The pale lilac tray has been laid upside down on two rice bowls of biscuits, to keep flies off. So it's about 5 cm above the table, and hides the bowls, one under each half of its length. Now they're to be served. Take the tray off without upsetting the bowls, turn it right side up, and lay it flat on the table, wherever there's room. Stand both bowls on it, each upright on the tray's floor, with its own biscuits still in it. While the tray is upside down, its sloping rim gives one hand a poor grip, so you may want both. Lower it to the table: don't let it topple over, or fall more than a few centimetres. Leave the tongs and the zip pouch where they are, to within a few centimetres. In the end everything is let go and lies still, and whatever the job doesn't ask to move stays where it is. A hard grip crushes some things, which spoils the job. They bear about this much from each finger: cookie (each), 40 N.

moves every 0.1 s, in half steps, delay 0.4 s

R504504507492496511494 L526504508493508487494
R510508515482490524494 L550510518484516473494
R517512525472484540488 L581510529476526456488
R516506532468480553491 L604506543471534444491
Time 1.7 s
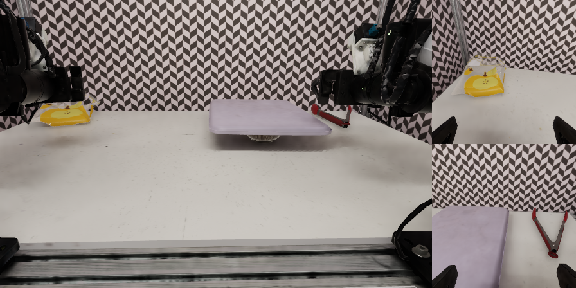C520 R566521399488513598599502512095 L415518398482507598598498518095

R507516532458474563487 L622518544461540434486
R500526531451468570491 L630534541454544427491
R495534528448466573490 L636540536451544427489
R493544524445466573494 L639546533451544427494
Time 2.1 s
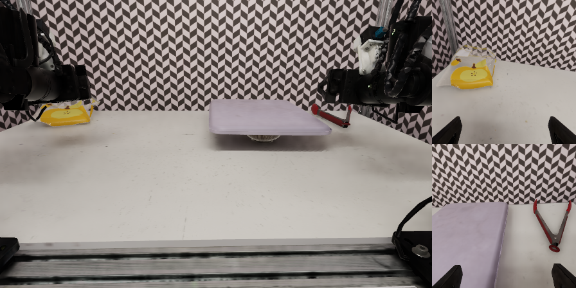C520 R570522401484519597598513513083 L421519400490516598598487512084

R486548517448468567500 L633546527454542432500
R485540513455470563500 L626536526458540437500
R483536511458472560500 L623526526464538439500
R486534514459472558500 L625520527467536439500
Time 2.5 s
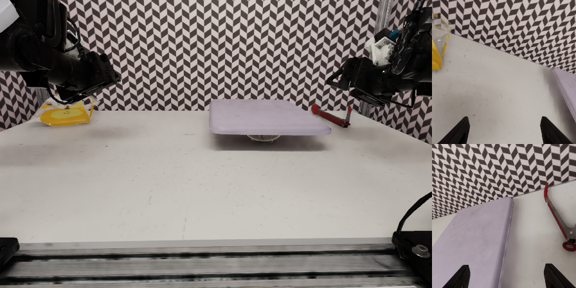C520 R574523408467529590588545517068 L439521408517531593590456498069

R487534516461474557500 L628520527468536438500
R490534516461474557500 L626520526470536439500
R489534511464476554500 L619512527474534441500
R490532510465478553500 L612502529480534444500
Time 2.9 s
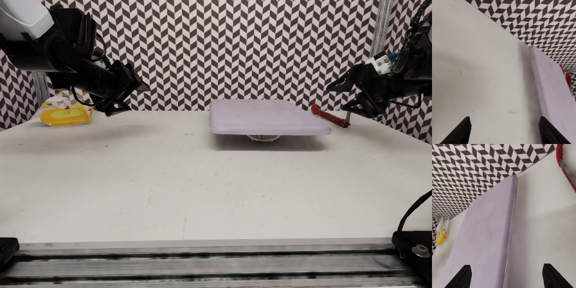C520 R575529412448535578568572513067 L456529413544541580572431496067

R490524504471480544500 L595492523485528452500
R492516503476482538500 L581486521490524459500
R493506499485488527500 L555478512496518470500
R494500494490492518500 L535474510503512480500
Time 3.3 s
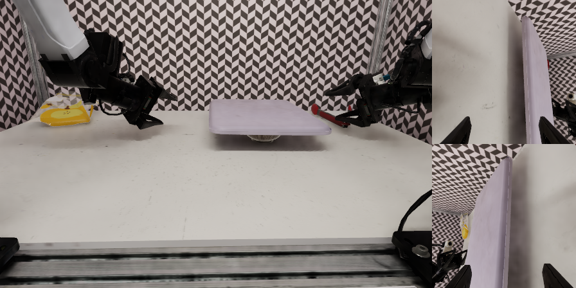C520 R575535416432533566547588504067 L473538417565540564550414503067

R496498493494494511500 L523474505506508489500
R499498496497496509500 L517478506508508491500
R500500497499496507500 L516482507507506493500
R500500500497496506500 L516482507508506494500
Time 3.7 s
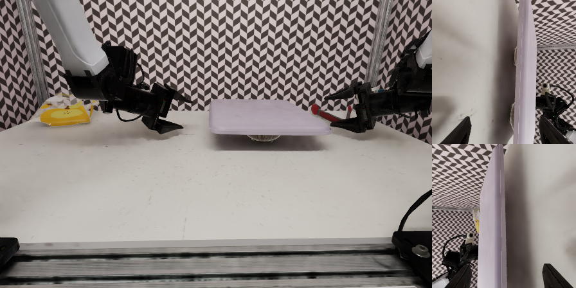C520 R574538418424529559533594497067 L482540420577533555535407508067

L511486506507504496500
L509492503504504499500
L504498501
hold
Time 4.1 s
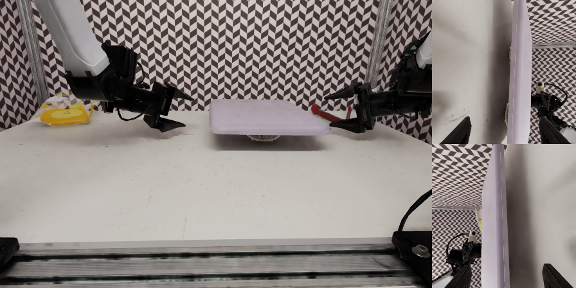C520 R574538417423527557530595496067 L484538420578530554532406506067

hold
L499504499
hold
hold
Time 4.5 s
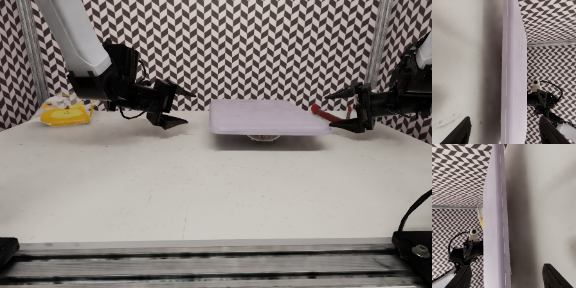C520 R574538417422526556528596495067 L485536420580528553531405503067

hold
hold
R480512514 L520518511
R462524527 L543532522
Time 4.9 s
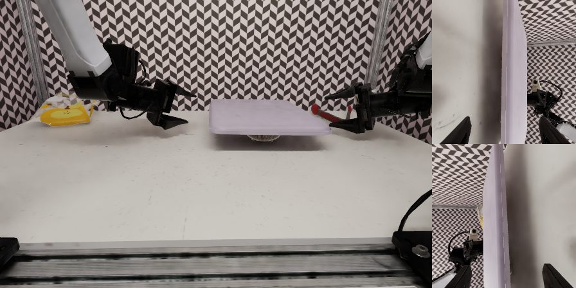C520 R574538417421526556529596495067 L485537421580528553531405503067

R444524540 L560532533
R431514550 L564522538
R434498556504504499500 L558504543500494497500
R444488560507506499500 L551496548500492497500
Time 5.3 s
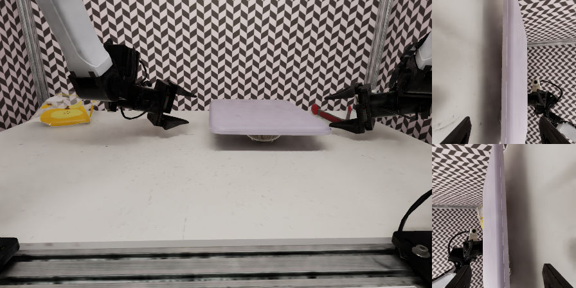C520 R574539418421526556528596495067 L486538421580528553531405503067

R457488553507508504494 L539500541496490493494
R464488546503510508494 L530506532493490490494
R473490533503508514488 L517510522491492486488
R480488528503508517488 L511506520493492482488
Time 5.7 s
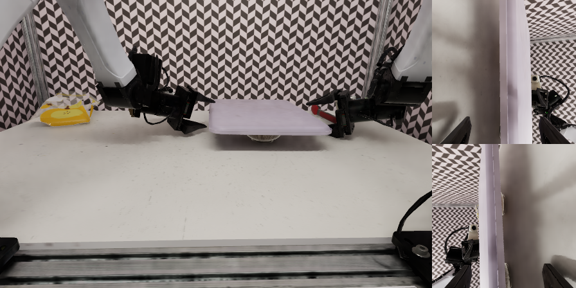C520 R563543423420526553528596495067 L498540426582526551531405500067

R489486523504506513488 L504498516497494486488
R492484517504506507488 L502488513500494489488
R490480513506504503488 L501480510503496491488
R490482510506502500488 L501482510504496493488
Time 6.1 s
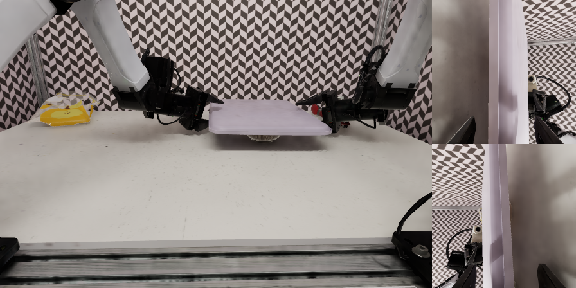C520 R558543428419522555523597494054 L504542430582524551527404502055

R489484509506502500488 L500484508503496494488
R489486509506502500488 L500488508501496496488
R490488507503502500488 L499492507503496497488
R494494506501502499488 L499496504501496499488
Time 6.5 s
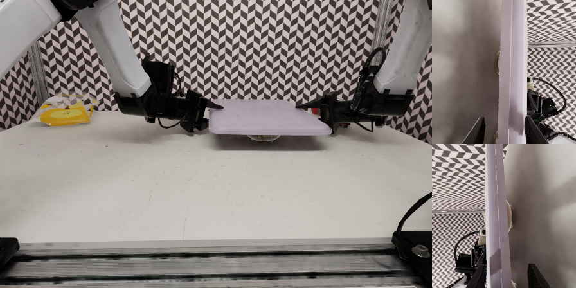C520 R558543429419519556519598493036 L504543431583522552523403504037

R500498503500502500489 L499500501500498500488
R499498501501502499494 L499502501501500501494
R499496501503500497494 L500504500503500503489
R499498501503500497494 L500506500501500504494
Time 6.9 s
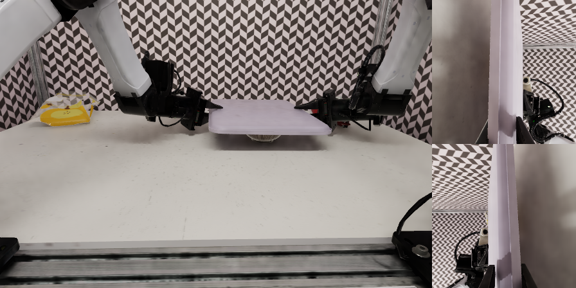C520 R557542430419518556518598495020 L504541432583519553521402504022

R497498500503500497504 L499506499501500504494
R497478500 L499486496503500503494
R497460497503500500500 L497468494503500503504
R494442494 L496448493503500500500
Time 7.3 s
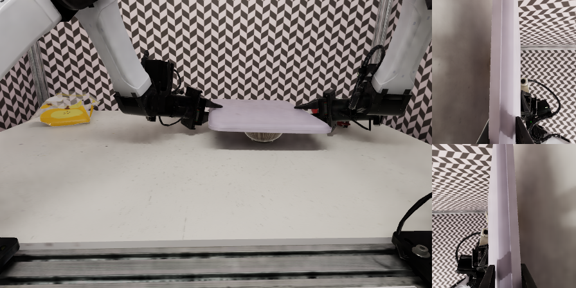C520 R557541430419518556517598494020 L504540432583519553519402505020

R493424490503500503500 L494430489
R483408480504500504500 L484414476503500497500
R474400472506500508500 L476406468501500496500
R464402462504498510500 L466408458501500493500
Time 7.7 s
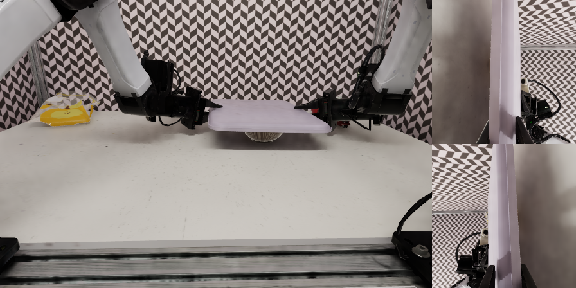C520 R557541430419518556518598494020 L504540432583518553519402505020

R460406458504498513500 L461412454501500490500
R470426471506498508500 L471434463500502492500
R483446483507498507500 L484450479501502493500
R493460493507498504500 L494462489503502494500
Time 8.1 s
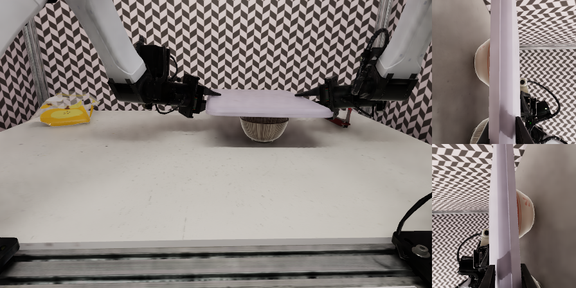C520 R555531427420517558517598494020 L503530429582516554518402503020

R496470493507496504500 L497470489
R496470493507496504500 L496470487
R494470492509496503500 L496470487
R496472493509496503500 L497472489
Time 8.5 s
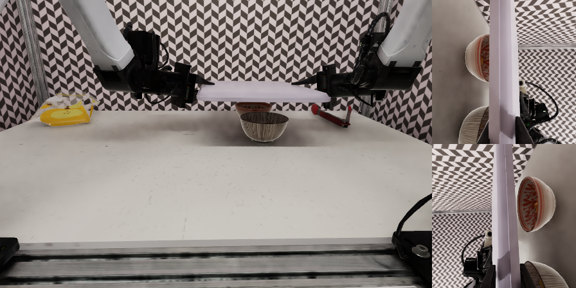C520 R551524424420515558514599493019 L499524426582515555516401503020

R499474496507496501504 L499474493
R500482497506498500500 L501484496
R500492497 L501496496
L501500496
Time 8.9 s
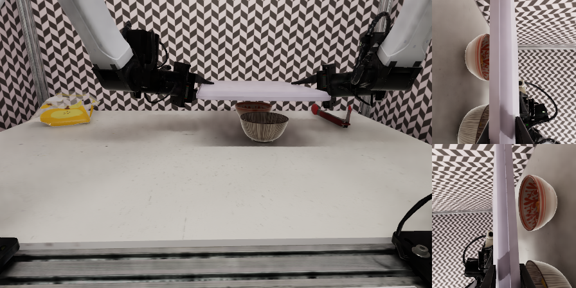C520 R551523423420514558512599493018 L498523425582515555515401504020

L501502496
hold
hold
hold
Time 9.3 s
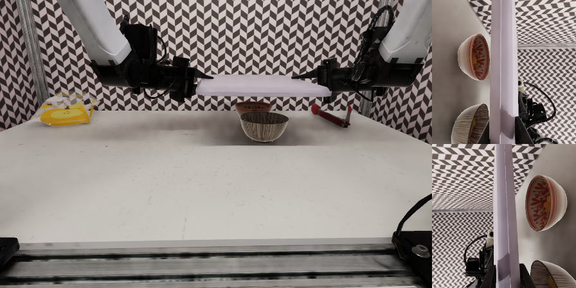C520 R551520423420512558512599495018 L498520425582513555514401502019

R487486493492496500490 L489484486490500499490
R473468487482492499490 L476466476482496499490
R456448479469488497490 L459446462469492497490
R445436476462488496490 L450434457463490497490
R436442471452488495490 L442440448455490498490
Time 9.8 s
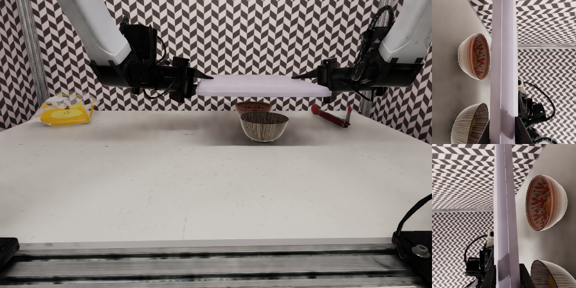C520 R551520423420512558512599495018 L498520425582513555513401503019

R433460460442488493490 L437458444445490499490
R430484448433490491490 L434484435435490498490
R427500437429492489490 L433500428431492496490
R417508413425494488490 L420508407428492494490
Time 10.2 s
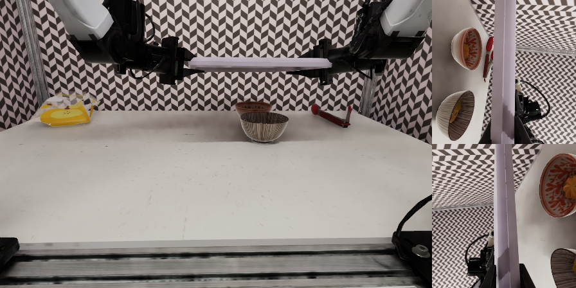C520 R545508421416517552512598486018 L492508419581515557509401514018

R406506393422496485490 L409506393425492488490
R394502374418496484490 L399502372421492484490
R390496361415496484490 L394496362419492479490
R398502355412498481490 L403502359416490479490
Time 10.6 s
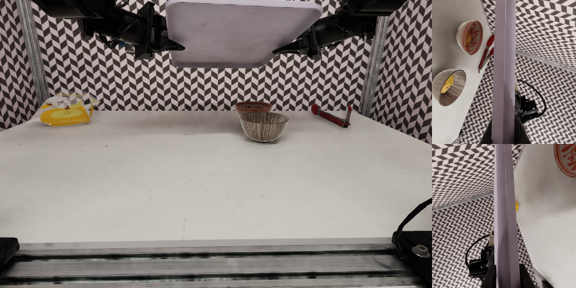C520 R533498415414529541515592465018 L480497410578525557503407537016

R408510351407498481490 L414510356411490480490
R434524359405498480490 L437524365405492480490
R454528367402498480490 L455524374404492481490
R469536374399496480490 L471528384401492481490
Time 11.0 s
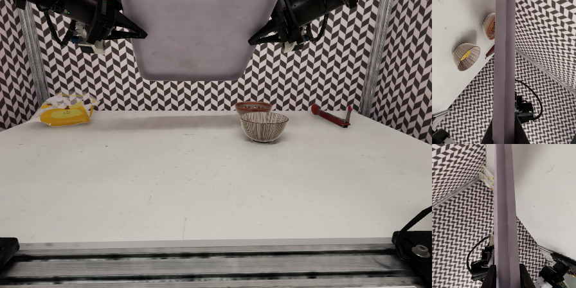C520 R515493399414544526520576438018 L462492392577535553492423563015

R474542376395494478490 L476534387397492482490
R478556380392492478490 L479548390392490484490
R482562381390490478490 L484556394391492482490
R485560390398490481490 L487554405399492485490
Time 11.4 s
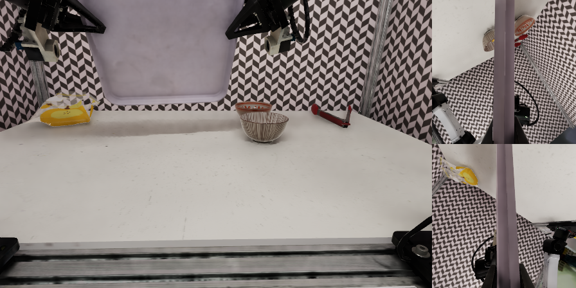C520 R504492382417555507524547415017 L451493374579545542482452586014

R488552398407492484490 L488550415409494487490
R492550411424494486490 L492550428424494489490
R494548418432494489490 L494552438433496491490
R495550428441494492490 L494550449443498495490
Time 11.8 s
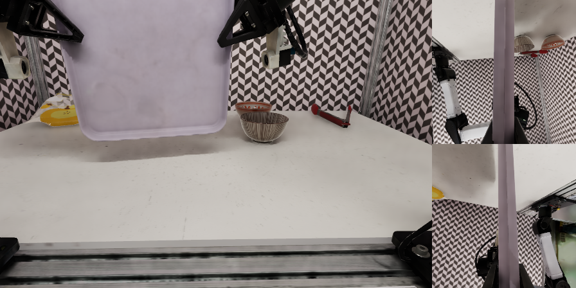C520 R500499370422559482527508404016 L448500360582552524477492597014

R494548438446494495490 L493550459450498496490
R494542446453494496490 L494544469458498498490
R495534453460494497490 L494538475463498497490
R495522459466494497530 L496526482469498500490
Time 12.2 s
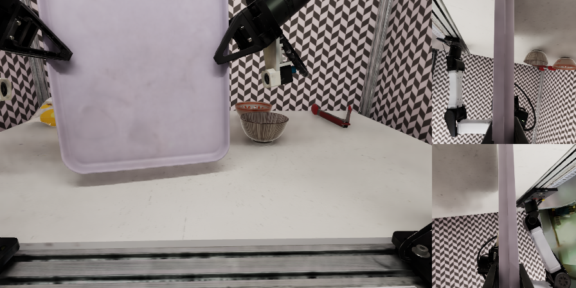C520 R499506363425558468527483405016 L447507352584552512475517595014

R495514462470496499530 L494518483472498500490
R498512465470496496521 L497510483473498499490
R508522474472500489500 L498506479472498497490
R514526477472502486500 L498506479469498497490
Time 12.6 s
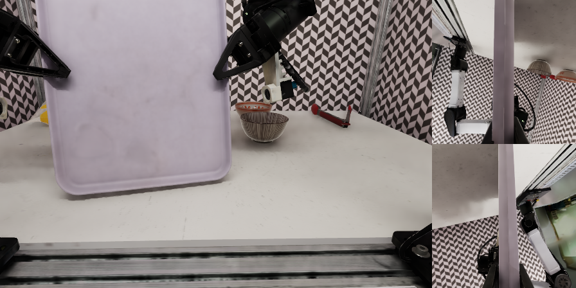C520 R498512360426555462528474408019 L447513349585552508476526593014

R515528479472504483500 L498506479469498497490
R528520488472504483500 L500504477472498497490
R541506498476502485500 L501500476476498499490
R558480515483502489500 L503496477482500499490
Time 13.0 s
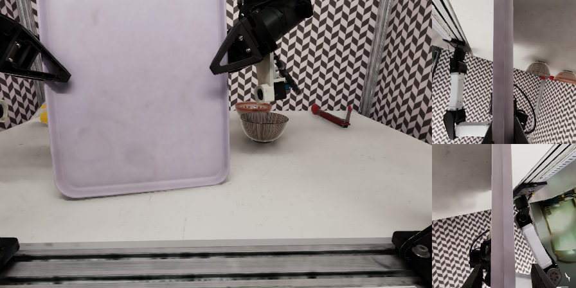C520 R496510358424550459533475409044 L446514350585553508475525594014

R572454532490502493500 L504496482484500499490
R558460521493500493500 L503494489490500499490
R540480497489498492500 L503494494
R522498480487496490500 L503494500
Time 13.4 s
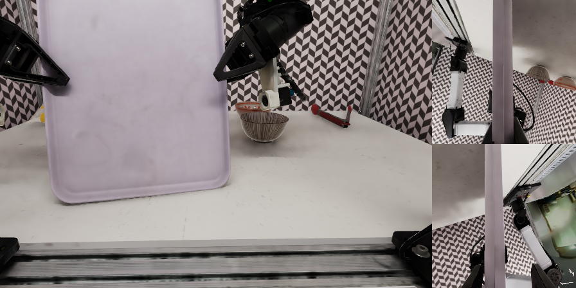C520 R498512357426550455531466411044 L446515349585553505475532591014

R514502480489496489500 L503494503
R511504486490496490500 L503494506
R511504489490498490500 L503494506
R510504490493498490500 L503494506
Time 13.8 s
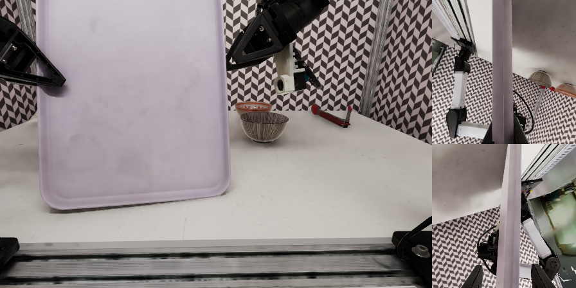C520 R505506364424549457529467410044 L446515346584554501475537589014

R507500493496500493500 L503494506
R506498497 L503494506
L503494506
L503494506
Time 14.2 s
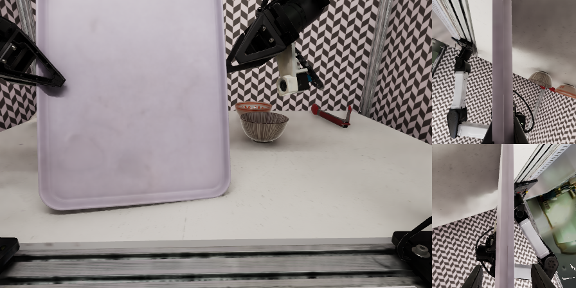C520 R506507362426549454530463412044 L446515346584554501475538589014

L503494506
L503496506
L501496504
L501496504
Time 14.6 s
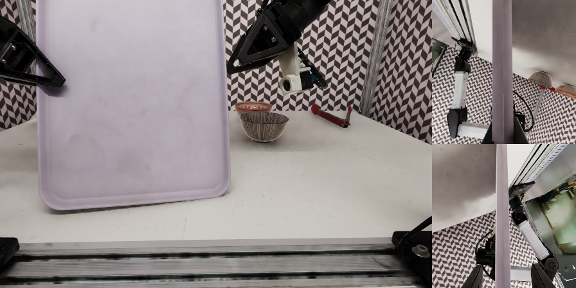C520 R507507361427550453529461413044 L446515346584554501475538589014

L500498503
hold
hold
hold
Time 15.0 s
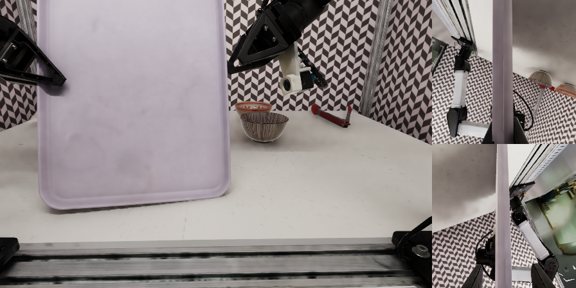C520 R507507361427550453529461413044 L446515346585553501475538589014

R509502508508498497500 L497506511490498499490
R519508515515498490500 L495510523477496497490
R531514525525496483500 L492518534466494497490
R541518532534496477500 L493522535460492497490
R550522541542496474500 L495528534455492498490
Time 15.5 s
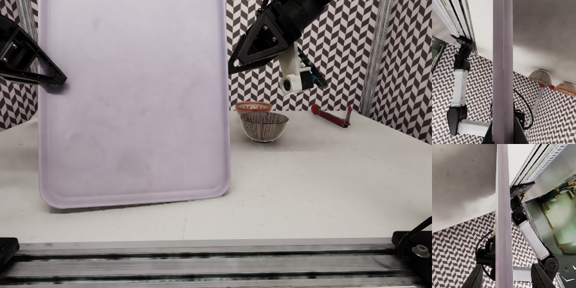C520 R507507361427550453529461413044 L446515346585553502475538589014

R554522545548494471500 L495532534449490498490
R558522549552492470495 L490542535441488495490
R558524552555492467495 L489548534435486495490
R557526553552494467500 L486554528429486495490
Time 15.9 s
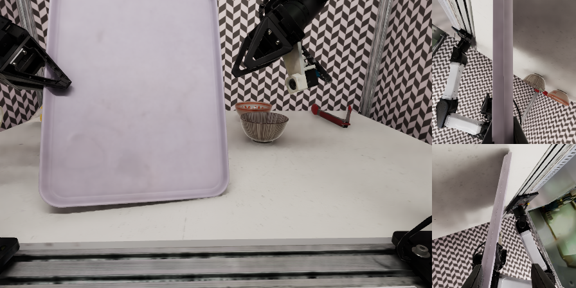C520 R510510364432560457527466410044 L445517351586550497473552581014

R553528552551494468500 L485556519428486496490
R551532548546494470500 L485552507432488495490
R548538548544496470500 L486546497436490496490
R548540551545496471500 L483540489443492498490
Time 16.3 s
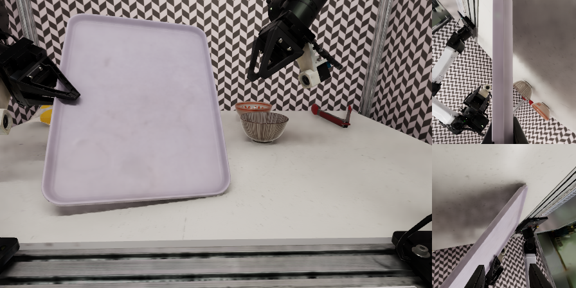C520 R518513370444577469525481405040 L443524358589544489471575560014

R547538555546494470500 L483532486449492498490
R546538556549494470500 L484528482453494496490
R544536560551494468500 L486526477456496496490
R543536559551492468495 L487522476460498497490
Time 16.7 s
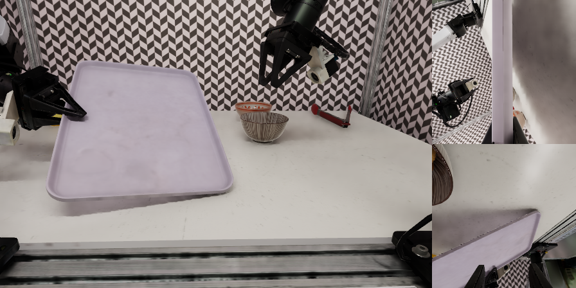C520 R524517375456588484526495403040 L442533362592535484471590532014

R540532562552492470495 L490516476465498496490
R533528558548492471500 L493508476473502499514
R527524555545492474500 L494502477479504499513
R519514552541492478500 L493510479496504504514
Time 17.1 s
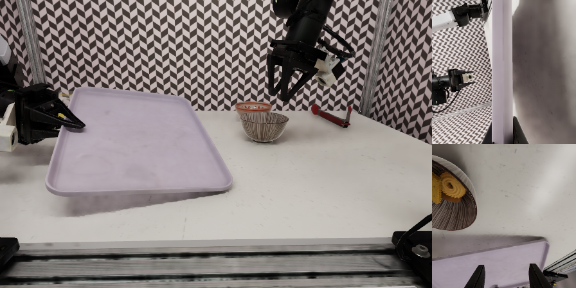C520 R531524380469595499527508404039 L441538361594530484472595512014

R516510544537492483500 L488524475509506511500
R509500537528494488500 L486536475521506518508
R504494527523494491500 L484542473533506524506
R500490523517494494500 L483540478536508527507
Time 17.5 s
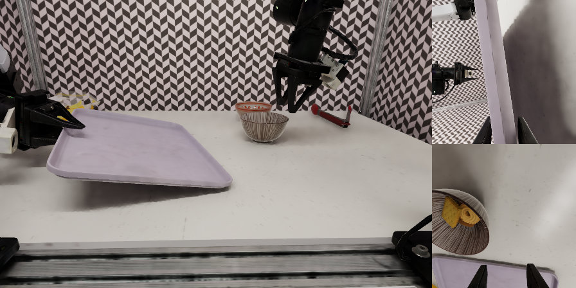C520 R536530384481597513531519407036 L440539362595527486473596505026

R500492517516494496500 L483542480536508527505
R500492514513496496500 L480538480528508525500
R499492513513496496500 L477532478523508522500
R499494510510496496500 L467522473520508522500
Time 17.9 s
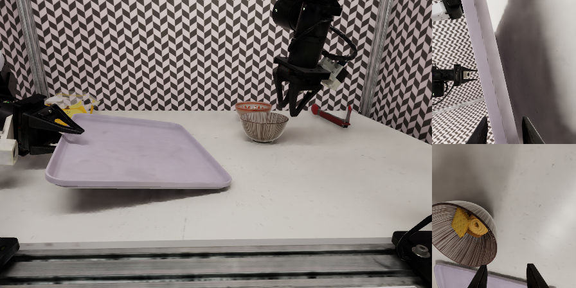C520 R538531387486597521533524409036 L439542362594533492469594516035

R500496506507498499500 L457514466519510521500
R501500504 L449510461517512522507
L444508454516514521507
L450502448511516520500
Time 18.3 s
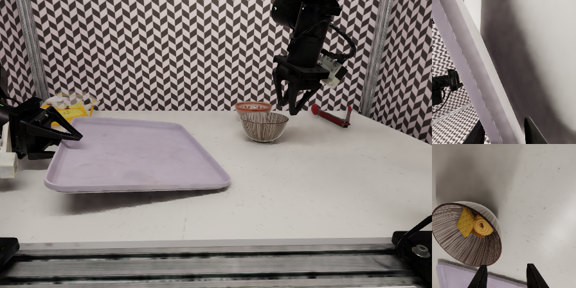C520 R538531389487596524535527410036 L438545362592539499463588529038

L456494445506516517500
L471498449502518516500
L484502453494518514500
L493508459493518513500
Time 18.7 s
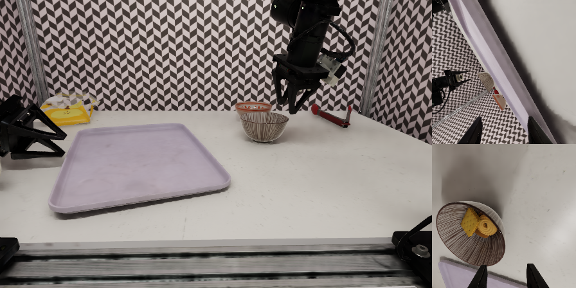C520 R538530389487596527536530411036 L430545362590544508457582538045

L494510463490518513500
L494512463490516513500
L494512466490516513500
L494512469492514511500
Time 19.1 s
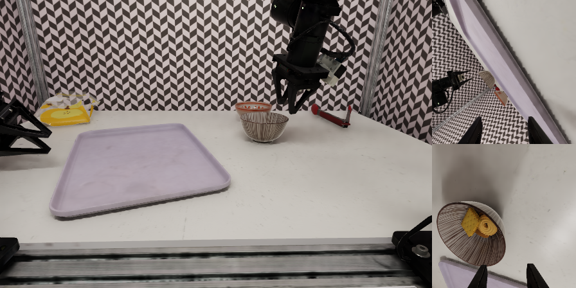C520 R538530389487595527536530411036 L426543360589545510455579543045

L496510473492512509500
L496510479493508507500
L498508484496506504500
L499506490
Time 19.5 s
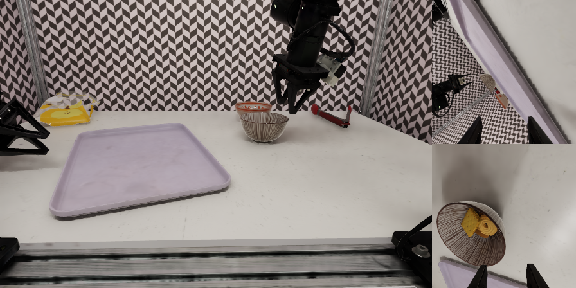C520 R538530389487595527536530411036 L426543359588547507455578543045

L501504493
L501502496
hold
hold
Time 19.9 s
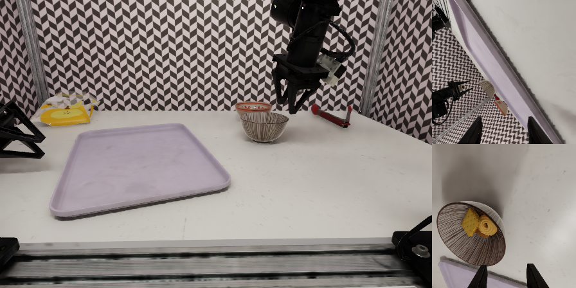C520 R538530389487595527536530411036 L425544356587550502454577543045

hold
R492520506 L500488503507498501500
R485542513499498501500 L497478503513498504500
R480562520 L496464504523498508500
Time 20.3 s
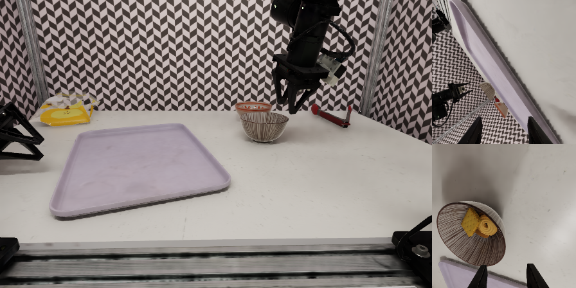C520 R538530389487595527536530411036 L425544355586550501454578543045

R476574524 L494456506527500510500
R478564523500496500500 L496450504530500510500
R479548521 L496450504533500510500
R482528519504496501495 L497450503531500508500
R485520513503498503495 L497452506531498508500
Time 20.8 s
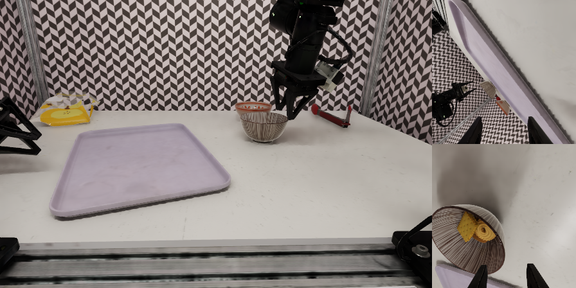C520 R537535390488596526536529411036 L424541356584553505451572549045

R487516507501498501492 L499460507527498504500
R489516503500498500492 L500466508524498504500
R490490501499498501492 L500478508517500500500
R492462500497498500492 L503488508510500499500
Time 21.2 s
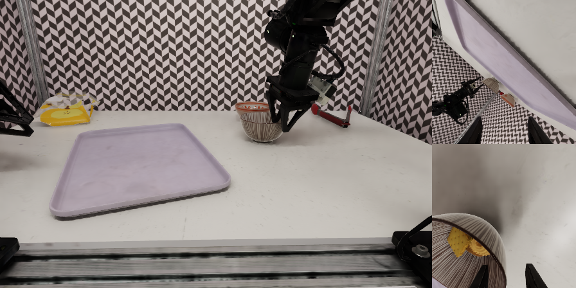C520 R536541393487596526536529411032 L422533356580558514447560560045

R490434501497498500492 L501494510507498496500
R486412503500496500492 L501496510506498497500
R470416496500492500493 L501496510506498497500
R456424488500490500494 L500496508506498497500
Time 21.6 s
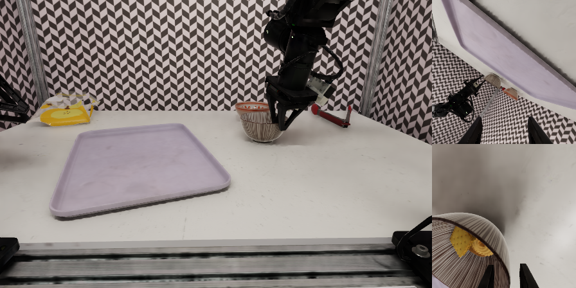C520 R535541393487596526536529411021 L422529356578559519445552565045

R418446481500482500495 L500496508
R387466481500476500495 L499498507
R353494481499470499500 L499500504
R337520483496468496500 L499502504
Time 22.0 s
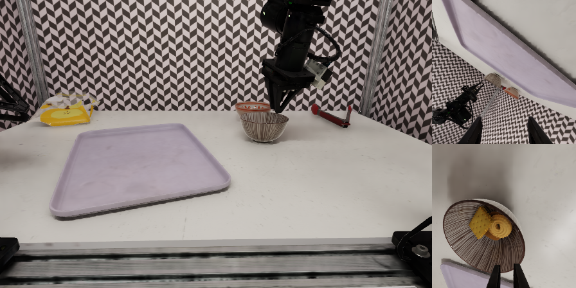C520 R532531395487596526538529412009 L422528356579559520445551566045

R333536484496468496500 L497502503
R334536489499468496500 L497502503
R349530491500470497500
R360530494500472497500 L497502503
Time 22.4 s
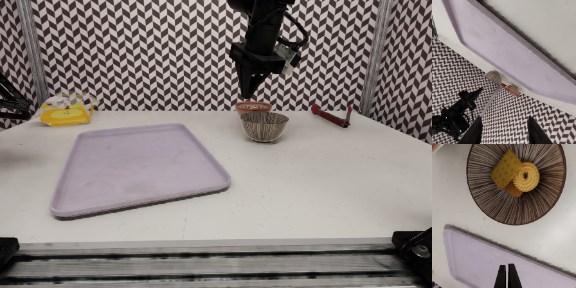C520 R512526392481595525551532420000 L423528357579557521445551566045

R390530492499478496500
R412530489499480496500
R446528489497484494500
R466526492497488494500
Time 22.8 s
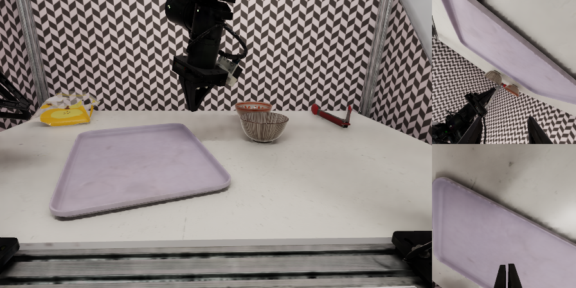C520 R483532389477595520565531431000 L423528357579557521445551566045

R484518496499492496500
R494512497499494496500
R496508496
R496506496
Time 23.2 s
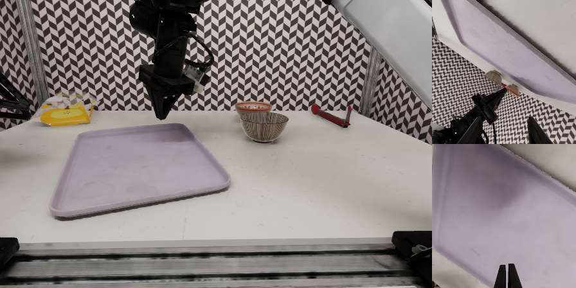C520 R469536388475595518572531437000 L423528357579557521445551567045

R494506497
R494506497
R494506497
R497506497
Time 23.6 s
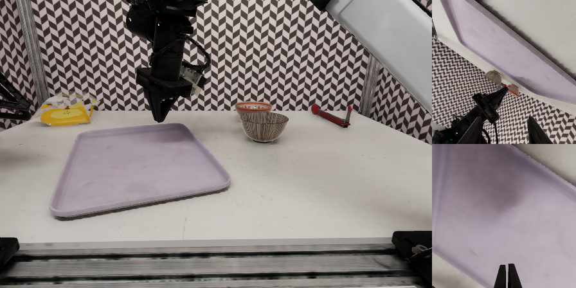C520 R468537388476596517573529438000 L422528357579557521445551567045

hold
hold
hold
hold
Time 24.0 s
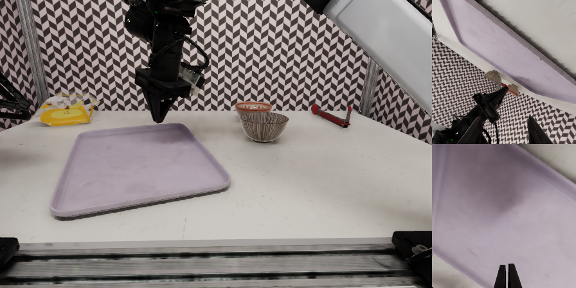C520 R468538388476596517574529439000 L422528357579557521445551567045

R531488503501508501511
R562476502501514501511
R600460503501522501520
R618424517507528507513
R628406530513534513516
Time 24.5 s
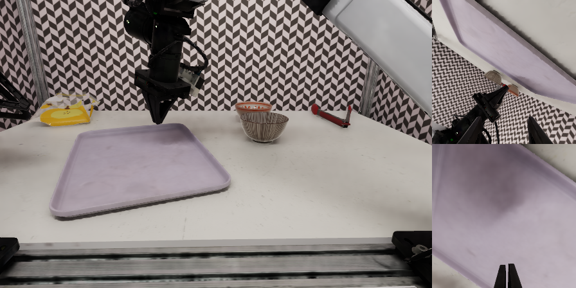C520 R468538388477596516574528439001 L422528357579557521445550567045

R633412530513536513510
R630440522510536510507
R626462517509534506500
R632478514509534506500
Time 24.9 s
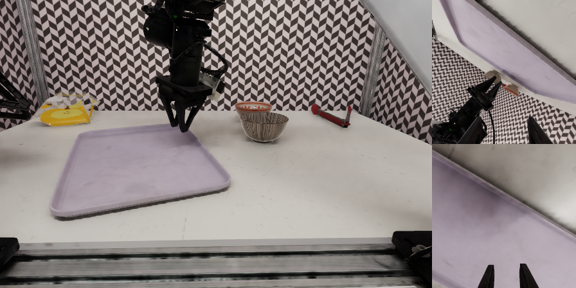C520 R482538385483598513571522434024 L422528357579557521445550567045

R637482514509534506500
R640480514510534504500
R636478516511532506500
R616480513511528506500
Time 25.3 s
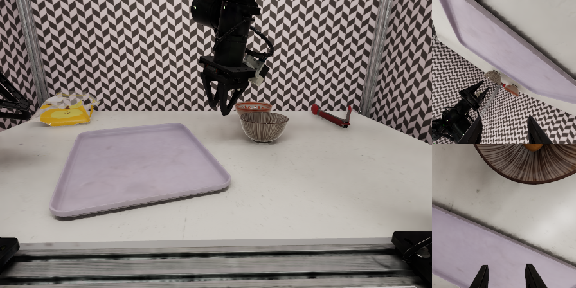C520 R503531387483597518559524423033 L422528357579557521445550567045

R598484509510522504500
R558484507510512504500
R528486505509506503500
R510486501507502504500
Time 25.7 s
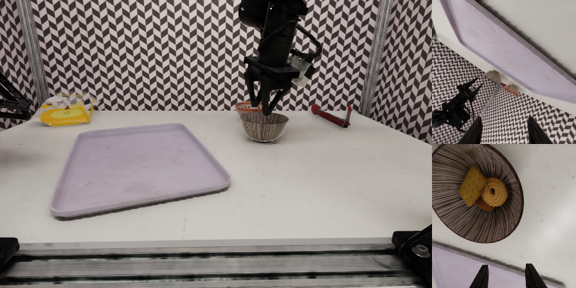C520 R526531388487597521544525414033 L422528357579557521445550567045

R506486500507502504500
R506486500507502504500
R506486500507502504500
R504486499506500503500
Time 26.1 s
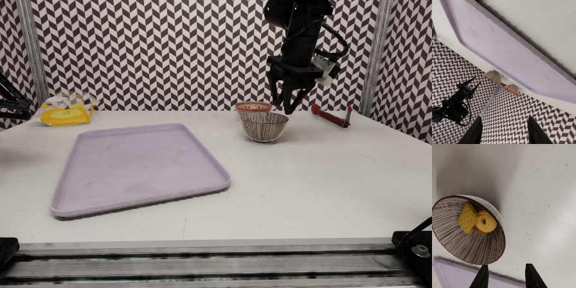C520 R535531389488597523538526411033 L422528357579557521445550567045

R501490501
hold
hold
R503504500
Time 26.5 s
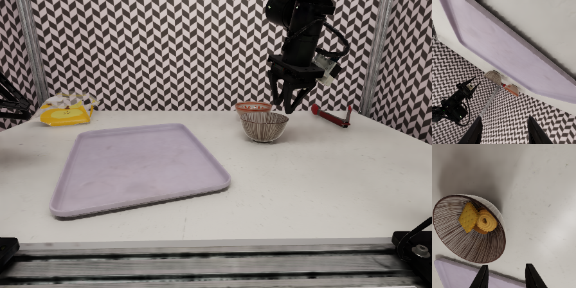C520 R535530389487596525538528412033 L422528357579557521445550567045

hold
hold
hold
hold
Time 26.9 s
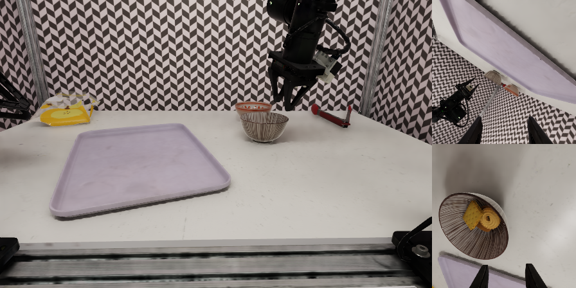C520 R535529389486596526538529412033 L422528357579557521445551567045

hold
R499524507
R497546514
R493566521
R490580524
R490570524
R490554521
R492532520
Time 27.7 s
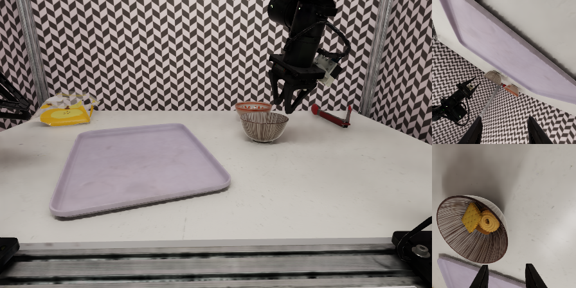C520 R536531390486595527538530412033 L422528357579558521445551567045

R493522513
R497518506500502500495
R499518501497502500495
R500518500496502499492
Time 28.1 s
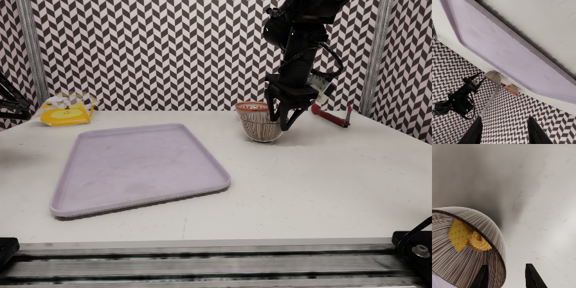C520 R535541392487596526538529412033 L422528357579558521445551567045

R500518500496502499492
R500514500496502499492
R500508500499502499492
R499502501500502500492
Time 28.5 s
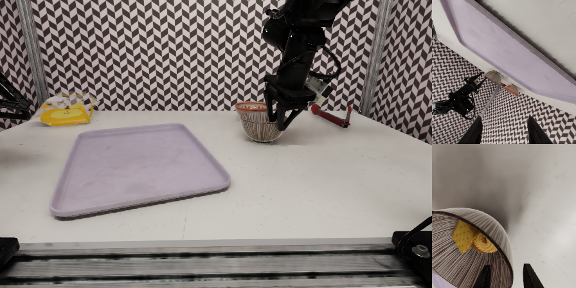C520 R534541393486595528537531413028 L422528357579558521445551567045

R499498501500502500492
R500498500500500500494
R500500500500500500495
R500498500500500500495
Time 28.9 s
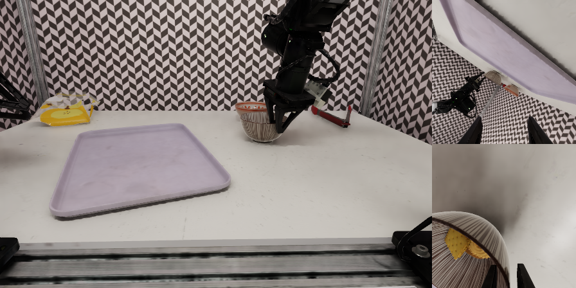C520 R534543393487596526538529412016 L422528357579558521445551567045

R500500500500500500495
R500500500500500500495
R500498500500500500495
R500472500500500500506
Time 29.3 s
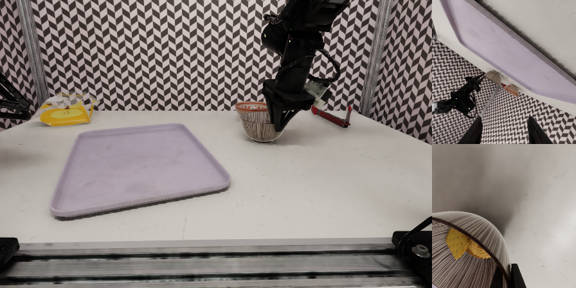C520 R534543393486596526537529412005 L422528357579558521445551567045

R500448500
R497420500
R492398506
R472396506507494501500
R456402502509490503500
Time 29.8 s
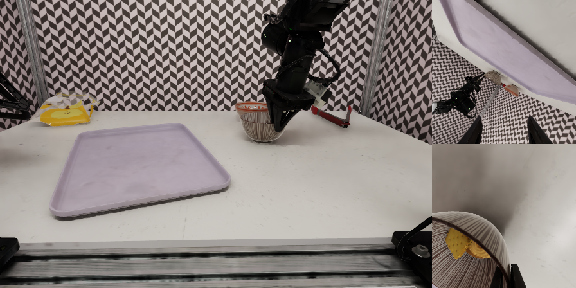C520 R534543393487596525537528412005 L422528357579558521445551567045

R412426492509482503500
R374448485506474503500
R339476484504466501500
R323502486503464500500
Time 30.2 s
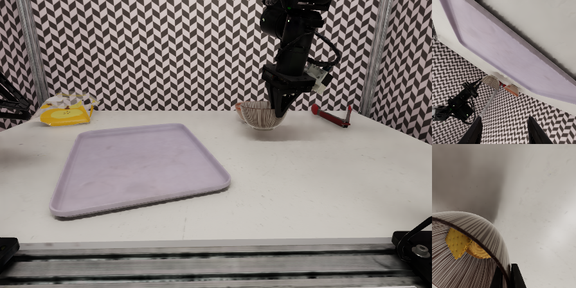C520 R533534394488597523538526411005 L422528357579558521445551567045

R320516486503464500500
R322518487504466501500
R334512491506468503500
R347508493507470504500
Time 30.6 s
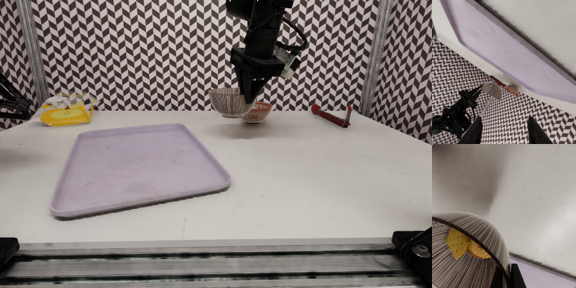C520 R512528391483596522551528418005 L422528357579558521445551567045

R377504494507474504500
R400504494506478503500
R433502493504482501500
R453498496504486501500
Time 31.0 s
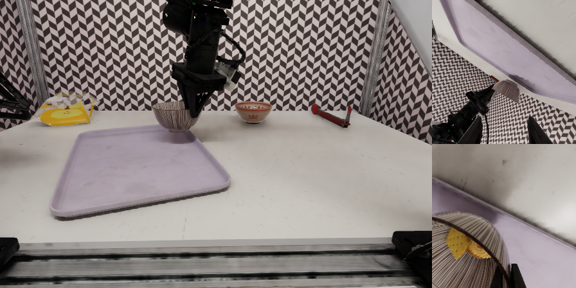C520 R483535389480596517566526430005 L422528357579558521445551567045

R476492496504490501500
R484484499504494501500
R486478500504494504500
R483478500506494506500
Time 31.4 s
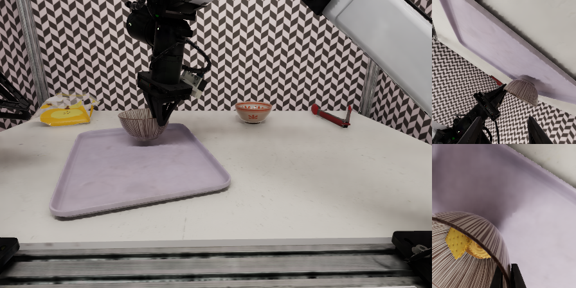C520 R468540388478596516572527437005 L422528357579558521445551567045

R483478500506494506500
R483480500506494506500
R484480502506496506500
R486482500504496504500
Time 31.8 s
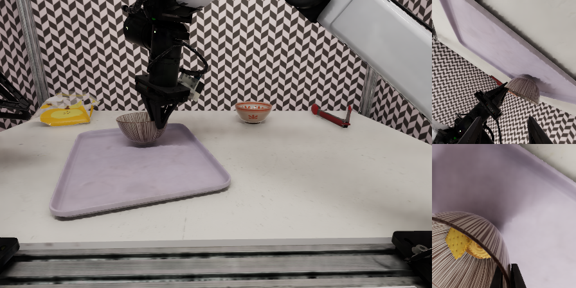C520 R468540388479597515573526437005 L422528357579558521445551567045

R490486501
R494490503
hold
hold
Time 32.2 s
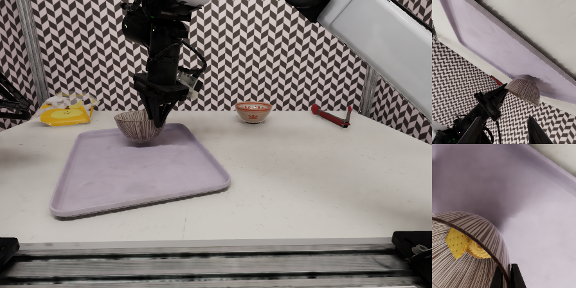C520 R467539388478596515574527439005 L422528357579558521445551567045

hold
R503514500
R503528500
R503536500
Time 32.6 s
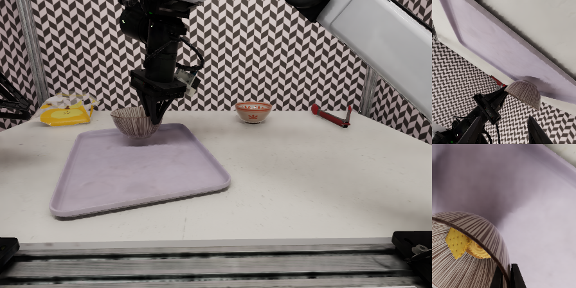C520 R465538388476596516575529440005 L422528357579558521445551567045

R503534500
R499520504
R499512504
R503510500500500500522
R506510497500500500522
R510510496497500497514
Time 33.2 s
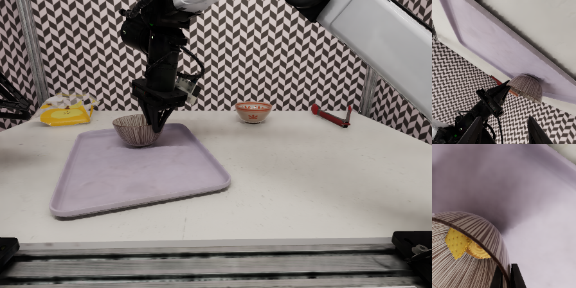C520 R466543387477596516575528440005 L422528357579558521445551567045

R513512493
R513506493
R513506493
R517484489
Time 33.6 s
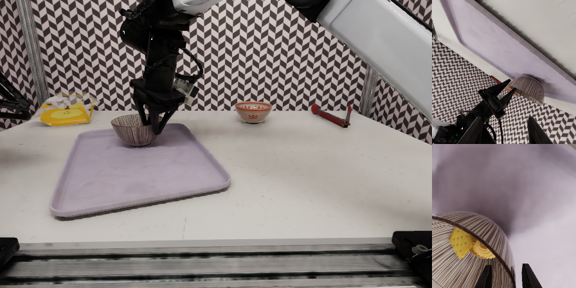C520 R464543389474595518574531440027 L422528357579558521445551567045

R520462483
R522438483499502499505
R523418486500502500505
R540412500501506501500
R555416512501512501500
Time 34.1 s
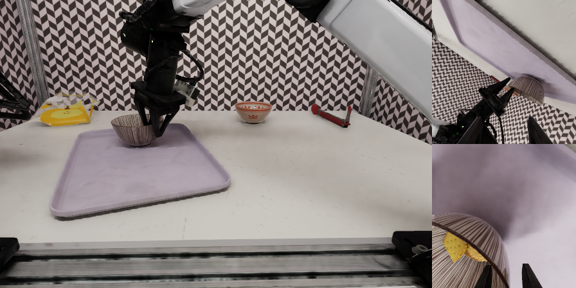C520 R465544388476596516575529440027 L422528357579558521445551567045

R587440540500520500500
R615468563499528499500
R644494591496538496500
R651506606496542496500
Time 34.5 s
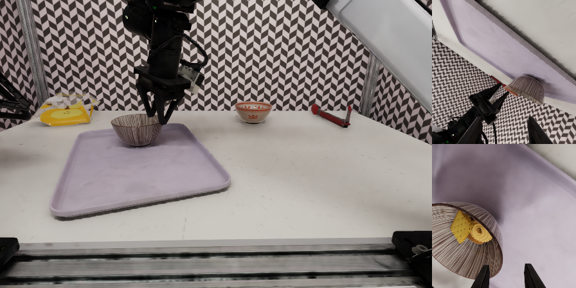C520 R468535386476596516575528440031 L422528357579558521445551567045

R644504611499540499500
R638502605500538500500
R629502597499536501500
R625504592497534500500
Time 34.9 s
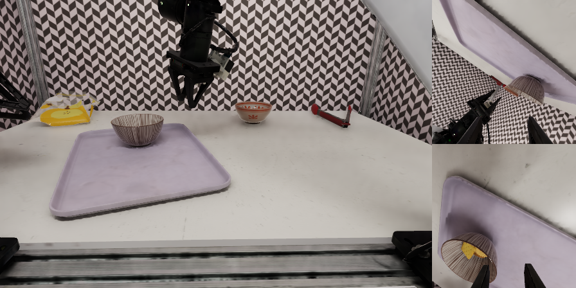C520 R486529396480596519565527429031 L422528357579558521445551567045

R620506592497534500500
R618520591494532497500
R605536573490528496500
R592540557487524496500
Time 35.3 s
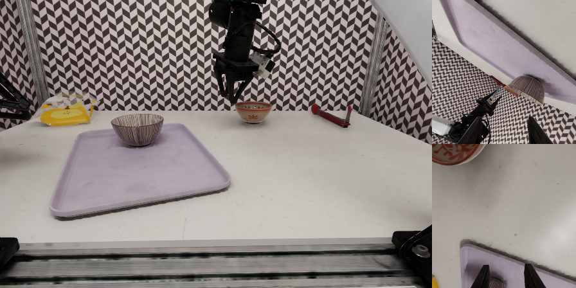C520 R510529414485596523547527416031 L422528357579558521445551567045

R557536525487514496500
R528528505489508497500
R507524490490502499500
R497522494493500499500
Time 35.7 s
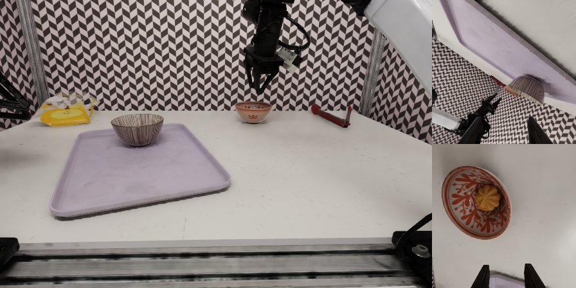C520 R529527430488595528531530410031 L422528357579558521445551567045

R497522497
R497522497
R496520499
R496518499
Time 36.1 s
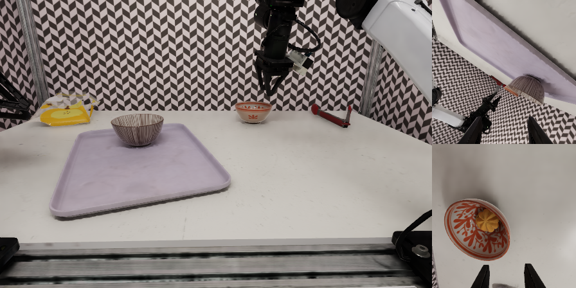C520 R535529433490596526527527408031 L422528357579558521445551567045

R496510499
hold
R497496500
R499496501
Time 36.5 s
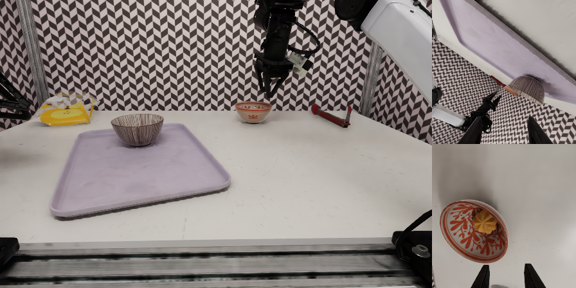C520 R535530432491597524527526407031 L422528357579558521445551567045

hold
hold
hold
hold
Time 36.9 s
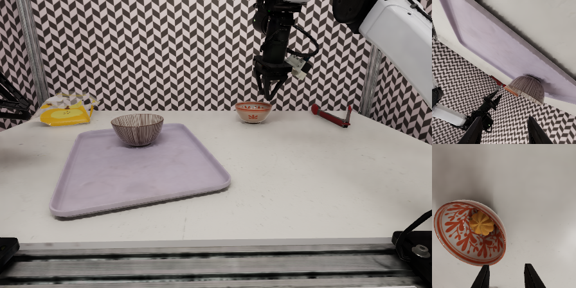C520 R535532432491597523528525407031 L422528357579558521445551567045

hold
R496522507
R490542513
R489562517
R487580518
R490574516
R494558517
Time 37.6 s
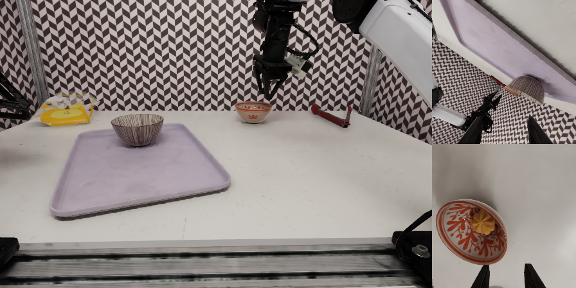C520 R534531433491597524527525407031 L422528357579558521445551567045

R497534514
R497520511
R499516507503500500495
R500516503500500500495
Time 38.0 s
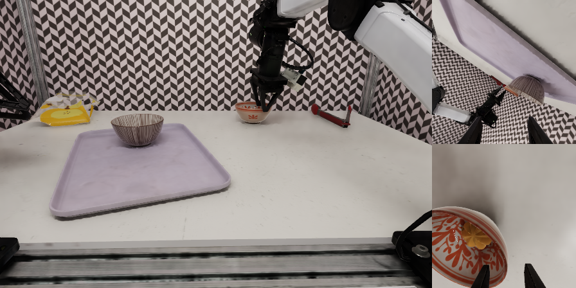C520 R533541434491597522528524407031 L422528357579558521445551567045

R500516500499500499492
R501514499499500499492
R501514499499500499492
R501514499499500499492
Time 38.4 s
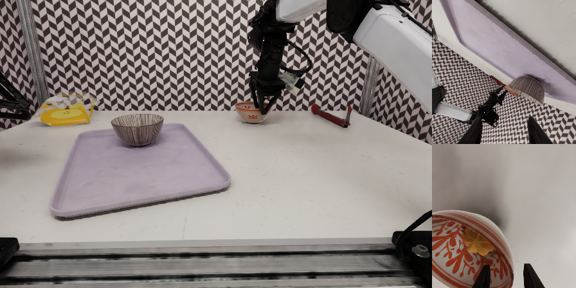C520 R533542436490597524527526407028 L422528357579558521445551567045

R501510499499500499492
R500506500500500500493
R500504500500500500495
R500502500500500500495
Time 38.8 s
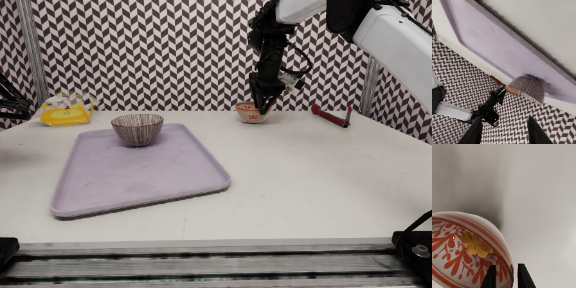C520 R533543436491597524527525407017 L422528357579558521445551567045

R501496501500500500495
R501496501500500500495
R501496501500500500495
R501496501500500500495
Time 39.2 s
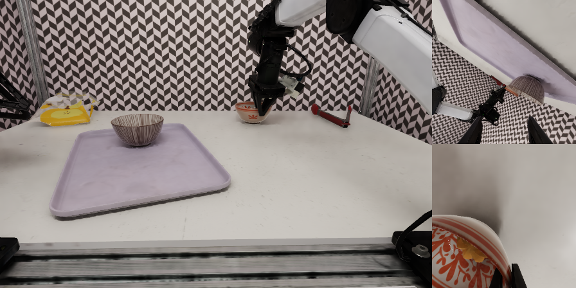C520 R533545436491597523528525407006 L422528357579558521445551567045

R500470500500500500506
R500444500
R499424493501498499500
R497410486
R493418462503492500500
R487432445500488500500
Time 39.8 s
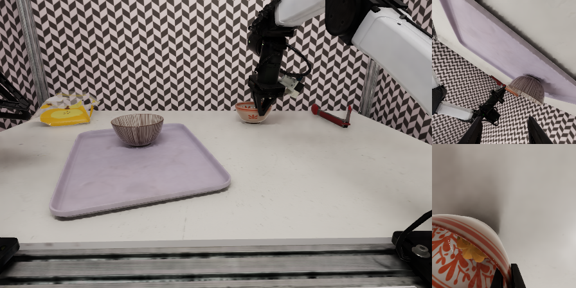C520 R533544436491597522528524407005 L422528357579558521445551567045

R474440410503480500500
R458416400513472504500
R435404383521462510500
R416404383530456515500
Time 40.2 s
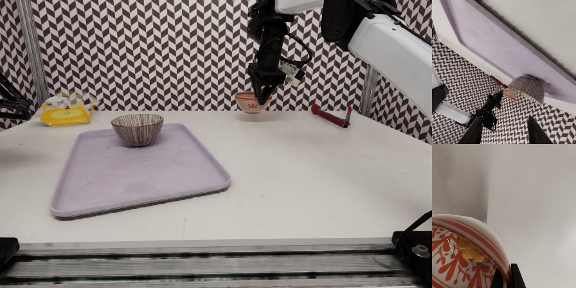C520 R532538433492598520529521407005 L422528357579558521445551567045

R403426374528454517500
R396446366523452514500
R386462368520452514500
R382470369519454515500
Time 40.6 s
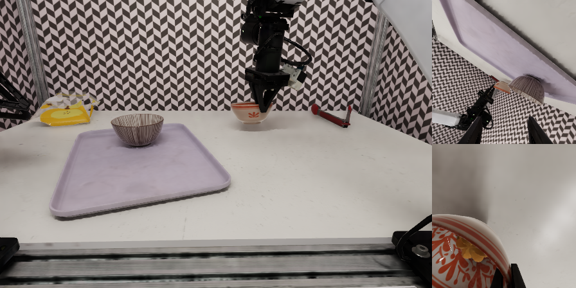C520 R527536410493599510542512410005 L422528357579558521445551567045

R379476378516456515500
R380478388514462517500
R385482406514468517500
R395486416513472515500
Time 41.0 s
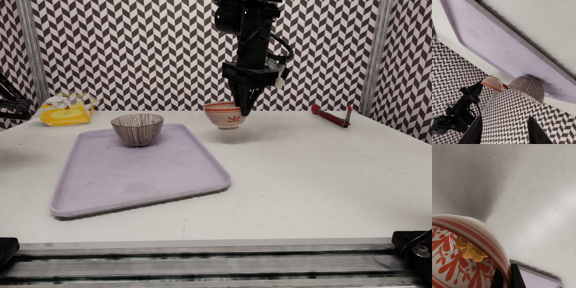C520 R511534384488599510564516425005 L422528357579558521445551567045

R408490434511478514500
R416500448510482513500
R436506471507490510500
R450504488507494510500
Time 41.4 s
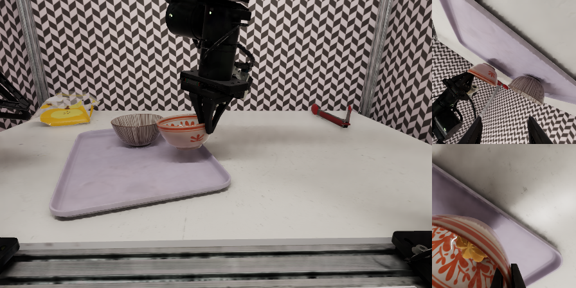C520 R493536362484598508580518443005 L422528357579558521445551567045

R466488506509500511500
R473474516510502513500
R478472517510502513500
R479472516509502511500
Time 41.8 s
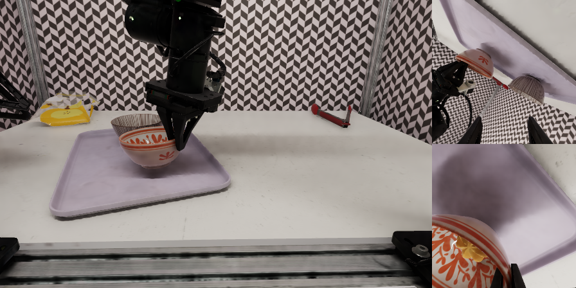C520 R482540351482598506586519453005 L422528357579558521445551567045

R479472516509502511500
R480472514509502511500
R483474514509500511500
R487478510507500507500
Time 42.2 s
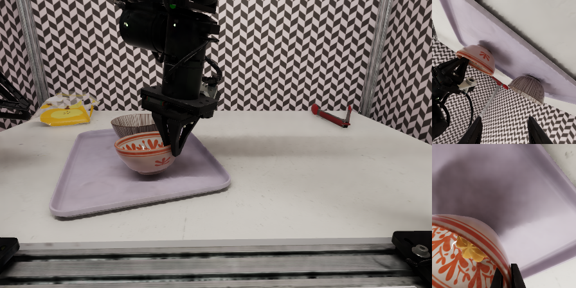C520 R481541350482598506587519454005 L422528357579558521445551567045

R493482507506500506500
R496484504
R499486501
R500488500
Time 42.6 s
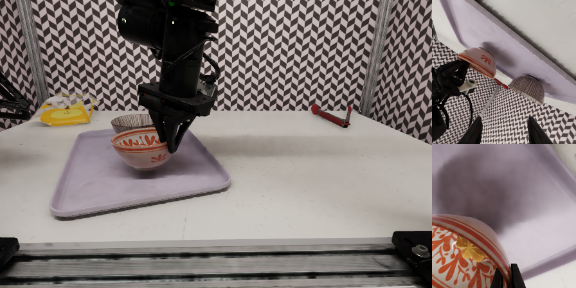C520 R479540352479597508586522454005 L422528357579558521445551567045

R501490499
R501494499
hold
R503504497
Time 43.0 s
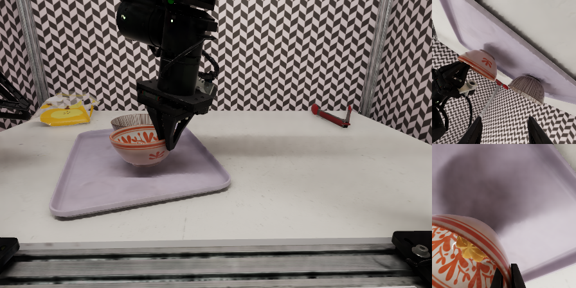C520 R478539352478597510585524454005 L422528357579558521445551567045

R503506497
R503504497
R503504497
R501504499
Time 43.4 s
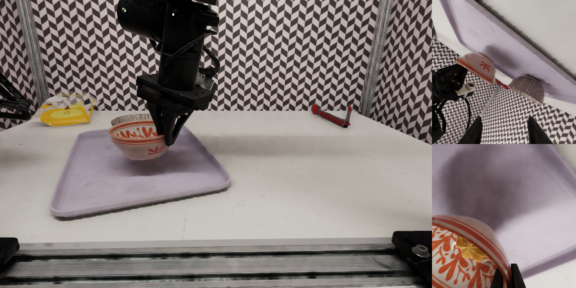C520 R478537352476597511585526454005 L422528357579558521445551567045

R503504500
R503504500
R503504500
R501518499
R501530499
R501538499
R501542499
R499534501
R497530503
R497524503499500499523
R499522501499500499523
R504524499497500494514
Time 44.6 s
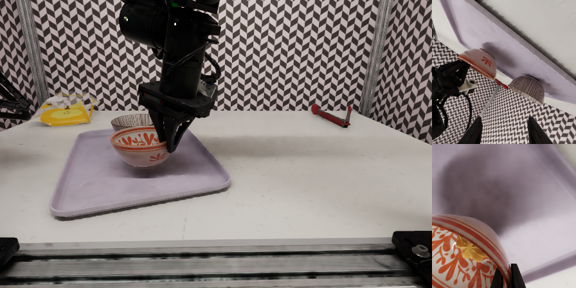C520 R479540352477597511585526454005 L422528357579558521445551567045

R508526497496500493500
R510526496494500492500
R510526496496500493500
R514506491496500493500
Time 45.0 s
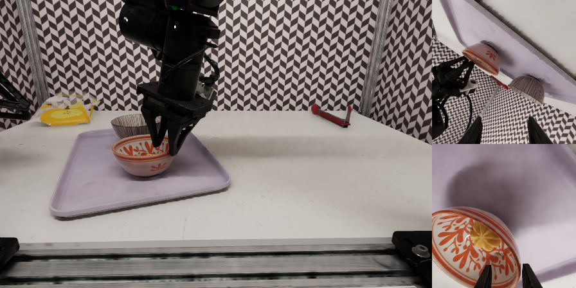C520 R477540353474596512584529455027 L422528357579558521445551567045

R518482490496500493500
R523456489497500494500
R523434489
R524406490500500503510
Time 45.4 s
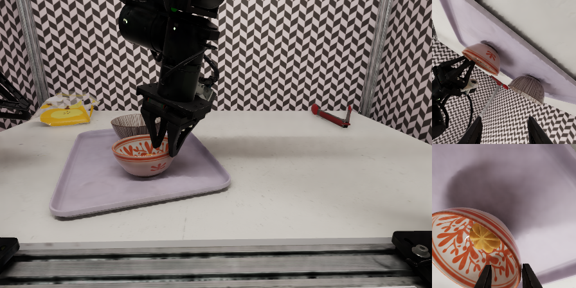C520 R477541353474596512584528454027 L422528357579558521445551567045

R530384490501500504510
R537378488501500504513
R544382487500500503508
R538420490
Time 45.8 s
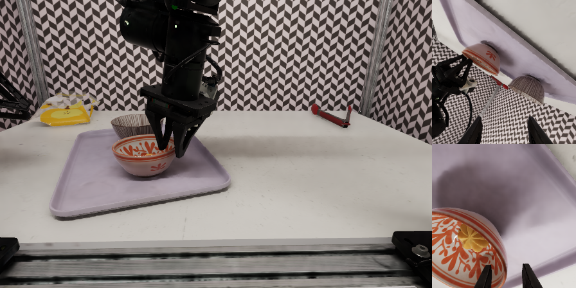C520 R480540351479597509586523454029 L422528357579558521445551567045

R530452490
R520474494
R513480498
R508478500
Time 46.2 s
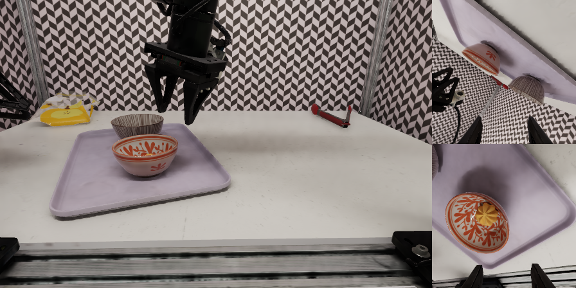C520 R483524350476596511585526454044 L422528357579558521445551567045

R506478500
R504478501
R501480501
R500486500
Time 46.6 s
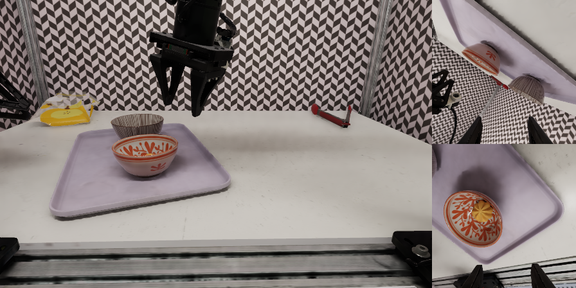C520 R486522349478597510586524454044 L422528357579558521445551567045

R499494499
hold
hold
hold
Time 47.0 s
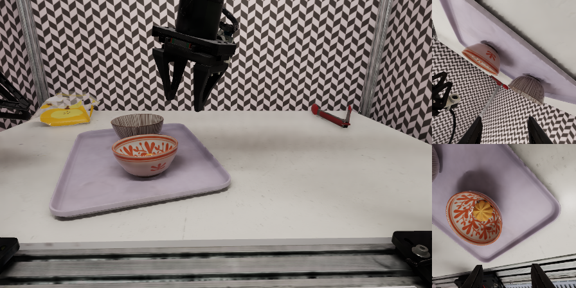C520 R486520349477597510585525454044 L422528357579558521445551567045

hold
hold
hold
hold
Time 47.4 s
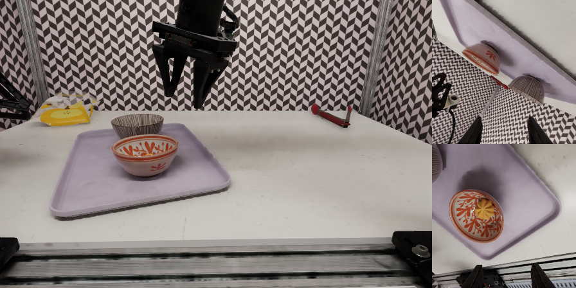C520 R486519349476597510585525454044 L422528357579558521445551567045

hold
hold
hold
hold
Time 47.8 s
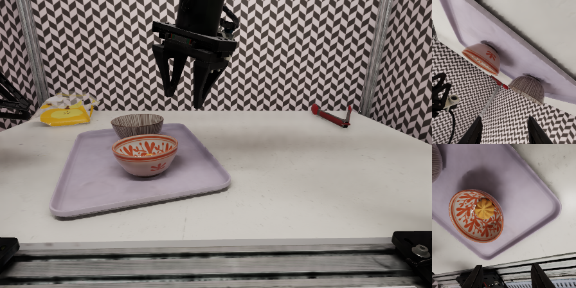C520 R486519349476597510585525454044 L422528357579558521445551567045

hold
hold
hold
hold
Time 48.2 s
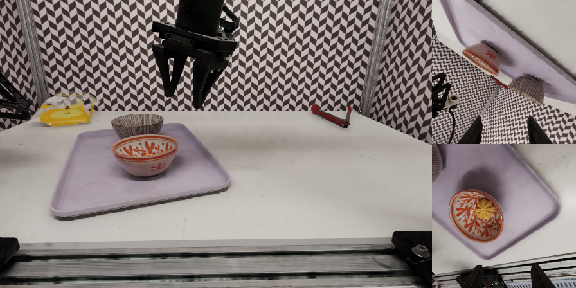C520 R486519349476597510585525454044 L422528357579558521445551567045

done
